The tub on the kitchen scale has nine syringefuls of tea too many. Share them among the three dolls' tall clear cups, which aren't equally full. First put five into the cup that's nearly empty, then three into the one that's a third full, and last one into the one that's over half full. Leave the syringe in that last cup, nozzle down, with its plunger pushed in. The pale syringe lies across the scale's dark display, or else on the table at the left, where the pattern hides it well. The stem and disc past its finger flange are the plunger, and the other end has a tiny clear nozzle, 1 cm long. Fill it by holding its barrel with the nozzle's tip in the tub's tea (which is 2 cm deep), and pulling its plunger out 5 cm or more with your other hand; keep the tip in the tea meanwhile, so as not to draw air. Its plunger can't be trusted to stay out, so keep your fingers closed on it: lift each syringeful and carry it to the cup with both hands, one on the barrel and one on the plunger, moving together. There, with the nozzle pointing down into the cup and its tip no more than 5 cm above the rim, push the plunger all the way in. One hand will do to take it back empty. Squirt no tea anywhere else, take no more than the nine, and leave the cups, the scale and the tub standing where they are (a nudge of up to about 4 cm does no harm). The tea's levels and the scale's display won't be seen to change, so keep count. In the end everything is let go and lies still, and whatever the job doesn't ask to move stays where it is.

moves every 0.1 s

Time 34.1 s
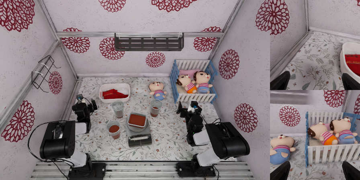C551 R588686374511503599599500489093 L413694384472530591595497530092

R497500498499498498500
R495500497497497497500
R488499492494493493500
R481497488492489489500
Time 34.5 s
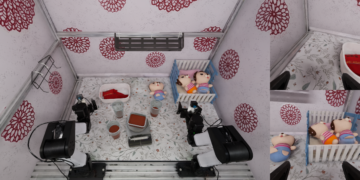C551 R587684373509505599600497492093 L413694384472530591595497530092

R474500484488486485500
R469508482484484483500
R466516480480483482493
R466519480479483481493
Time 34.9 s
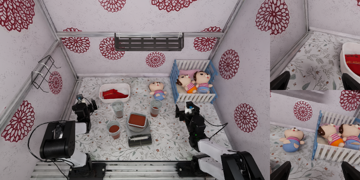C551 R578682367495514599598482507089 L413694384472530591595497530092

R466516481479483481491
R466513480481484481495
R466511478481484481492
R467510477482484480494
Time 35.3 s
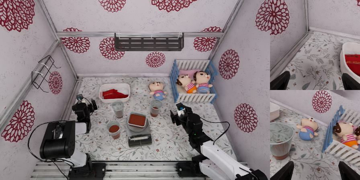C551 R568683362482529594592471527080 L413694384472530591595497530092

R469508476483485480491
R472506476484487480494
R473505475485487481491
R474503475486488481494
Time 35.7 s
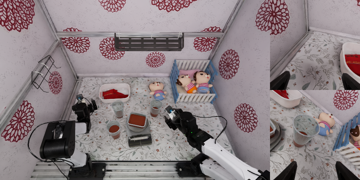C551 R554685354471550582577461551068 L413694384472530591595497530092

R474503476486488481491
R474504476486488480494
R476503477487488481491
R476502477488488481494
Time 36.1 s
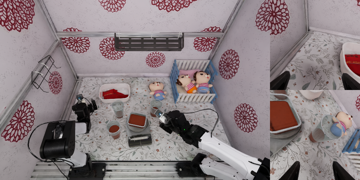C551 R543687347469567568559458569058 L413694384472530591595497530092

R477502477488488482492
R476502477488487482494
R477502478488487482492
R478502478488487482495
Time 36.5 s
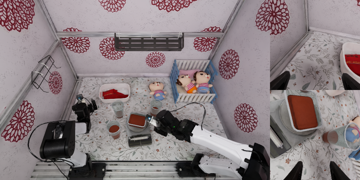C551 R533688340472580553540459582048 L413694384472530591595497530092

R479503478488487482494
R479503478488486482500
R480504478487485482495
R480505478486485482500
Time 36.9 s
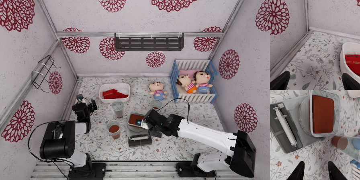C551 R524690335480590540521464591042 L413694384472530591595497530092

R481506477486484482500
R482508476485484482500
R483512476486485484500
R485513478488487486500
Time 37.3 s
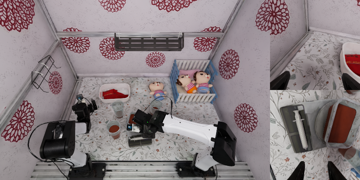C551 R516693331490596526502474597042 L413694384472530591595497530092

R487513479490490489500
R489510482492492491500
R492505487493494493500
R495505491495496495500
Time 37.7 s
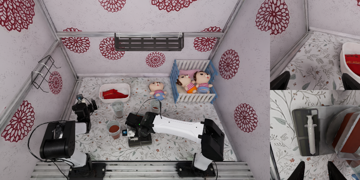C551 R511697327496598519494481598042 L413694384472530591595497530092

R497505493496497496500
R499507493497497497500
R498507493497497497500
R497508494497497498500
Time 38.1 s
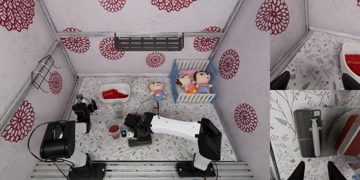C551 R511699326498598518492482598042 L413694384472530591595497530092

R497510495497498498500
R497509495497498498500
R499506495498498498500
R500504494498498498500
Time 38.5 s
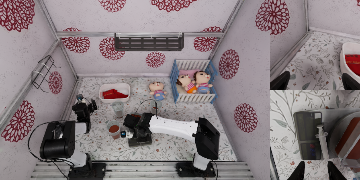C551 R510701326498599517491483598042 L413694384472530591595497530092

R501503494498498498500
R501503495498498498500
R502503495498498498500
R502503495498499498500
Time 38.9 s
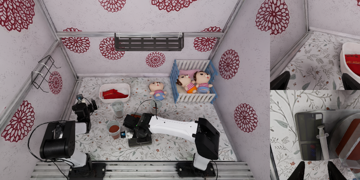C551 R509701326497599517490483598042 L413694384472530591595497530092

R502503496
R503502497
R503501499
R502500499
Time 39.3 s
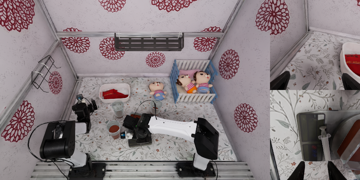C551 R509702325498599516490484598042 L413694384472530591595497530092

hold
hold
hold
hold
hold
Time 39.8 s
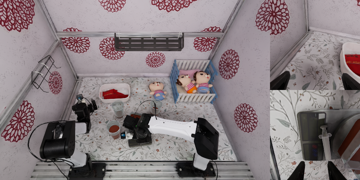C551 R510702325499599515490485598042 L413694384472530591595497530092

R498502504500498500488
R497504508500495500488
R495509513500491500493
R493510515500489501500
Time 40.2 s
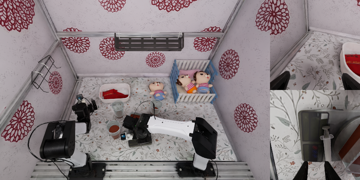C551 R510704326500599514484486598030 L413694384472530591595497530092

R492509517501489502500
R491508515501489502500
R492508512501490502500
R493508510501491502500
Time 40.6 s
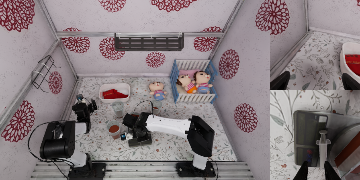C551 R508707329499599514474487596030 L413694384472530591595497530092

R494508510501492503500
R496507508501494502500
R498509506501496502500
R498510505
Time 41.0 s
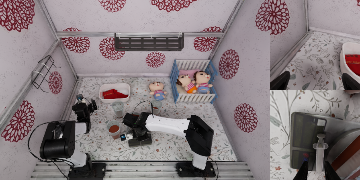C551 R507708330497599514468486594030 L413694384472530591595497530092

R499509504
R499506505
R499503504
R500503504
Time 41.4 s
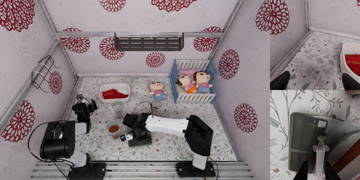C551 R507709330496599514468485593030 L413694384472530591595497530092

R500503504
R501503503
R501502503
R500502502
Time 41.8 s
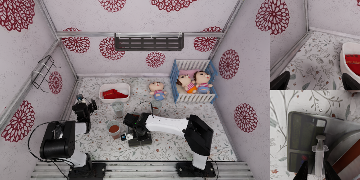C551 R507710331496599514468485594030 L413694384472530591595497530092

R499500501
hold
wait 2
R500503501
R500506503
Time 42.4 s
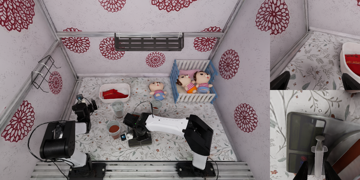C551 R507710331495599515468485594030 L413694384472530591595497530092

R500509503
R501510502
R500508501
R500507500
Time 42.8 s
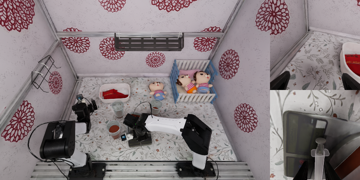C551 R507713332496599514468485594030 L413694384472530591595497530092

R499507500
R500507500
R500506500
R499506500
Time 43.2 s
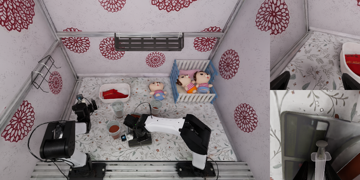C551 R507715332496599514468485594030 L413694384472530591595497530092

R499504500
R500503499
hold
hold
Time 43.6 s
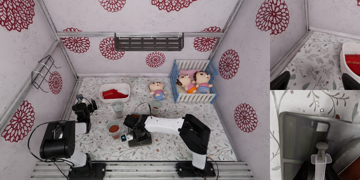C551 R507716332495599515468485594030 L413694384472530591595497530092

hold
hold
R500500499500500500493
R500501499500500500493
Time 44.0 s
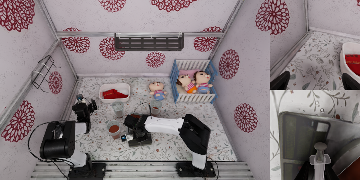C551 R507716332495599515468485594026 L413694384472530591595497530092

R500501499500500500472
R500501499499500500475
R501500500499500499485
R501500500499500499485
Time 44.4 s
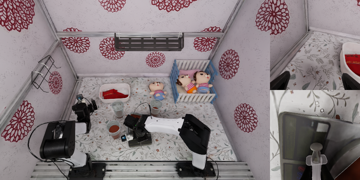C551 R507716332495599515468485593016 L413694384472530591595497530092

R500500499500500499485
R500492499
R500483499
R500468500500504507490
R498454501500507515490
R496456501501506515490
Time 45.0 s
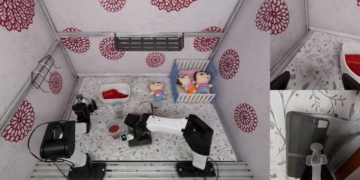C551 R507711331492599513471485594015 L413694384472530591595497530092

R497451503501509519490 L500500500500500500494
R498454503500510520490 L500500500500500500494
R499453505499512523490 L507497497499503500492
R496448508500513527490 L514495495498506499495
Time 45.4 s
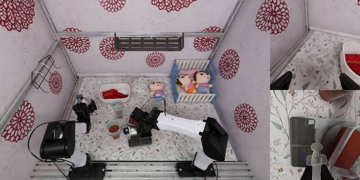C551 R508698332476596514483481597015 L413694384473531591595497530084

R492448510501513529490 L522491491498509499491
R490450511501513530490 L530485490498512498493
R488454513501512530490 L535486488497514498489
R488455515501512531490 L537488486495515498492
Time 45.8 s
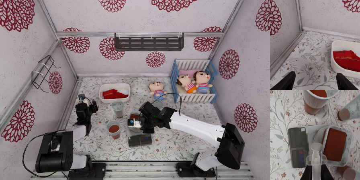C551 R508687335456588518501480598015 L421689381483531593598496520071

R487455517501512531490 L539492483494515498489
R486455518502512532490 L542494480493516498493
R485456519503512532490 L543495478492516498489
R486457520503512533490 L543495477492516498492
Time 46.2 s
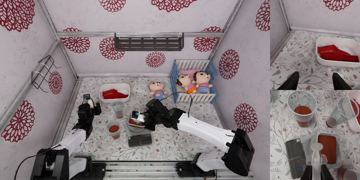C551 R508681339439576524518484597015 L434684375498535594600495504057

R487463516504509526490 L530499483493511498500
R487463518504509527490 L530497484493511498493
R487462518505509528490 L532493484494512498493
R490465517505508525490 L530488487496510497500
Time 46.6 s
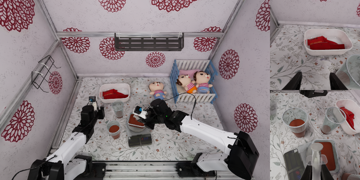C551 R506679342429564529530490595015 L444685369510542590599494492049

R490464518506509526490 L532481487498511497494
R489462519507510528490 L534480486498511497494
R491464517507509525490 L530483488498510497500
R491465518507508524490 L532483487498511497494
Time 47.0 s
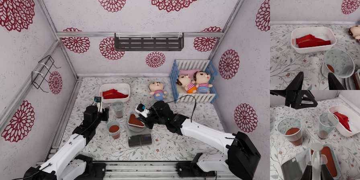C551 R505678345423553535539495592015 L454682365521544587598492481042

R491463520508507523490 L534483486497512496494
R492467522507507523490 L541481482497514496500
R493471518506506518490 L532481487499511496500
R493479517506505517490 L532482487498511496500
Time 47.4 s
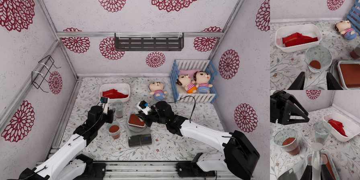C551 R504676350419542541545500589015 L465680360533547582594489468037

R494484517506505516490 L534484487497512496500
R495489519506505516490 L542483485497515496500
R495495519506504513490 L546485487496518495500
R495496519507503512490 L547488488496519495500
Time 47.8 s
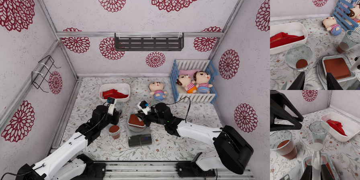C551 R503682353418538543548504588015 L477678356547550573588485454037

R495493516508502511490 L540489491496517496500
R496496514508502510490 L537490494497516495500
R496497511508501509490 L532490498498515495500
R496497510508501509490 L529491500498515495500
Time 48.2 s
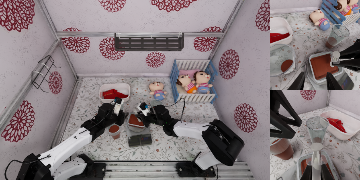C551 R503689355418536544549504587015 L486681354557554561580479444037

R497496510508501508490 L527488501500514495500
R497489509508501508490 L522483502503511495500
R497485508508501508490 L518482503504509495500
R497484508508501508490 L515483505505508495500
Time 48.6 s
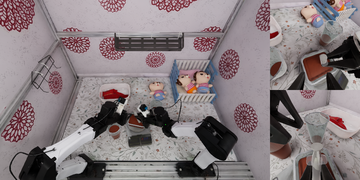C551 R503693356417535544549504587015 L491682353564555554574475438037

R498487507507501508490 L514484506504507496500
R498490507506501507490 L513485506504507496500
R499490506506501506490 L513483506505507496500
R498489506506501506490 L512484507505506496500
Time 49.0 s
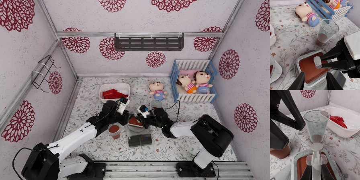C551 R502696356417534544548504587015 L494683353567555549570473434037

R498487506506502507490 L510484507505505496500
R499487506506502506490 L508483507505504497500
R499487505505502505490 L506482507505503497500
R500487505504502505490 L505482507505502497500
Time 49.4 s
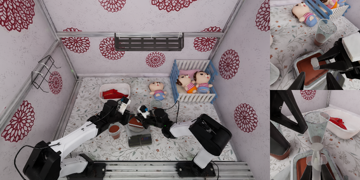C551 R502696357417532545548503588015 L495683353569555547568472432037

R500487505504502504490 L504483507505501497500
R500487505504502504490 L503485506505501497500
R500488505504501504490 L503486506504501498500
R500489505504501504490 L502490504503501498500
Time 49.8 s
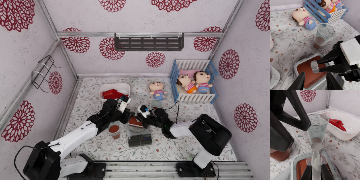C551 R502694357416530545548503587015 L496679354570552548567473431037

R500492504503501503490 L501494502
R500496502
L500502499
L500502499
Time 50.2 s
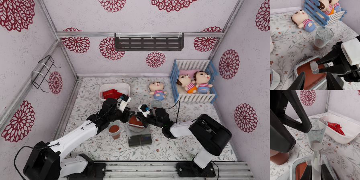C551 R502692358415526546549502587015 L496678355571551549566473430037

R500502500 L500502499
R500502500 L500502499
R500502500 L500502499
L500502499
L500502499
L500502499
L499502499
L499502499
L499502499
L500502499
L500502499
L499502500
L499502500
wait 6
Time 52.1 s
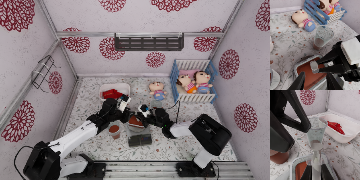C551 R502693358416527546549502587015 L496679355571551548567473430037

hold
L503504503
L506508506
L508511508
L508511509
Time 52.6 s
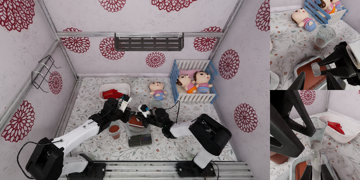C551 R502693358416527546549502587015 L497681356571551548567473431037

L508507507
L508503506
L507501505
L507502505
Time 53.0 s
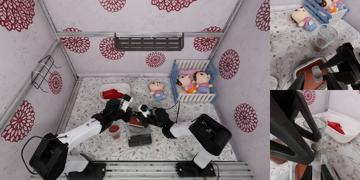C551 R502693358416527546549502587015 L499683358571551548567473431037

L507502505
L508502506
L506500505
L505497504501500500488
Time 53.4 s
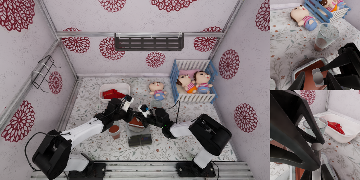C551 R502693358416527546549502587015 L500686359570552548567473431035

L504495503502500500488
L504494503502500499494
L504494503
L503495503
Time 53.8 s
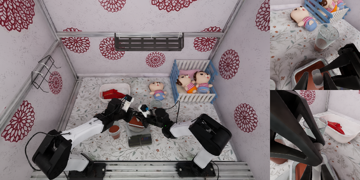C551 R502693358416527546549502587015 L501685359571552549567473431026

L503496502
L502496502501500500474
L502495502500500500474
L500496503500499500486
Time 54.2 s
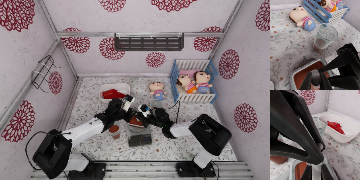C551 R502693358416527547549502587015 L501685359571552548566473430014

L500496502501499500486
L500496502501499500486
L500497502
L500496502
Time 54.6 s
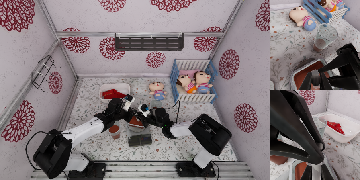C551 R502693358416527547549503587015 L501685359571552548567473430014

L500497502
L500497501
L500498501
L500498501
L500498501
L500498501
L500498501
L500498501
L500498501
hold
L500498501
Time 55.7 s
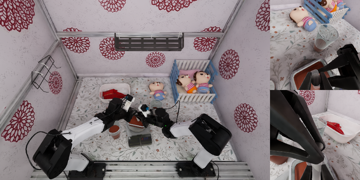C551 R502693358416527547549502587015 L502685359570552548567474431014

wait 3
R504504500499500499490 L502494501501500499490
R508508500 L505491501
R508509499498500498490 L502477503502500498490
R506511497497500498490 L498466504
R504512494496500498490 L495459503
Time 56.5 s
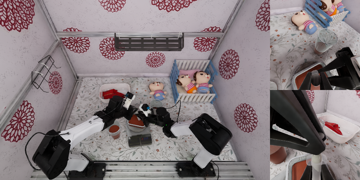C551 R504692359416526547549501587015 L502679361569552550568475431014

R504512494496500498490 L493454502
R504514493495500497490 L494456501502502497490
R504516493495500497490 L495460501502503497490
R504519491494500496490 L498470500503503497490
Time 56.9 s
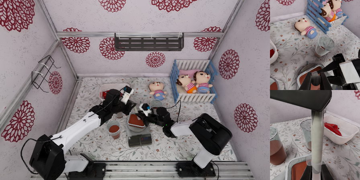C551 R503691360416524548549501587015 L500669362569552551569476432014

R506525491492500494490 L499472501503503496490
R507528490491500493490 L500475501504502495490
R508530491491500492490 L500476502504502494490
R508526490491500492490 L501471502505502494490
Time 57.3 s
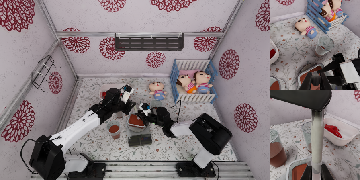C551 R503690360415523548549501587015 L499668362568553550569476432014

R508521490490500491490 L501465502505502493490
R506506492489500490490 L500448503507502493490
R503493493488500490490 L498434505508501493490
R493486498488499490490 L489420508510500494490
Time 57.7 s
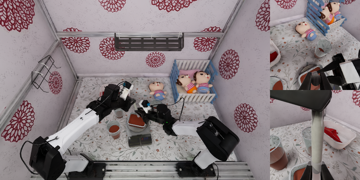C551 R502681361415523548550501587015 L499659364568552551569476432014

R484486501487497490490 L482415511511499495490
R470494506487496490490 L469424515510498497490
R461505508485495491490 L461434516509498499490
R460527509484495490490 L460456517507499500490
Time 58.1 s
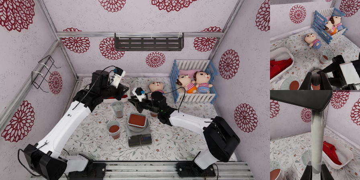C551 R491661368413517546546497589015 L488638369565549559573482434014

R462544509483496489490 L463473518505501500490
R466554509483497489490 L467483518504502500490
R479555503484498488490 L480485512505504499490
R479558504485499488490 L480487512506504499490
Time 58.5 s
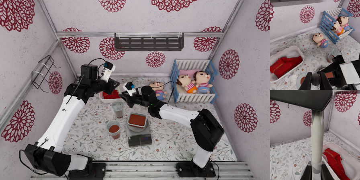C551 R479660373411516543543500590015 L476637375561551560576482438014

R475561506486499487490 L476490513507504500490
R476562506486499487490 L477490513507505500490
R482564504486500487490 L483491511507506500490
R490564501486500487490 L490491507507507499490
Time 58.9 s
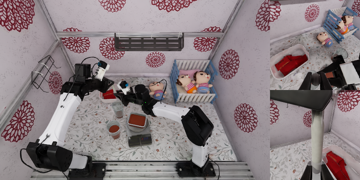C551 R470662377410516541542501591015 L468639379560552561577482439014

R494545499491500491490 L496501502504506499490
R497529497495500494490 L500512497500506500490
R500525496495500495490 L503514495499506500490
R499519496497499497490 L504529494497505500490
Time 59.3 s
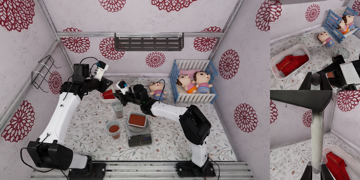C551 R469663378410516542542501591015 L467641380560552560577482438014

R498511496499499499490 L505542491495505500490
R498507496499499500490 L506545490494505501490
R499501496500499501490 L507547489494505501490
R499495496501499502490 L507550488494504502490
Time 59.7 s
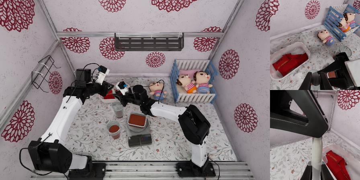C551 R469664378411517542543501590015 L467649379561552560576481438014

R499486496502499504490 L506551487492504502490
R498477496503499505490 L506548486491503503490
R498472497504499506490 L504539486490503503490
R498467496505498507490 L503533486490503502490
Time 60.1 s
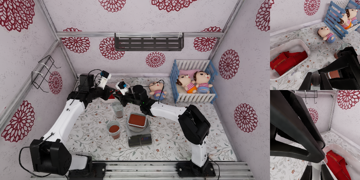C551 R469664378411517542543502590015 L468656379561553559576481438014

R504467493505498506490 L509523483491503502490
R510467490505498505490 L514517480491504502490
R523469483503499504490 L526512475492504501490
R535476477502500502490 L536508470492505500490
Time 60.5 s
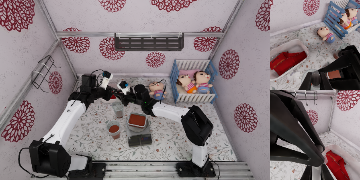C551 R472662376411517542543501590015 L472655377560553560577483438014

R536481475501500501490 L538508470492505500490
R536490475501500500490 L537514470492505499490
R535499476500500499490 L536520471492505499490
R537506475499500499490 L538525471492505499490
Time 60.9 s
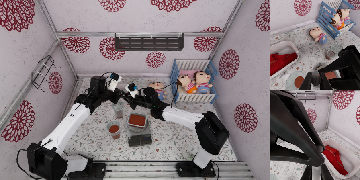C551 R484660370413518545546501589015 L484653371563552557574481436014

R534514476499500498490 L536533473493506498490
R532520478499500498490 L534538474493506498490
R530524479500500498490 L531541476494506499490
R526528482500500499490 L528545478495506499490
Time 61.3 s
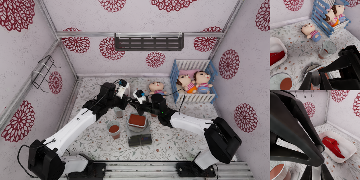C551 R495668364414523547548502588015 L495661365566552554572477435014

R523531484501500499490 L524547480496506499490
R520534486501500499490 L522550482496506499490
R516534489 L518547486497506500490
R513531492501500500490 L514544489498505500490
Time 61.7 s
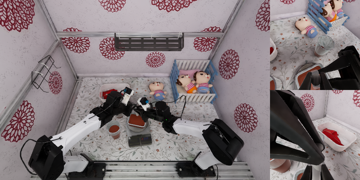C551 R501680360416526548550502587015 L501672361568551552570474434014

R508527494 L510540491498505500490
R505524495501499500490 L507536492498505501490
R505520495 L506530493498505501490
R504516495 L505526493499504501490
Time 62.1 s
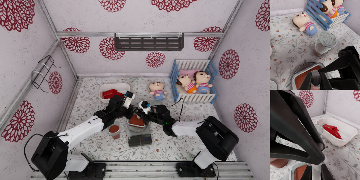C551 R503687360416526548550502586015 L502679361569551552570474433014

R503515495500499500490 L503524493499504501490
R502513495 L503522493499504501490
R502513495 L503521493498504501490
R502514494 L503520493498504501490
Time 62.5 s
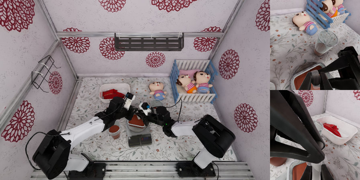C551 R503690360417526549551501586015 L503681361569550552569474433014

R502514494 L503520493498504501490
R503513494498499500490 L503520492499504501490
R502510495 L503518492499504501490
R502508494 L502515492498504501490
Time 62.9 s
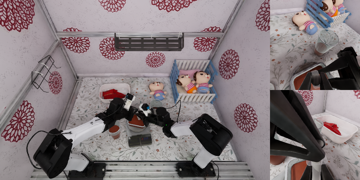C551 R504692360417526549551501586015 L503683361569550552569474433014

R502507494 L502514492498504501490
R502507494 L502514492498504501490
R502506494 L502514493498504501490
R501505494 L502513493497504502490
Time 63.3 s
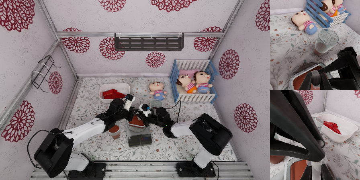C551 R504693360417527549551500586015 L503684361570549552569473432014

R500503495 L501510493498503502490
R499501495 L499508494498503503490
R499500496 L499507494498502503490
R499499497 L499506495499502503490
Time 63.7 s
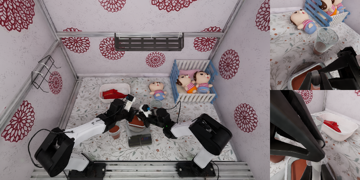C551 R505694359417527549551501586015 L504685360571549551568473432014

R498499497 L498506496499502502490
R498498498 L498505496499502502490
R499498499 L498505497
R499498499 L499504497
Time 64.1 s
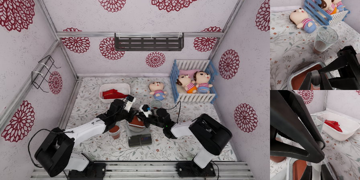C551 R504694358417527548550503586015 L504686360571550550568473431014

L499503498
L499502498
L499502499
L499502499
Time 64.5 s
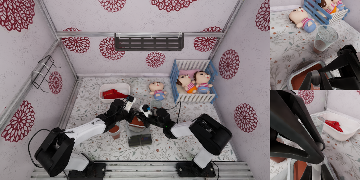C551 R504694358416527547550504587015 L504686359571550550567474431014

hold
hold
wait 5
R501501501501500499490 L499492502
R501503501500501498490 L498483504500499499490
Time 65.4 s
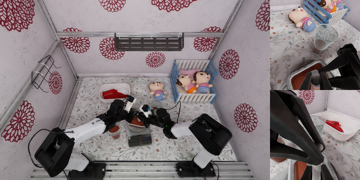C551 R504694358416527547549504587015 L503686359571551549567474430014

R502505500 L496469505
R502507501499501497490 L494456508502499498490
R503507502499502497490 L492445510503499497490
R503508502499502497490 L492443510503499496490
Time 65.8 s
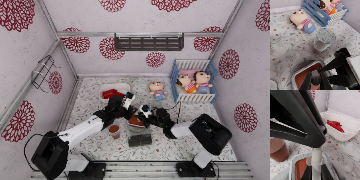C551 R504694358415527546549504587015 L501678360570553548567475430014

R504510501498502496490 L493446510503498496490
R504511501498502496490 L494449510504498496490
R505514500497502495490 L497456509505498495490
R506517500496502494490 L499462509506498495490
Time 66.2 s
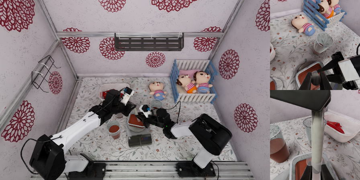C551 R503693357415526546548503587015 L500671360570554546566475429014

R506520500495502494490 L500464510506497493490
R506520499495502493490 L500463511507497493490
R507515499494502493490 L501457512508496492490
R507510499494502493490 L501451512509496492490
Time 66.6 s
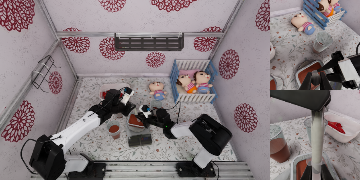C551 R503693357415526545548503588015 L499671360570555545566474429014

R504495501493502492490 L500434514510496491490
R501482503492502492490 L498419516512495491490
R501489503493502492490 L498426516512495491490
R493489506491501492490 L491420518513493492490
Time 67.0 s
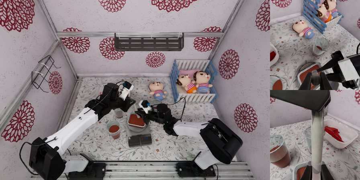C551 R502682359415526546548501588015 L499660361570554546566476429014

R484490509489500491490 L483416521513492493490
R487497508489501491490 L486424520513493492490
R478500511489501492490 L478427522513494494490
R469509514487500492490 L469435526512493495490
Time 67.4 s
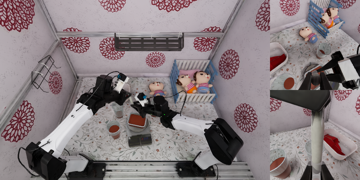C551 R495669363413523543544500590015 L491647365568553551569478431014

R460514520488500493490 L463440529512494497490
R460523521488500493490 L463449529512494497490
R464534519488501492490 L467459527512496497490
R477539513487503491490 L480464522511497496490
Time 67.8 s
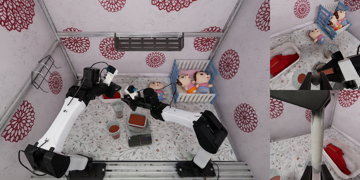C551 R481664370410520539540500592015 L478642371564555555573481434014

R477543514488503491490 L479467523512498496490
R475546515488503491490 L475470525512498497490
R475546515489503491490 L478470523513499497490
R481547513489504490490 L483471521513499497490
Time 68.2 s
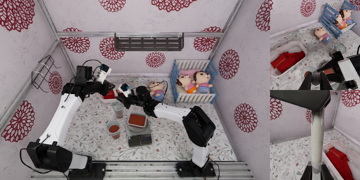C551 R473666374409520537538502592015 L470643375562556555574481436014

R488546510489505490490 L489470518513500496490
R493528508494505494490 L494480514510500497490
R495512507497505498490 L500493509505500497490
R498508506498504499490 L503495507504500498490
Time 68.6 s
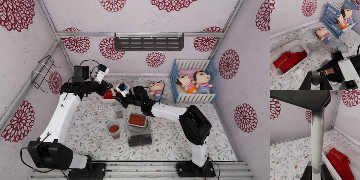C551 R469667375409520537538501592015 L467645377562556555574482435014

R498501506499504501490 L503509505502499498490
R497494506501504503490 L503521503500498498490
R497490506502503504490 L503523502499497499490
R498485506503503505490 L504523502500497499490
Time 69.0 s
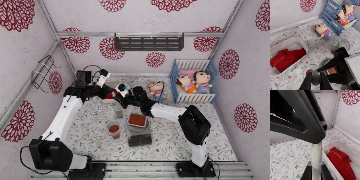C551 R469668375410521538539503592015 L467654376563557553573480435014

R498481507505503505490 L505523502500496499490
R497473507506502506490 L504523501499496499490
R498464507507502508490 L504520500498496499490
R497459507508502508490 L503509501498495499490
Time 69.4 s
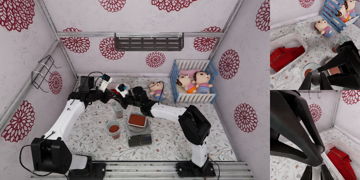C551 R469668375410521538539503592015 L469661375563557553573479434014

R496453507509502509490 L501506500497495500490
R502453504508503509490 L507501498497496500490
R509452501507503509490 L513496496497496500490
R522455495506504507490 L525491490498497500490
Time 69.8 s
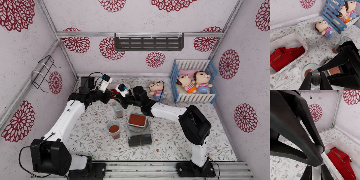C551 R470668374410521537538503592015 L470661375563557554574480435014

R534458488505505506490 L537487485
R536461486505505505490 L539486484499499498490
R536470487505505505490 L538492484
R536479488504505504490 L537499485498499497490
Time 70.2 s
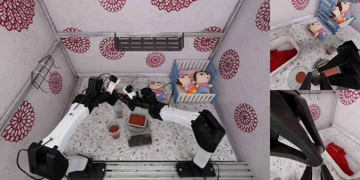C551 R481665369411522539541502591015 L481658369564556552572480433014

R537487486503505503490 L539504484498499497490
R534496487502505502490 L537513486498499496490
R532502488503505502490 L534518487499498496490
R529505490503505502490 L532521488499498496490
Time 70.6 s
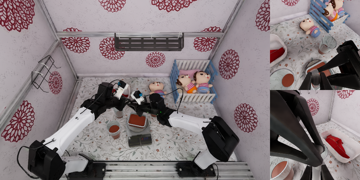C551 R493670362413526541544504590015 L492663363567556549569477432014

R526509493504505503490 L528525492500498496490
R523512496505505503490 L525527495501498496490
R520515498505505503490 L523529496501498496490
R516516502505505503490 L518528500502498496490
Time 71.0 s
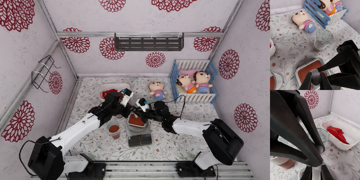C551 R500681357414529542545505589015 L499674358569556546567474431014

R512514505506505503490 L514523504503498496490
R508511507506505503490 L510519507503497497490
R506508509505504504490 L508516508503496497490
R505505509505504504490 L507511508503496497490
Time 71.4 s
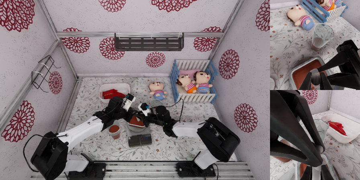C551 R502689356415530543547504588015 L502682357571555545566473429014

R503502509504504504490 L505507509503496497490
R503500508504503503490 L504504509502495497490
R503499508504503503490 L504502510503495497490
R503499508503503503490 L504501510503495497490
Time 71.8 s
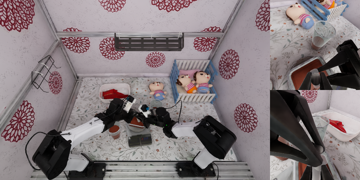C551 R503693356415530544547503588015 L503686357571554545565474429014

R502501508503504503490 L503501510502495497490
R502501508503504503490 L503500510502495497490
R502501508502504503490 L503499510502495497490
R502499507502503502490 L503497510502495497490
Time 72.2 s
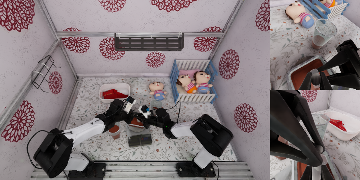C551 R503695356415530544547503588015 L503688357571554545565474429014

R502497507502503502490 L503495510502495496490
R502496507502503502490 L503494510502495496490
R502496507502503502490 L503494510502495496490
R502495507502504502490 L503494510502495497490
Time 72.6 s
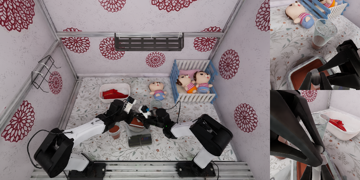C551 R503695356415530544547502588015 L503688357571554545565474428014

R502495507502503503490 L502494509502495497490
R501495506501503503490 L501493508502495497490
R500494505501503503490 L501493507501495497490
R500494504501503502490 L501493507501496497490
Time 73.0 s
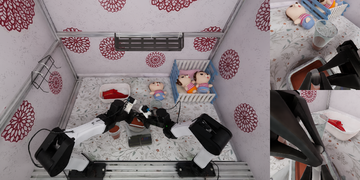C551 R504695357415529545547502588015 L503688358571553547565475429014

R500495503501502502490 L501493506500496497490
R500496503 L500495505500497498490
R500497502 L500496503
L500497502
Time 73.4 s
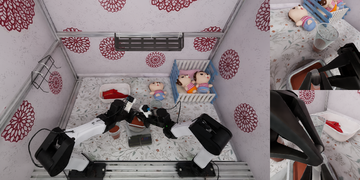C551 R504694358416527547549501587015 L503687359571551549567473431014

L500498501
L500498501
hold
hold
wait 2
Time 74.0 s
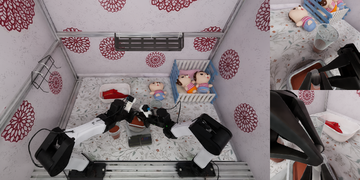C551 R504694358416527547550501587015 L504687359571551549567473431014

hold
hold
hold
R501506498498500498490 L499490501502501499490
R502510498497500497490 L498480503503501499490
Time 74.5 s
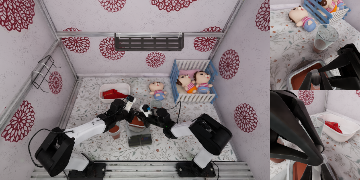C551 R504693359416526548550502587015 L504686359570552549568473431014

R502513497496500496490 L495466505504501498490
R503517496495500495490 L494453506505501497490
R504519496496500494490 L494455506505500496490
R504520496495499493490 L493452506505500496490
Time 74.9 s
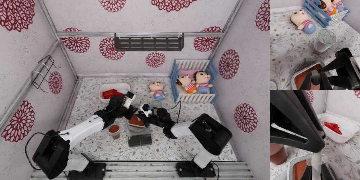C551 R504692359416525548550503586015 L502679360570553549568474431014

R504520495495499493490 L492450506505500496490
R504523494494499492490 L492447506506500495490
R504525494494499492490 L492447506506500495490
R505528493493499491490 L495456505507501494490
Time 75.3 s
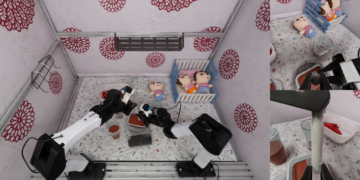C551 R504692359416524548551503586015 L501670362570552549568474431014

R505531492492499490490 L497463504507501494490
R506535491492499489490 L498468504507500494490
R507536491491499488490 L498468504507500493490
R508531491491499488490 L499462504508500493490
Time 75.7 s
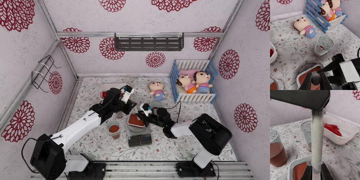C551 R504691359416523548551504586015 L500669362569553549568475431014

R508527491491499487490 L499456505509500492490
R505512493490499487490 L497439506510500492490
R502499494489498486490 L496425506511499492490
R493491499488497486490 L487411510513498493490
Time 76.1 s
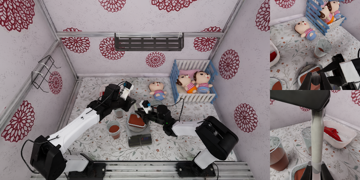C551 R502682361416522549551504586015 L499660364569552550568476431014

R495506496488497485490 L489426508512498493490
R488512497486496484490 L484427508512498494490
R477521499486495484490 L473435510510498496490
R464517506486494486490 L462432515510498498490
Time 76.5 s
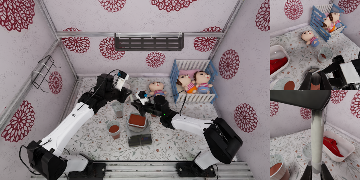C551 R495666366414518547548502588015 L492644368566550556572480433014

R460531510486494486490 L459445518511499499490
R463548510485495485490 L462462518509500499490
R466559508485496484490 L466473516508501499490
R479562502485497483490 L478475510508502498490
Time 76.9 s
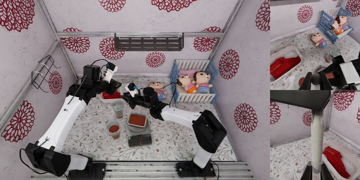C551 R480660372411515543544503590015 L478638375562552559575482437014

R479565504486498483490 L478478510510503498490
R477569506487498482490 L475481512510503498490
R478570506487498482490 L477482512510504499490
R484571504487499482490 L484483510510505499490
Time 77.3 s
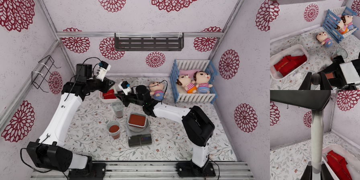C551 R471662376410515541542505591015 L469640379560553560577482439014

R491570500488499481490 L490481506511506498490
R495551498492499485490 L495490501508505499490
R498534497496499489490 L499501496503505499490
R501527496498500491490 L503508494501505499490
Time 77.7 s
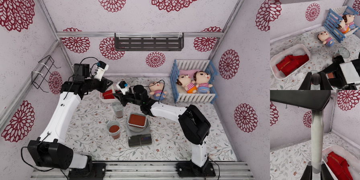C551 R469663378410515541542505591015 L467641380560553560577483438014

R501519497500499493490 L504523492498505500490
R500510497502499496490 L505536490496504500490
R499505496503498497490 L504539488495503500490
R498501496504498498490 L505542487495503501490
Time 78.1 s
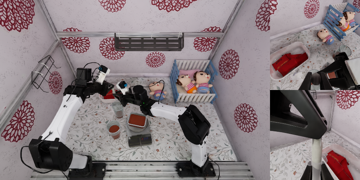C551 R469664378411516542543505590015 L468649380561553558576481437014

R498497496505498499490 L505543487495502501490
R498488497506498500490 L505542486494502501490
R498480497508498501490 L503539486493501501490
R498475497509497502490 L502528487493501501490
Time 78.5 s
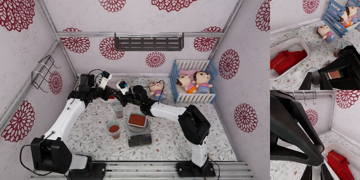C551 R469664378411516542544506590015 L469657379562554558575481437014

R498469497511497503490 L501522487493501501490
R504469494509498502490 L507517484492501502490
R510468491509498502490 L513512481493502501490
R522471484508498500490 L525507476493502501490
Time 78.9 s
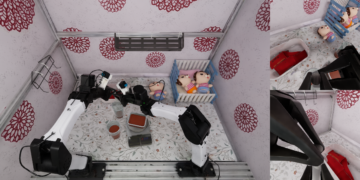C551 R470664377411516542543506590015 L470657378561554559576482438014

R535474478507499499490 L536503471494503500490
R536477476506499498490 L537503470494504500490
R536486476505500497490 L537509470494504499490
R535496476504500496490 L536516471493504499490
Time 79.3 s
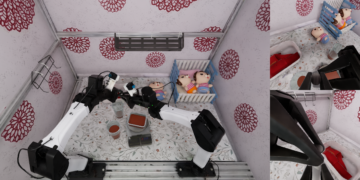C551 R481661372412517544545505589015 L481654373562553558575482436014

R537504475503500496490 L538522470493504498490
R535512477503500495490 L535530472493504498490
R532518479503500495490 L532535473494504498490
R530521481503500495490 L530537475494504498490
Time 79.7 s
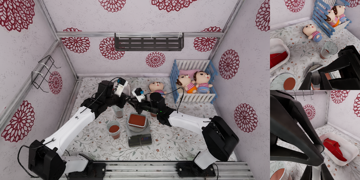C551 R493666365414521546548506587015 L493659366566553554572478434014

R526525482504499496490 L527541478495504499490
R522529484504499496490 L524544480496504499490
R519532486505499496490 L521546482497504499490
R515533490505499496490 L516546486497504499490
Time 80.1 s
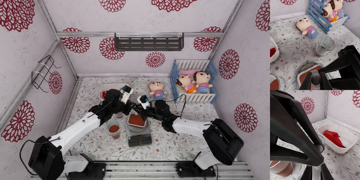C551 R500677360415524547550507586015 L500670362568552552570475433014

R511531493505499496490 L512542490498504499490
R507527495505498496490 L508536492499504500490
R504524496505498497490 L505532493499503500490
R504520495504498497490 L504527493
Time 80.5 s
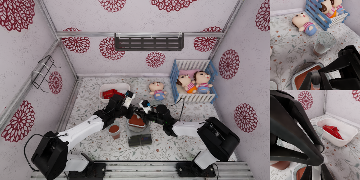C551 R503686359416525548551506586015 L502679361569551551569474432014

R503518495504497497490 L503524493
R502516495504497497490 L502520494
R501515496503497496490 L501518494
R501514495503497496490 L501517494499502500490
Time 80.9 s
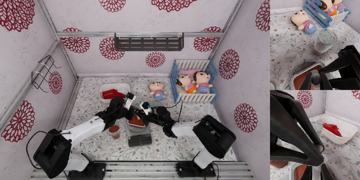C551 R503689360416525549552506585015 L503682361570551551568474432014

R501515495503497496490 L501516494
R501517494502497496490 L501516494
R502516495502497496490 L500515494
R502514495502497496490 L500513494
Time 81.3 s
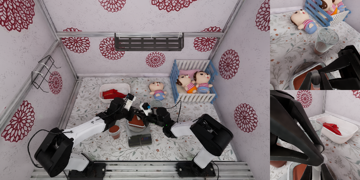C551 R504691360416525549552505585015 L503684361570551551568475432014

R502512494502497495490 L500511493
R501511494502497495490 L500510493
R501510494502497495490 L500509493
R502510494501497495490 L500509493
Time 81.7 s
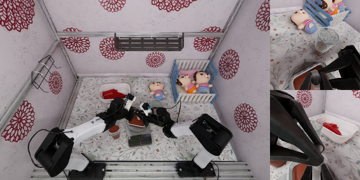C551 R504691360416524549552505585015 L503684361570551551568475432014

R502510494501497495490 L500509493
R502510494501497496490 L500509493
R501509495501497496490 L500508494
R501508495501498497490 L499507495
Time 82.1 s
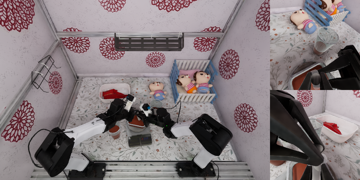C551 R504692359417525549551504586015 L504685360570550551568474431014

R500507496500498497490 L499506496
R500506497500498498490 L499505496
R500505498 L499505497
R499504498 L499504497
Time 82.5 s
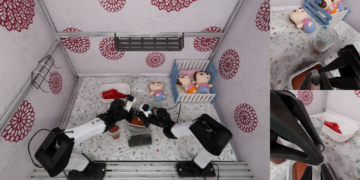C551 R504693359416526548551502586015 L504686360571550550568474431014

R499503498 L499503498
L499502499
hold
hold
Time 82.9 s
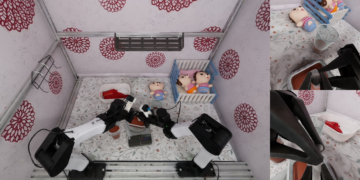C551 R504694358416527548550502587015 L503686359570551549568473431014

hold
R500502500499500499490 L499492501501500500490
R501504500 L498483503502500499490
R501505499498500499490 L496469505
R502505500498501499490 L494455507504500498490
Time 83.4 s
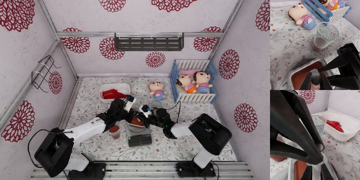C551 R504694358416527546549502587015 L503686359570554547568473431014

R502505501498502498490 L492443509505500497490
R503505501498502498490 L491438510506500497490
R503507501497502498490 L493441510506500496490
R503509500497502497490 L494444510507500496490
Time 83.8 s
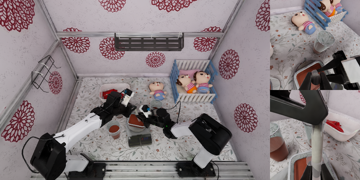C551 R504694358416528546549502587015 L500674361570554547567473431014

R504512499496502497490 L497453509508499495490
R504514499495502496490 L499459509509499495490
R505516499495502496490 L500461509510499494490
R505516499494503495490 L501461510510499494490
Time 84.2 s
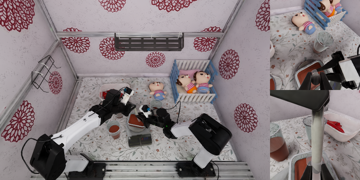C551 R504694358415527546548502588015 L499672360570555546567472431014

R505511500494503495490 L501455511511499493490
R505506500494503495490 L502448511512498493490
R503491501493503494490 L500431513513498492490
R500477503492503493490 L499416515515497492490
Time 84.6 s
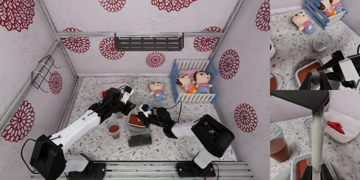C551 R503690358415527545547503588015 L499668360569557545567472431014

R501483503492503493490 L499422514515497491490
R492483506491502493490 L492416517517496492490
R483484508489501493490 L484411520517495493490
R486491507489501494490 L487419518517496493490
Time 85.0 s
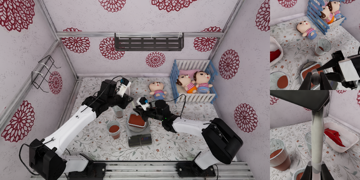C551 R499676361414526544545500589015 L495654363567555549569475432014

R477494511489501495490 L480422521517496494490
R468502513488501495490 L471429524515496496490
R472508511487501495490 L477436522515497495490
R472516512488502495490 L477443522516498496490
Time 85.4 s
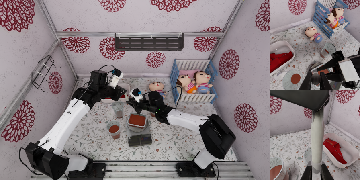C551 R490667366412523542542499591015 L486645368564556552572478434014

R473526511487502494490 L476453522515498496490
R466527517488502494490 L471454525516498496490
R475528513488503494490 L480455521516499496490
R476533513489504493490 L480459521516500496490
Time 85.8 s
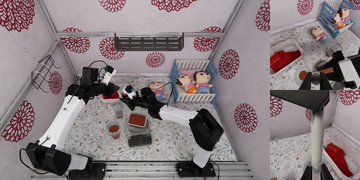C551 R479666371410522538539500592015 L476644373561557554575479437014

R474537515489504493490 L476463524516501496490
R474538515489504493490 L479464522517502496490
R480539512489505493490 L485465519517502496490
R488538508489506492490 L492463515517503496490
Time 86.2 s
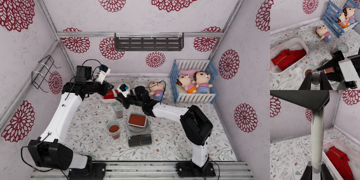C551 R471668375410521537538501593015 L468646377560558555576479438014

R492520507493505496490 L497474511513502497490
R495504506497505500490 L501487507509502497490
R498501504497505501490 L505489505508502497490
R498494504499505503490 L506503503506502498490
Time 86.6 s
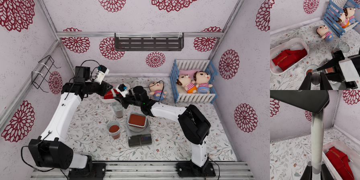C551 R470669376410522537538501592015 L466648377561558554575479438014

R497485504501504506490 L505514501504501498490
R496481504502504507490 L505515501504500499490
R497476504503504508490 L506518500503500499490
R498472505504504508490 L507519499503500499490
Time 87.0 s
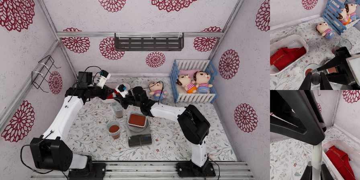C551 R469670376410523538539501592015 L467657377562558553574478437014

R497463505505503510490 L507520498502499500490
R497455505506503511490 L506518497501499500490
R497450506507503512490 L504508498
R497445506508503512490 L503500498500498500490
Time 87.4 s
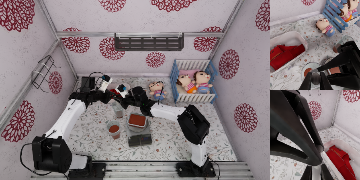C551 R469670376410523538539502592015 L468663376562558552574477437014

R503443503508503512490 L508492495
R509443500507503512490 L514488493501499500490
R522445493506504510490 L526483487
R534449487505505509490 L537479482502501499490
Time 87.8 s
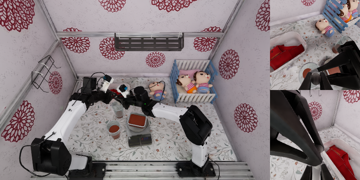C551 R473669374410523537538502592015 L472662374561558553575478437014

R536453486504506508490 L539478482503501499490
R536462486504506507490 L539485482503501498490
R535472486503506506490 L538492483502501497490
R537480485502506505490 L540498483502501497490
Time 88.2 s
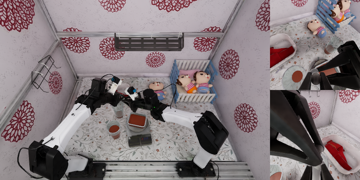C551 R485667367412524540541501591015 L484660368564558551573477435014

R535489487502506505490 L537506484502501496490
R532495488502506504490 L535512486502501496490
R530499490503506504490 L532515487503501496490
R526503493503506504490 L529519490504501496490
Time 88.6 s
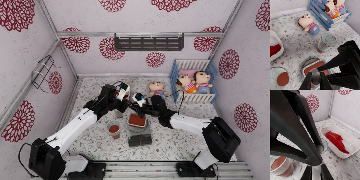C551 R495674361413529541544503590015 L494667362566558547570473434014

R523507496504506505490 L526522493505501496490
R519509498505506505490 L523523495505501496490
R515509500505506505490 L519522499506500496490
R511507504505506505490 L515518504507500496490
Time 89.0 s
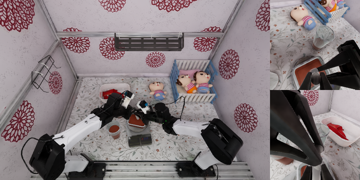C551 R501684357415531542545503589015 L500677358568558545568471433014

R507504507505505506490 L511514507507499496490
R504502509505505506490 L508510509507498497490
R503498509504505506490 L507505509507498497490
R502495509504504506490 L506500509508498497490
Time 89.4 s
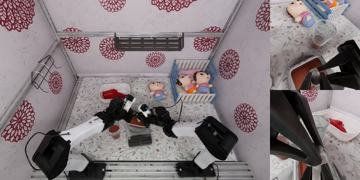C551 R503692356416532543546503589015 L502685357570557544567471432014

R501493509504504506490 L505497509507498497490
R501493508503504506490 L504496510507497497490
R501493508503504506490 L504494510507497497490
R502493508502504506490 L504494510507497497490
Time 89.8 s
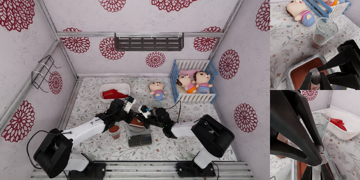C551 R503695356416532543546502589015 L502688357570556544567471431014

R501494508502504505490 L504493510507497497490
R501494507502504505490 L504493510507497496490
R501492507502504505490 L504491510507497496490
R501491507501504505490 L504490510506497496490
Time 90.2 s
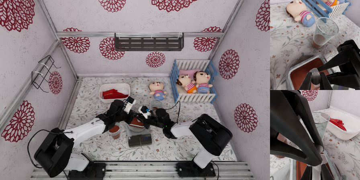C551 R503696356415531544546501589015 L502689357570555545566472430014

R501491507500504505490 L503490510505497497490
R501492507500504504490 L503490510505497497490
R501492506500504504490 L503490509505497497490
R501492506500504504490 L503490509505497497490
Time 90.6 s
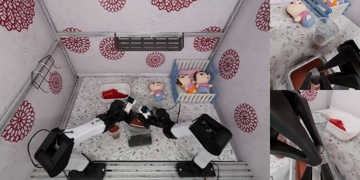C551 R504696357415530544546500589015 L503689357570555545566473430014

R501492506500504504490 L503491509504497497490
R501492506500504504490 L503491508504497497490
R500492506500504504490 L502491507504497497490
R500492505500503504490 L501491506503497498490
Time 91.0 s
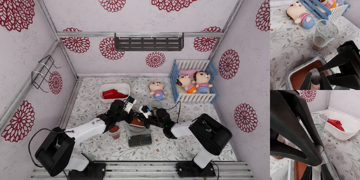C551 R504695357416529546548501588015 L503688358571553547566474430014

R499494504500502503490 L500493505502498498490
R499495502 L500494503
R499496501 L500496502
R499497501 L500497502
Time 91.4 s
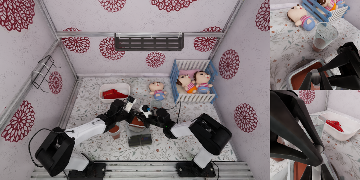C551 R504694358416528546549503587015 L504687359571552548566474430014

R499498501 L500497502
R499498501 L500497501
R499498501 L500497501
R499498500 L500497501
R499498500 L500497501
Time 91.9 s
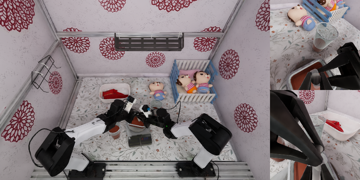C551 R504694358416527547549503587015 L504687359571552548567474430014

R499498500 L500497501
R499498500 L500498501
R499498500 L500498501
R499498500 L500498501
R499498500 L500498501
L500498500
R500501500500500499490 L499489501
R500503499 L497481502501500499490
R501505499499500498490 L495468504502500498490
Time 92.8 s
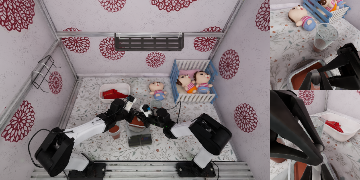C551 R504694358416526547550504587015 L504686359570552548567474431014

R502508498499500496490 L493457505503500498490
R502510498498500496490 L492452506503501498490
R502511497498500495490 L491451505502501498490
R502514496497499495490 L493457504502502498490
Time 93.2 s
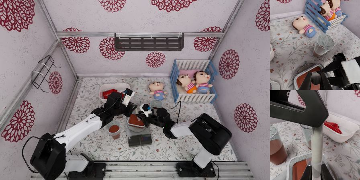C551 R504693359416525548551503586015 L501672362570550551568474431014

R503517495496499494490 L493462502502502498490
R503520494495499493490 L496472501503503498490
R506529492493499491490 L497475501504502497490
R508533491493499489490 L499478501504502496490
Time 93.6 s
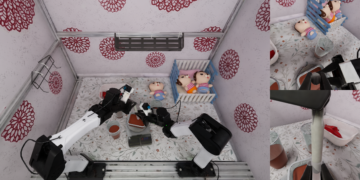C551 R503690360415522549551504586015 L500668363569551551569475432014

R509534490493499489490 L500479501504502496490
R509530490492499488490 L500473501505502495490
R509525490492499488490 L500467501505502495490
R506510491491498487490 L499451503507502495490
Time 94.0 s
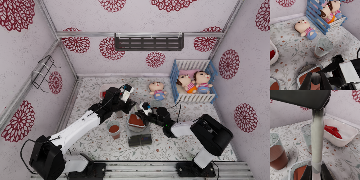C551 R503688360415522549551504586015 L500665363569552551569475432014

R503498493490498486490 L497437504508501495490
R494490498489497486490 L488423508510500495490
R486491501488496486490 L481419510511499496490
R472501506488494486490 L469429513510499499490
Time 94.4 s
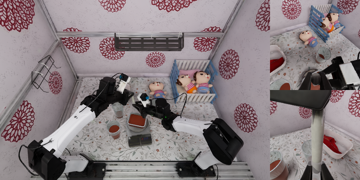C551 R498668364415518549550501586015 L495646366568547556571478433014

R463513508487493487490 L461441515508499501490
R461534509486493486490 L459462516506500503490
R463551509484494485490 L462479517504502503490
R467561508484495485490 L466488517504503503490
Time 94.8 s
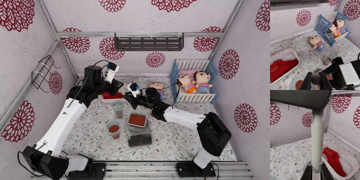C551 R483657371412514545545501589015 L481635373563548561575482437014

R480564503484497484490 L479491511504504502490
R480568504486497483490 L479494511505505502490
R477572506487497483490 L475497512506505502490
R482571505487498483490 L481496510506506502490
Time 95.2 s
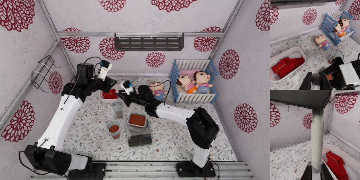C551 R473659375410513542543503590015 L472636377561550562577482439014

R489571501487498482490 L487496507506507502490
R495570499487499482490 L493495505507507502490
R493570501488499482490 L491494505508507502490
R495554500492499486490 L494508502503507502490
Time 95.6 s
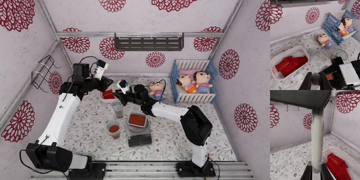C551 R469660377410513542543504590015 L467638379560550562577482439014

R498539498495499490490 L499520498499507502490
R502535497496499491490 L503522496498507502490
R501528497498498493490 L504537494496506503490
R501519497500498495490 L505549491494506503490
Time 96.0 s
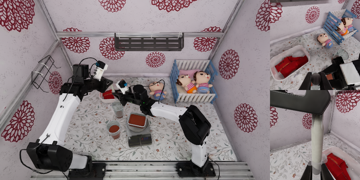C551 R468661378411513543543503590015 L467639380561550562577481439014

R500515497501498496490 L505550490493506503490
R500510496501498497490 L505553489493505504490
R500506496502498497490 L506555488493505504490
R500497496504497499490 L506556487492504504490
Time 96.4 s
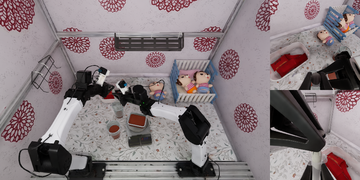C551 R468662378411514543544504590015 L468649379562550560576481438014

R500489497505497500490 L506553486491504504490
R499484496506497500490 L504542486490504504490
R499479496507497501490 L503534486490504504490
R505478493507497501490 L509527483490504504490
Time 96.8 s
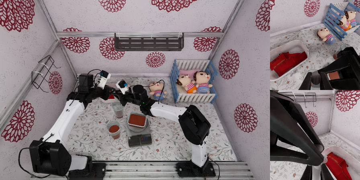C551 R468662378411514543544505590015 L469655379562551560576480438014

R511477490506497500490 L514521481491504504490
R524480483505498499490 L526517475492505504490
R535483476504499497490 L537513470492506503490
R538488475503499496490 L539514469492506503490
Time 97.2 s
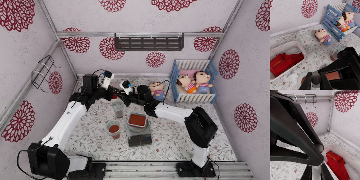C551 R475659375411514543544504590015 L475652375562550561576481438014

R537497476502500496490 L538520470492506503490
R536507476500500495490 L537528471491507503490
R538515476499500494490 L538534471491507502490
R536524477499500494490 L536542472491507502490
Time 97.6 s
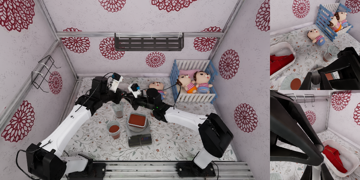C551 R486659369412516546547503588015 L486651370564550559574480436014

R533530477499500494490 L534548473492507502490
R531533479500500494490 L532550474493507502490
R527537482500500494490 L528554477493507502490
R524539484501499494490 L524556479494507502490
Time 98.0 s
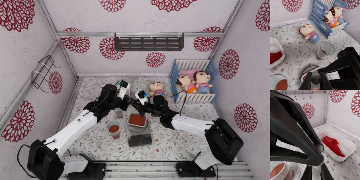C551 R497669363414521547549505587015 L496662364567550555572475435014

R521541486502499495490 L522557481495507502490
R518543488502499495490 L518556484496507503490
R514540491502499495490 L514552487497507503490
R509536493502498495490 L509546489498506503490
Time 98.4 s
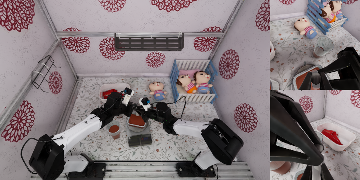C551 R502680360416523549551505586015 L501673361569549553570472434014

R506533494502498495490 L506542490498505503490
R506530494502498496490 L506537490498505504490
R505527494501498496490 L505533491499505504490
R504525494501498496490 L504530491499505504490
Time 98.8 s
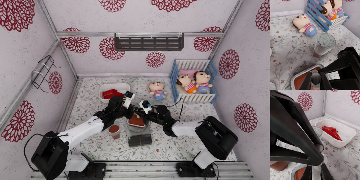C551 R503686360416523549552504586015 L502678361570549553570473434014

R504523494500497495490 L503527491498505503490
R504522494500497495490 L503525491498505503490
R504523493500497495490 L503524491498505503490
R504525492499497495490 L503525491498505504490
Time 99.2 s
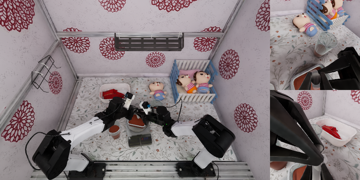C551 R503688360416523550552504586015 L503681361570548553570473433014

R504525492499497495490 L502524491498505504490
R504522492499497495490 L502522491498505503490
R503520491499497495490 L502520491498505503490
R503519491499497494490 L502519491498505503490
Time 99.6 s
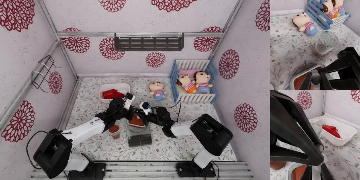C551 R503689361416522550552504585015 L503682361570548553570473433014

R504518491498497494490 L502518491498505503490
R503518491498497494490 L502518490498505503490
R503518491498497495490 L502517491498505504490
R502516491498497495490 L501516491498504504490
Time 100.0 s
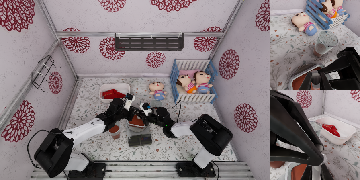C551 R504691360417524550552503585015 L503683361571548552569472433014

R501514492498497496490 L500513492498504504490
R500511494498497497490 L499510493498503504490
R499509495499497497490 L498508495499503504490
R499507496499497498490 L498507495499502503490
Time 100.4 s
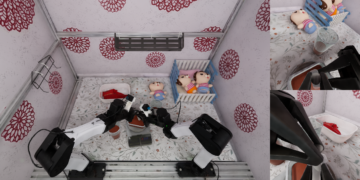C551 R504692359417525549551502586015 L503685360571549551568473432014

R500506496498498498490 L499505496499502503490
R500504497 L499503497
R500502499
hold
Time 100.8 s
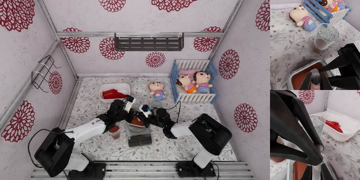C551 R504694358416527547549502587015 L503687359570551549568473432014

hold
R501498501 L501497501
R501497502 L501497502
R501497502 L501496502
R501497502 L501496502
R501497502 L501496502
R501497502 L501496502
R501497502 L501496502
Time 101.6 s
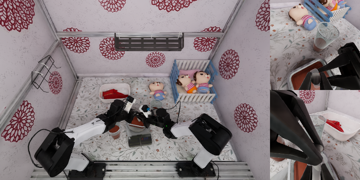C551 R504694358416528546549502587015 L503687359570552549568473431014

R501497502 L501496502
R500497502 L501496502
R501499502 L499489504502499498490
R501502501499501500490 L498481505502499498490
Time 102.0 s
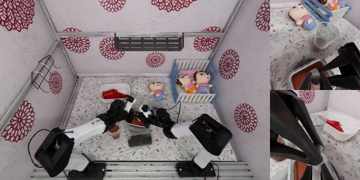C551 R504694358416528546549503587015 L503687359570553548567474431014

R501503501 L496468507503499498490
R502506501499501499490 L493455509503499497490
R502508500 L491445509504499496490
R502510500499501497490 L491442508504499495490
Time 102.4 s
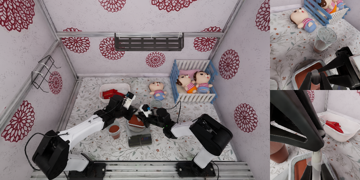C551 R504693358416527547550504587015 L502679360569554548568475431014

R502512499498500496490 L492445508504499494490
R503514499498501496490 L493449508505499494490
R504517498497501495490 L496457507505499493490
R504520497496500494490 L498463507506499493490
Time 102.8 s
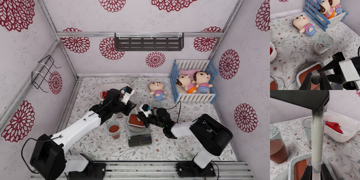C551 R504693358416526547550503587015 L500671361569555547567476430014

R504521497495500494490 L499468506506498492490
R505523497495500493490 L499468507506498492490
R505518497495501493490 L500463507507498492490
R506513497494501493490 L500457507507498491490
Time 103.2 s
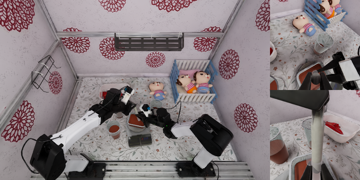C551 R504692358416526547550503587015 L500670361569555547567476430014

R509500498493501492490 L504441509509498491490
R511488500492501492490 L508428511510497491490
R518481505491500492490 L516415515511497490490
R515496503491500492490 L513430516511496491490
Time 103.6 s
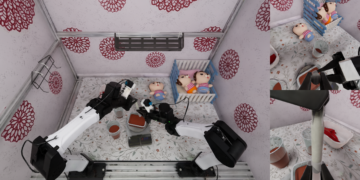C551 R505680359416525549551501586015 L501658362570553548566477428014

R519503503488499492490 L519431519510495490490
R526506509486499494490 L527435523508495492490
R535498516487499496490 L538426530508495493490
R528508511487499495490 L530437525509495492490
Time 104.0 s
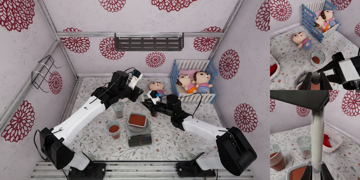C551 R513667365416521550551501586015 L510645367569553549566481427014

R525520509487498495490 L527449523508494491490
R525528511486498496490 L526458523507494491490
R532527517486499497490 L535457529508494492490
R524530512487499497490 L527460524508495491490
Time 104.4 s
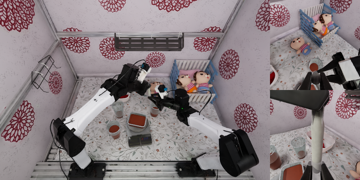C551 R524662371416519551552501585015 L521639373569554549566483426014

R522535512487498497490 L525466524508494490490
R524539515487498498490 L526471526507494490490
R522538515487498498490 L526470526508494490490
R519539512487499498490 L522470524508495490490
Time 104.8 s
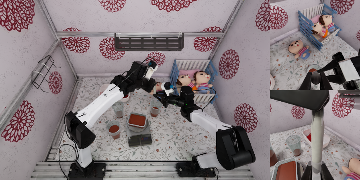C551 R532664377415519550551502586015 L529641379568555549566483427014

R514537508488499498490 L515469519508495489490
R507525506493499499490 L510480512506495492490
R503516504496498500490 L506494508503495494490
R500509503499498500490 L504500506502496496490
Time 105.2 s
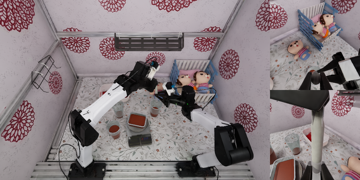C551 R534665378415518549550503586015 L531643380567556549567484428014

R500506503500499500490 L504515504500496497490
R499502503502499501490 L504528501498496499490
R498499503503498501490 L504534500497496499490
R498496503504498501490 L503534499498496499490
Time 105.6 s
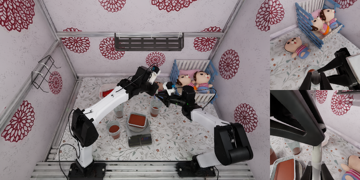C551 R534666378415519549551505586015 L533653380566558548567483427014

R497494503506498500490 L502533498498496499490
R497487503508498500490 L501531497498496500490
R497481503510497501490 L500529496497496500490
R496476503511497501490 L498522496496496501490
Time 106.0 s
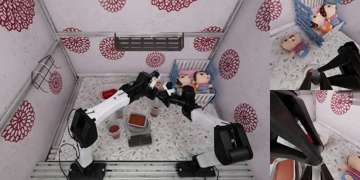C551 R534666378415519549551504586015 L534659379567557548567483427014

R496471503511497502490 L498523496495496502490
R491469500509497503490 L493517493494496502490
R487467496509497502490 L489511490495496502490
R476467488508498502490 L478505483495496501490
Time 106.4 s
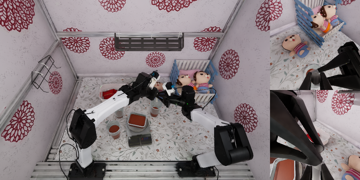C551 R533666377415520549550504586015 L533659378567556549567483428014

R467468481507498502490 L468499478496496500490
R465471481506499502490 L467499478496497499490
R465482481505500501490 L466507478495497498490
R465493481503501500490 L467515478495498497490
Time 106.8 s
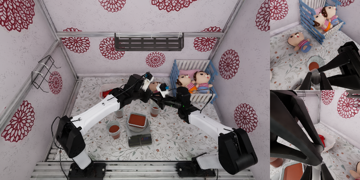C551 R523662371414520547549503587015 L522655371566555551568484429014

R465500481 L467520478494498496490
R468508482502502500490 L470527479494499496490
R471513484503502500490 L473532481495499495490
R473515487503502500490 L475533483495499495490
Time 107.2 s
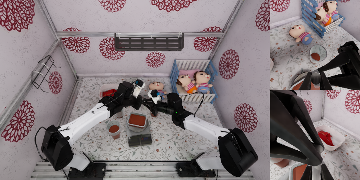C551 R513668363415525546549504587015 L512661364568555549568480430014

R476519490504502501490 L478537486496499495490
R477523494505501502490 L480541489497499496490
R480525496505501502490 L483542491497499496490
R484524498505501503490 L487539494498498497490
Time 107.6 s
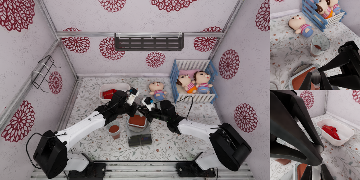C551 R507680359416530545549505587015 L506673360569554548567476430014

R488520501506501503490 L490532497499498497490
R491516502506501503490 L493526499500498497490
R492512503506501503490 L494521500500498497490
R494508503506502503490 L495516500500498496490
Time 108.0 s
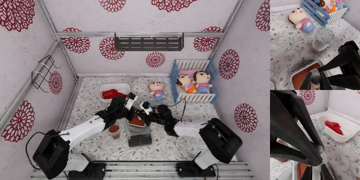C551 R505688358416530545548505587015 L504681358569554548567476430014

R495507504505502503490 L497513501500498496490
R497506504505502503490 L498511502500498496490
R498505504504502503490 L499509503500498496490
R499505504504502502490 L499507503500498496490
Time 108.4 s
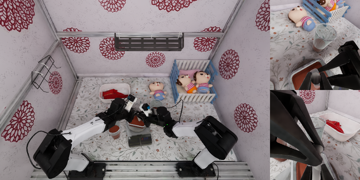C551 R504692357416530546549504587015 L504684358569554548567476430014

R498505504503501502490 L499507503500498496490
R498506503503501502490 L499506503499498496490
R498506503503501502490 L499506503499498496490
R499504503503501502490 L499504503499498495490
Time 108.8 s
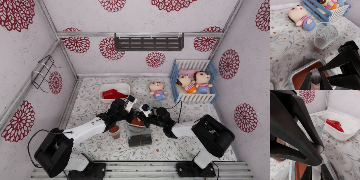C551 R504693358416529546549504587015 L503686358569554548567477429014

R499502502503501501490 L499502502499497495490
R499501502 L500501502499498495490
R499500502 L500500502499498495490
R499500502 L499500502499497495490
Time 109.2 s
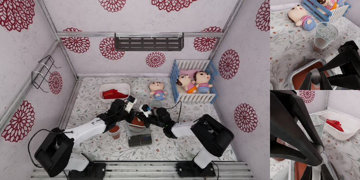C551 R504694358416529546549503587015 L503687358570553549567477429014

R499500502 L500499501498498496490
R499498502 L501498501498498496490
R499496503 L501496502498498496490
R500496503 L501496501498498496490
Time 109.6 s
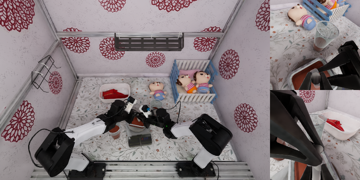C551 R504695358416529546549503587015 L503688358570553549567477429014

R500496503 L502496501498498496490
R499496502 L502496501499499497490
R499496502 L502496501499499497490
R500496501 L501496501
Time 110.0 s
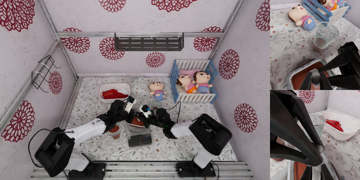C551 R504695358416528547549502587015 L503687358570552549567475430014

R499497501 L501497500
R499497501 L501497500
R499497501 L501498500
R499497501 L501498500
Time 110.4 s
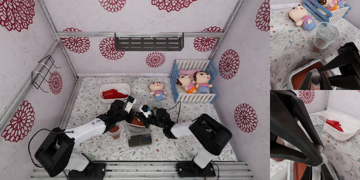C551 R504694358416528547549502587015 L503687359570552549567475430014

R499498500 L501498500
R499498500 L501498500
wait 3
R500501500499500500490 L499491501
R501503499 L497483502501500500490
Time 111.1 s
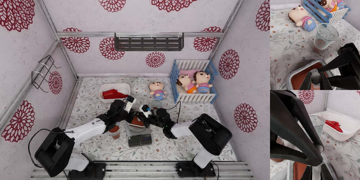C551 R504694358416527547550502587015 L503687359570551549567474431014

R501505499498500499490 L495469504502500500490
R501506499 L493457505
R501507498498500498490 L491450506503501499490
R501508498498500498490 L490448506503501499490
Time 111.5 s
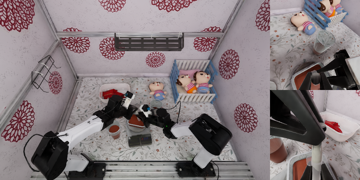C551 R504694359417527548551502586015 L502677361571551549567473431014

R502511497497499497490 L491453505503501500490
R502512496496499496490 L492457505504500500490
R502516495495499496490 L494467504504500500490
R504522494493499493490 L496471504505500499490
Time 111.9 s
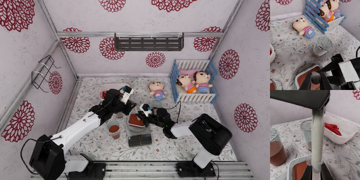C551 R504691359416523549551503586015 L500669362571551549567473431014

R505526493493499492490 L497474503506500498490
R506529493492499491490 L498475503506500498490
R506524493492499490490 L498469504507500498490
R507519493492499490490 L499463504507500498490
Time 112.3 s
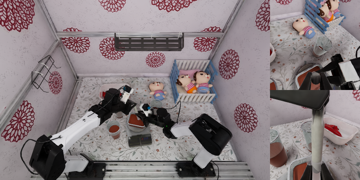C551 R503690359416523549551503586015 L500668362571551548567473431014

R510505494491499489490 L503448505508499497490
R513494495490499489490 L508435507510499497490
R520487500489499488490 L516422511511499496490
R526489503487499489490 L522418516512498497490
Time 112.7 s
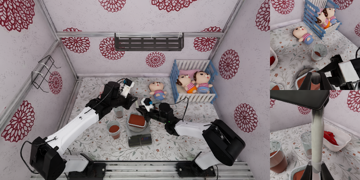C551 R506675362416519551552500585015 L503653364572548550566475429014

R535496508485498490490 L532425522510497499490
R540505510483497491490 L538434525508497501490
R541520511482496492490 L539450526507497501490
R539532510481496492490 L537462525507496501490
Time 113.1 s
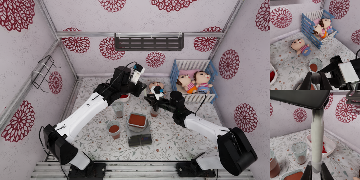C551 R518660370417515553554499584015 L516637372572547551566478428014

R536539509481495493490 L535470523506496500490
R524543502481496493490 L523474516507496500490
R524547504482496494490 L522479518508497500490
R526551507482496494490 L524483520508497500490
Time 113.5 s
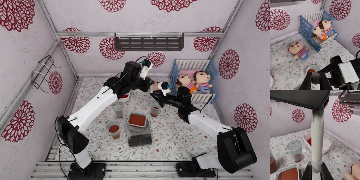C551 R527659375416514552553501585015 L525637377570549551567478429014

R525550507483496494490 L524482520509497500490
R520550504484496494490 L520482517509498499490
R514548499484497495490 L513481512510498499490
R508536497489497496490 L508492506508498502490
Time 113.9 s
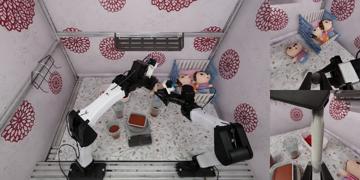C551 R533662380416515551552502585015 L531640382570550551568477430014

R505526496493497496490 L505505501505499505490
R502520495495497497490 L502512499503500506490
R501517495497497497490 L503526497501500507490
R501514495498497497490 L503541495500501509490
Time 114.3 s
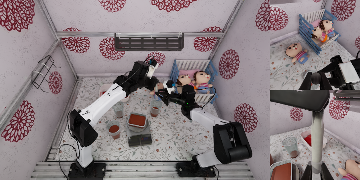C551 R534663380415515551552502585015 L532642382570550551568477430014

R499510495499497498490 L503549493499501510490
R499506494500496498490 L502551491499501510490
R498504494501496498490 L502552490499500510490
R498497494503496498490 L501550489498500511490
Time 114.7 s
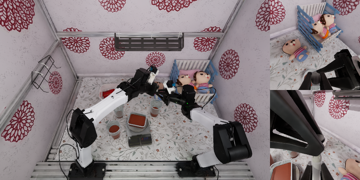C551 R534663381416515551552503585015 L534654381569552550568477430014

R497491494505495498490 L500548488497501512490
R497487494506495499490 L498538488497501512490
R497483494506495499490 L497534488497501513490
R491480490505495499490 L491528485496501513490
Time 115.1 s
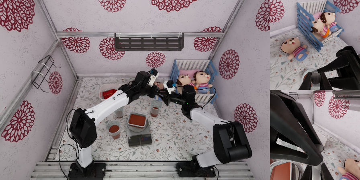C551 R535664381416516552553502585015 L534656381569552550568477430014

R486478486504495500490 L487522482497501512490
R475478478503496499490 L475516474497501511490
R466479472502496499490 L466511469498501510490
R466483472501497499490 L466511469498502509490
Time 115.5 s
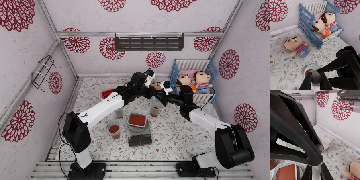C551 R528661376415516550551501586015 L528653377569551552569477432014

R467493472500498498490 L466519469498502508490
R467504472499499497490 L467527470497503507490
R467511472497499497490 L467532470496504507490
R470519474497500497490 L470539472496504506490
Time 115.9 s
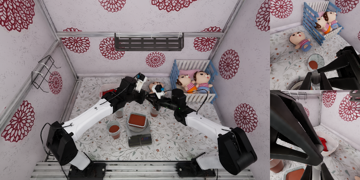C551 R518661370414517549549501587015 L517653370568550553570475433014

R473525476497500497490 L473544473497505506490
R475528478498500497490 L476547475497505505490
R478531482499500497490 L478550479498505506490
R480535486 L480553482499504506490
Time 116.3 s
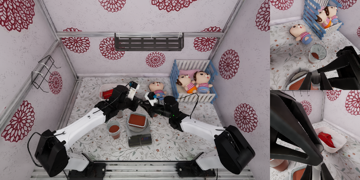C551 R509671363415522548550502587015 L508663363570549551569471434014

R482536488499500498490 L483553484499504506490
R486536490 L487551487500504507490
R491532493500500499490 L491544490501504507490
R494528495 L494539492502504507490
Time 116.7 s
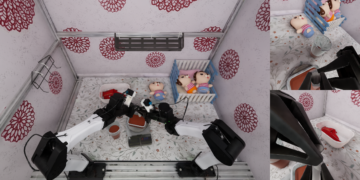C551 R505682360416525548550503587015 L504675360571550550569468434014

R495524495501499499490 L496533493503504507490
R497520496 L497528494503504506490
R499518497500500498490 L498525495503504506490
R500517497 L499522496503504506490
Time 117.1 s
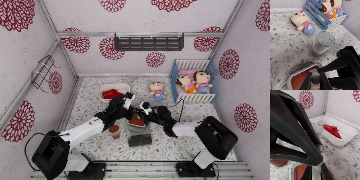C551 R504687359416524548550502587015 L503680360571549551569469434014

R500516497 L500520496502504506490
R501516496498499498490 L500519496502504506490
R501517496497499498490 L500519496502504506490
R501518495497499497490 L500519496502504506490
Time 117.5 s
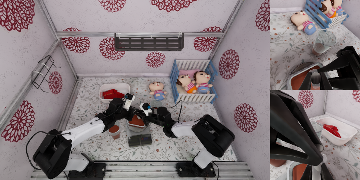C551 R504690360416524549550501586015 L503682360571548551568470434014

R501518495497499497490 L500518496502504506490
R501515495497499497490 L500515496502504506490
R500513495497499497490 L499513496502504506490
R501512495497499497490 L499513495502504506490
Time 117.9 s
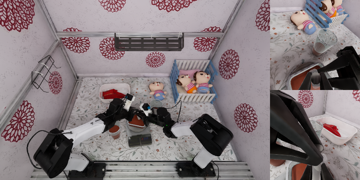C551 R504691360416524549551501586015 L503683360571548551568470434014

R501513495497499497490 L499513495502504506490
R500513494496499497490 L499513495501503506490
R500512494496499497490 L499512495501503506490
R501511495496499498490 L499511496501503506490
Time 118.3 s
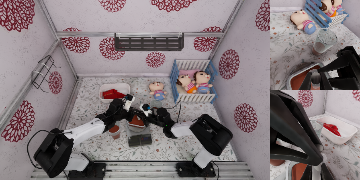C551 R504691360416524549551501586015 L503684360571548551568470433014

R501510496497499498490 L499510496501503506490
R500509496497499498490 L499509497501503506490
R500508496497498498490 L498507497501502505490
R500506497498498498490 L498506497501501504490
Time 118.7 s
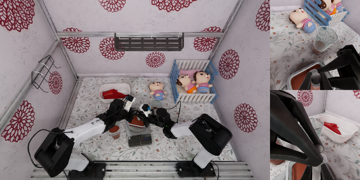C551 R504692359417525549551501586015 L503685360571549550567472431014

R500505497 L498505498500500503490
R500504497 L498504498
R500503498 L499503499
hold
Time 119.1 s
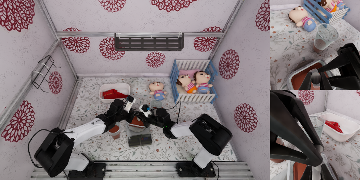C551 R504694358416527548550502587015 L503686359571551549567474431014

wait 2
L499498501
R501498501 L500498502
R501498501 L500498502
R501498501 L500498502
R501498501 L500498502
R501498501 L500498502
R500498501 L500498502
R500498501 L500498502
R501500501 L498489503501499498490
R501502500499501500490 L497481505
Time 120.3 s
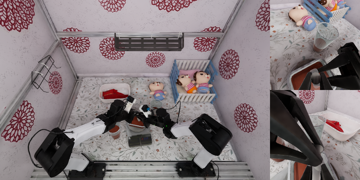C551 R504694358416528547549502587015 L503687359570552549567474431014

R501503500 L495468507
R502505500499501499490 L492454509502500498490
R502505500 L491443509503500497490
R502506500 L490440509504500496490
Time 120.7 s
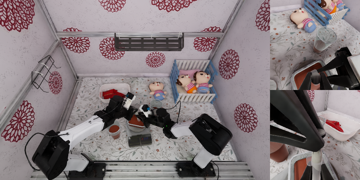C551 R504694358416527547549504587015 L502681360569554548568475431014

R502508499499501497490 L491444508504500496490
R503510499498501497490 L492447508505500495490
R503513498497501496490 L494455508506500495490
R504516497496501495490 L496460507506499494490
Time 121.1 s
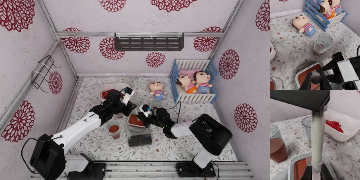C551 R504694358416527547549503587015 L500671361569554548567475430014

R504517497496501495490 L497464507507499494490
R504518497496501495490 L497464508507499493490
R505513497495502494490 L498458508508499493490
R505508497495502494490 L499452509508499493490
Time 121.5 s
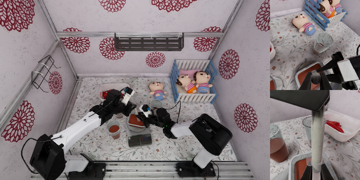C551 R504693358415527546549503587015 L500671360569555547567475430014

R509494499494502493490 L503436510510499492490
R511481501493502493490 L507422512511498491490
R511489501493502492490 L506429513511498491490
R516489503491501493490 L513423517512497491490
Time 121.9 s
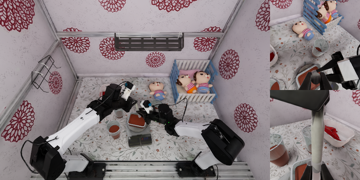C551 R505682359416526548550501587015 L501660361570553547566476429014

R521491506488501493490 L519420521512496491490
R518499503488501493490 L517428520511496491490
R525496508488501495490 L524425523512496492490
R531497513487501497490 L531426526511496493490
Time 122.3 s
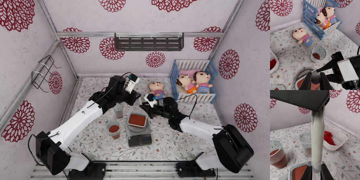C551 R511671364416524548550501587015 L508649365569554549567478429014

R526504510487501497490 L528433525511496492490
R527511510488501497490 L528440524511496492490
R526518510487500497490 L526448522510496492490
R534516517488501498490 L534446528511496491490
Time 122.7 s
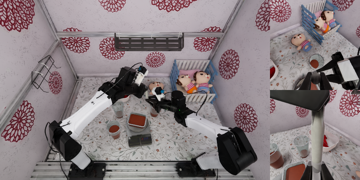C551 R521665370415521549550502586015 L518642371568555549567481428014

R525519511488500497490 L526450524511496490490
R523525511488500498490 L524457524511496490490
R525529514487500499490 L525461526510495491490
R524529514488501499490 L525460526511496490490
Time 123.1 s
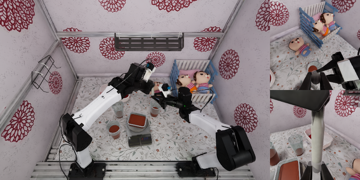C551 R529665375415520549550502587015 L527643377567556549568482428014

R519529511488501499490 L521461524511496490490
R513528508489501499490 L513460519511496489490
R508516506493501500490 L508471513509497492490
R504506504497500500490 L505484509506498494490
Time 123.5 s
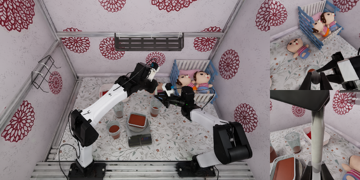C551 R533668378414519548549504587015 L531645380566557549568482429014

R501499503499501501490 L502491506504498496490
R501496503501501501490 L503505504503498497490
R499492503502500502490 L503519502501498499490
R499490503504500502490 L502525501500498499490
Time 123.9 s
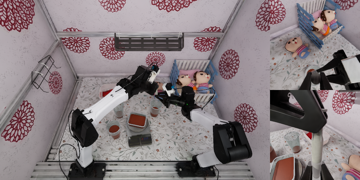C551 R534668378415520548550505587015 L533651380566558548568482429014

R498487503505500502490 L502526500500498499490
R498484503506499502490 L502526498500498499490
R497477503508499502490 L501523497500498500490
R497471503510499502490 L499521497499498501490
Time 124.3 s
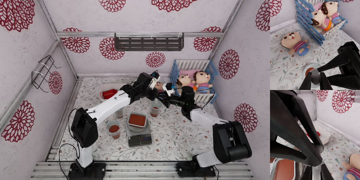C551 R534669378415520548550505586015 L534662379566559548568482429014

R496466503511499502490 L498513497
R496462503511499503490 L497514496497498503490
R491460499510499503490 L493507494497498503490
R487457496510499503490 L488501491497498502490
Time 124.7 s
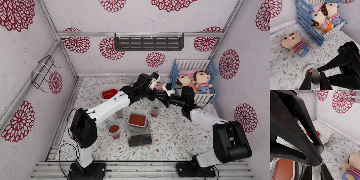C551 R534669378415520548550504587015 L534662379566558549568482429014

R476457488508499503490 L477495484498498501490
R466459481507500503490 L467490477498498500490
R466462480506501503490 L467490477498499499490
R466472480505502502490 L467498477
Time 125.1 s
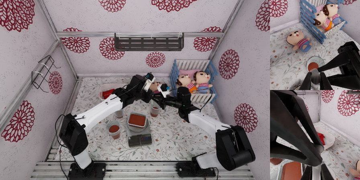C551 R526665373414521546548503588015 L526658373565557551570482430014

R467483480504503501490 L468506478497501497490
R467491480503503501490 L468511478497501496490
R469500481502504501490 L470519478497501496490
R472504484503504501490 L473524480498501496490
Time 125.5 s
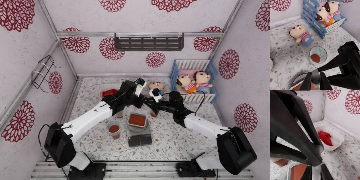C551 R515668365414525544547504588015 L514661365566556550570479432014

R474506486504504501490 L475525483498502496490
R477511491504504502490 L478529487499502496490
R478516494504504503490 L481533489499501497490
R480517496505503503490 L484535490499501497490
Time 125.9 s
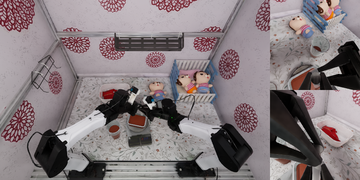C551 R508679359415529544547504588015 L507672360568555548569475432014

R485517498505503504490 L488531494
R489512501506503504490 L491524498502501497490
R492508503506503504490 L494519500502501497490
R493504504506504504490 L496513500503501497490
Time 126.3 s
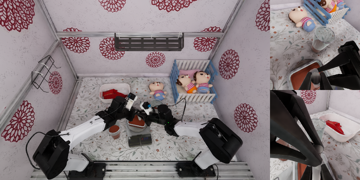C551 R505689357415531544547505588015 L504682358568555548569474432014

R494501505506504504490 L497509501503501497490
R496499505505504504490 L499506502503501497490
R497498506505504504490 L500503503502501497490
R499497506504504504490 L501501504502501497490
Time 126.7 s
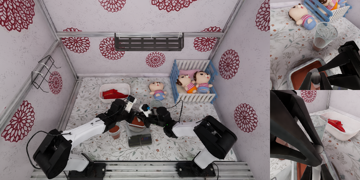C551 R504692357416531544547504588015 L503685357569554548569474432014

R499497506504503503490 L501500504502501497490
R499498505503503503490 L501500504502501496490
R499499505503503503490 L501500504502501496490
R499499505502503503490 L501499503502501496490
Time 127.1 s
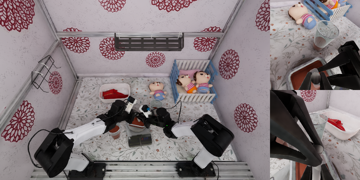C551 R504695357416530544547503588015 L503688358569554549568475431014

R499496505502503503490 L501496504502501497490
R499494505502503503490 L501494503502501497490
R499493504502503503490 L501493503501501497490
R499493505502503503490 L501493503501501497490
R499493504502503503490 L501493503501501497490
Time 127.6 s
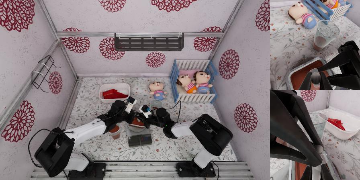C551 R504695357416530544547503588015 L503688358569554549568475431014

R499493504502503503490 L501494503501501497490
R499494504502503503490 L501494503501500497490
R499495503501502502490 L501495502500500497490
R500495503 L501495502500499497490
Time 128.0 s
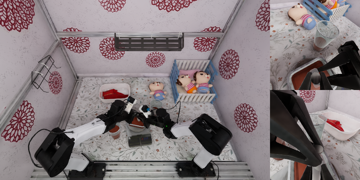C551 R504695358416529546549502587015 L503688358570553548567476430014

R500495502 L502495501500499497490
R500496502 L502496501500499497490
R500496502 L501496501500499497490
R500496502 L501496501
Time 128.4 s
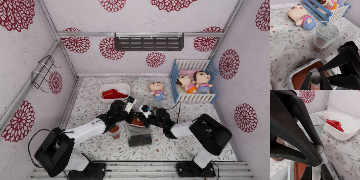C551 R504695358416528546549502587015 L503687358570553548567476430014

R500497502 L501497501
R500497501 L501497501
R500497501 L501497501
R500498501 L501497501
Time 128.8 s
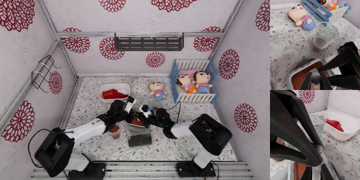C551 R504694358416528546549503587015 L503687358570552549567475430014

R500498501 L501498500
R500498501 L501498500
R500498501 L501498500
R500498501 L501498500
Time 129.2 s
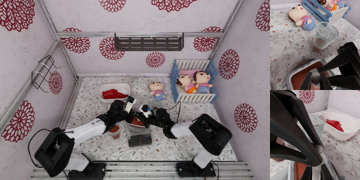C551 R504694358416528547549503587015 L503687358570551549567474430014

R500498501 L501498500
R500498501 L500498501
R500498501
R500498501
R500500500 L499490502
R500502500500500499490 L498482503
R501504499 L495469505502500499490
R501505499499500498490 L493457506
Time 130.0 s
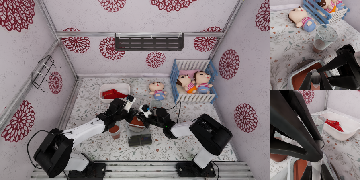C551 R504694358416528547550503587015 L503685359571551549567473431014

R501506499 L491450506
R501506498 L490449507
R500508497498500498490 L491454506
R500511496497499497490 L492460504503501501490
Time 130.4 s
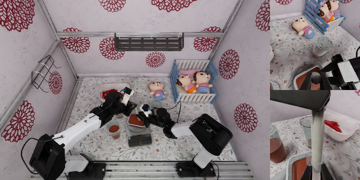C551 R504693359417526548551503586015 L501670362572549550567472431014

R501515494496499496490 L494470503504501501490
R502525493494499493490 L495473503505500500490
R503529492493499492490 L495476502505500500490
R504530492493498491490 L496477502505500500490
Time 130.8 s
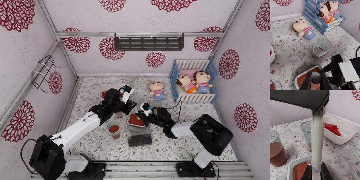C551 R504691359416523549551503586015 L501668362572550549567473431014

R504526491493498491490 L496472502506500499490
R504523491493499490490 L496467502506500499490
R502509490492498489490 L495453501507499499490
R500499488491497488490 L494441499508498499490
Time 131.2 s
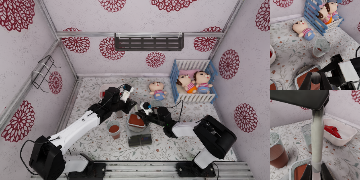C551 R504686359416523549551503586015 L500664362572550549566473431014

R492493483490495488490 L486430494510496499490
R484493478488494487490 L480426489510494499490
R472501472487492488490 L469433482509492501490
R465509468487491487490 L463440478507492502490
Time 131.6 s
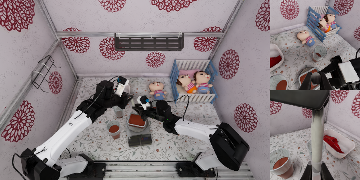C551 R497667357414519547548500588015 L494645359569546556570476433014

R462523466487490487490 L459455477506491504490
R463534466487491486490 L460466477506493504490
R467542470487492486490 L464474480506494504490
R465550471488493485490 L463482480506495505490
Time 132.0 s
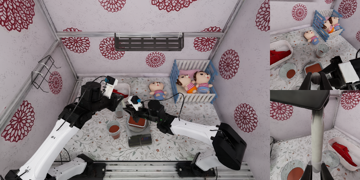C551 R485660350410517540541501591015 L482637351564547561576477439014

R463553472489493485490 L463486480506496505490
R464556474490494484490 L464488481507498506490
R464562474491495484490 L464495481507499506490
R465568475491497483490 L464501482507501506490
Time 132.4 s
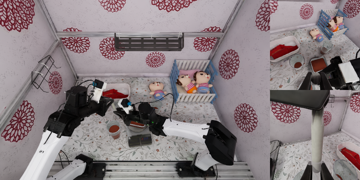C551 R472659343407515535536502593015 L470636345559548565580479443014

R476569481491498482490 L476502488506502506490
R489566487491499482490 L488499494506503505490
R496565491492499481490 L494497498507504505490
R494567491492499481490 L491498497507504505490
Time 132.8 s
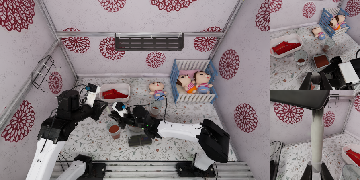C551 R467660341407514534534502594015 L465637342558548566580479444014

R493552492494499486490 L493512495503504506490
R493535493497498491490 L495524493498503507490
R496531493497498492490 L498522493498503507490
R496523495498499495490 L499535494495503507490
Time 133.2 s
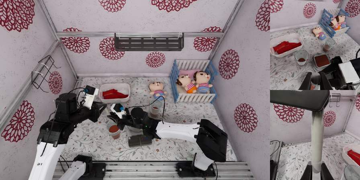C551 R465661340407514534534501594015 L463639341558546567580479444014

R496516496498499498490 L501548492493503508490
R496514496 L501549492493503508490
R496510496499499499490 L501551491492503509490
R496507497500498500490 L502552490492502508490
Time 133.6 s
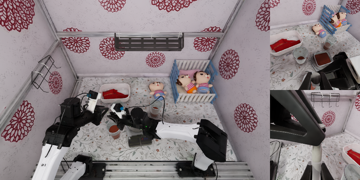C551 R465661340407514535535501594015 L464647341559547566580479444014

R495499497501498501490 L501553489491502509490
R494492497502498502490 L501551488490502509490
R494488497503498503490 L499540488490502508490
R494483497503498503490 L498535487489502508490
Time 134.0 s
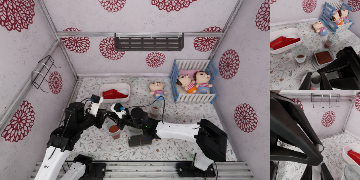C551 R465661340407514534535501594015 L465654340558547566580480444014

R495494497501498501490 L498532489490503508490
R496505496500498499490 L499529491492503508490
R496512496499498497530 L499523492494503507490
R497518496498498495530 L499517494495503507490
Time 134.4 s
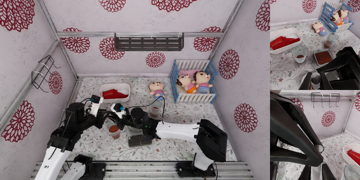C551 R465661340407514534535501594032 L466654340559547566580479444014

R503518494497498493524 L498517494495503508490
R509519493497499491500 L496517495496502508490
R524519488495499488500 L495517496496501509490
R537518484494499484500 L494517496496501509490
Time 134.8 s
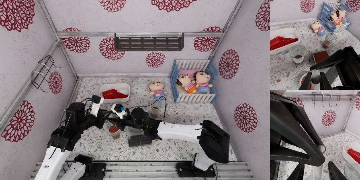C551 R466661339407516534535502594043 L466654340560546565579478443014

R536519485494499484500 L494517496496501509490
R538521485493499481500 L495522496496501511490
R540529485491499477500 L496527496495502512490
R536537488491499477500 L496526496495501511490
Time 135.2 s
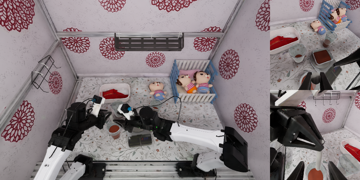C551 R478655333409523533534501594043 L467655340560548564579480442014

R531536491492499479500 L497540497494501514490
R524537493492499480500 L498552498492502516490
R518537494493499482500 L498549499493501516490
R513530496494499486500 L497548501494501516490
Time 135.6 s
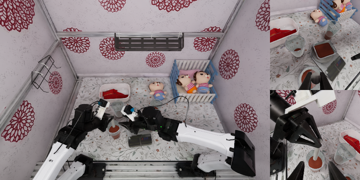C551 R484659331412535532534502594043 L469666339557557559579482441014

R509522498496499490500 L498546502496501517490
R507517499497499493500 L497543502497501516490
R506514499497499494500 L496543502497501516490
R505514499497499494500 L495538502498501515490
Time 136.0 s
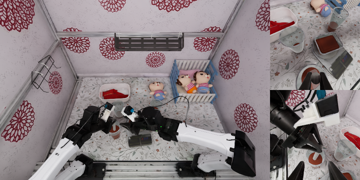C551 R485660331413538531534502594043 L471676340553565555579487440014

R505512499498499495500 L495534501499501514490
R503509499499499496500 L495531500499501513490
R501505499 L493527500499501511490
R500503500 L493524500499501511490
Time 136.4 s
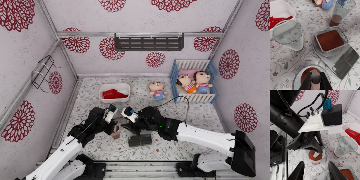C551 R486663330415543530533502594043 L472684340549569553579491439014

L493521499499501510490
L493521498499501510490
L493521497498501510490
L492521496498501510490
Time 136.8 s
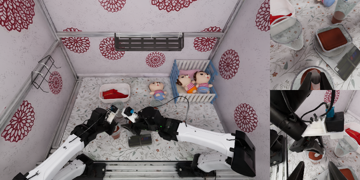C551 R486663330415543529533502594043 L473687341547571553579493439014

L492521496498501510490
L491519495498501509490
L491516495499501508490
L491513495499501508490
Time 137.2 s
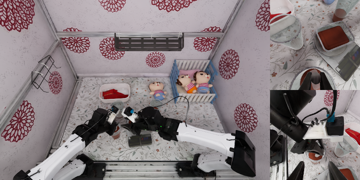C551 R486663330415543529533502594043 L473689341546572552579494439014

L491513495499501508490
L491512495498501508490
L491512495498501508490
L492512495498501507490
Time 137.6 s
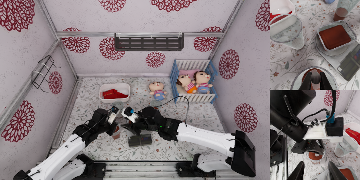C551 R486663330415543529533502594043 L472690341545572553579496439014

L494511495498501505490
L496508495498501504490
L498504497
hold
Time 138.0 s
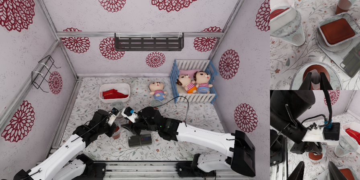C551 R486664330415543529533502594043 L470693340541575551578499438014

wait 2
L501498501
hold
L501498501
L501498501
L501498501
L501498501
L500498501
L500498501
L500498501
L500498501
L500498501
L500498501
L500498501500499499514
L500498501500500499514
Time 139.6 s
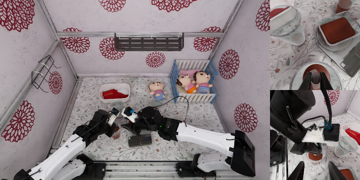C551 R486663330415543529533502594043 L470693340541576551578499438015

L500498501500500499512
L501498500
L501498500
hold
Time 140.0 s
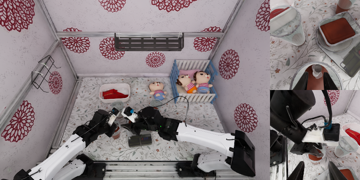C551 R486663330415543529533502594043 L470693340541575551578499438027

hold
hold
L500494499
L499489499
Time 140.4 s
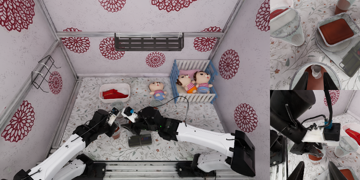C551 R486663330415543529533502594043 L471691340542575551578498437027

L497474496
L494464493
L491457488
L487458484497500502500
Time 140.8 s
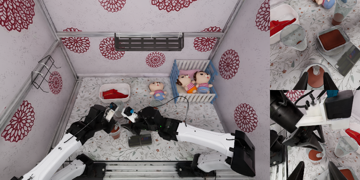C551 R486663330415543529533502594043 L471676340544571554578499438027

L485467479495500503500
L484474477494500504500
L487487479494501505500
L489495483494501504500
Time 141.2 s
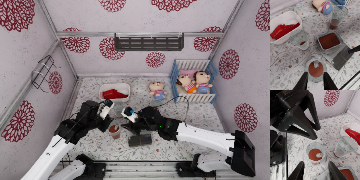C551 R486663330415543529533502594043 L467664336544571554579499438027

L492504488495501504500
L494507492496501503500
L497506495497501503500
L498505497498501502500
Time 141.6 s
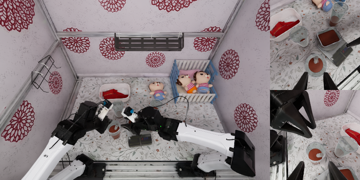C551 R486663330415543529533502594043 L466664334543573553579498438027

L499504498
L499504499
L499503499
L499503499
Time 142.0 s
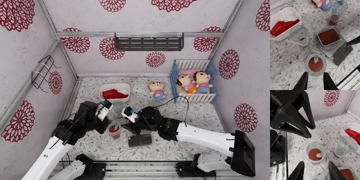C551 R486663330415543529533502594043 L466664333543574552578499438027

L499503500
L500502500
L500502500
L500502500
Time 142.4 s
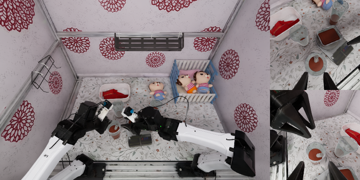C551 R486663330415543529533502594043 L466665333543574552578499438027

hold
hold
hold
hold
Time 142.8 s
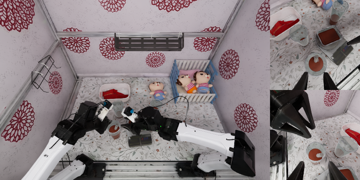C551 R486663330415543529533502594043 L466665333543574552578499438027

hold
hold
hold
hold
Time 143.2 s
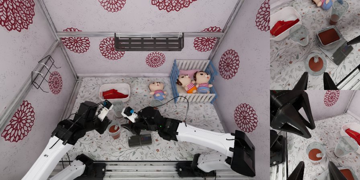C551 R486663330415543529533502594043 L466665333543574552578499438027

hold
hold
hold
hold
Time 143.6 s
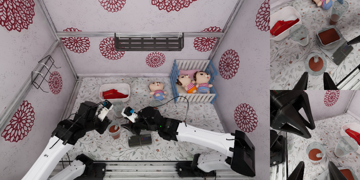C551 R486663330415543529533502594043 L466665333542574552578499438027

done
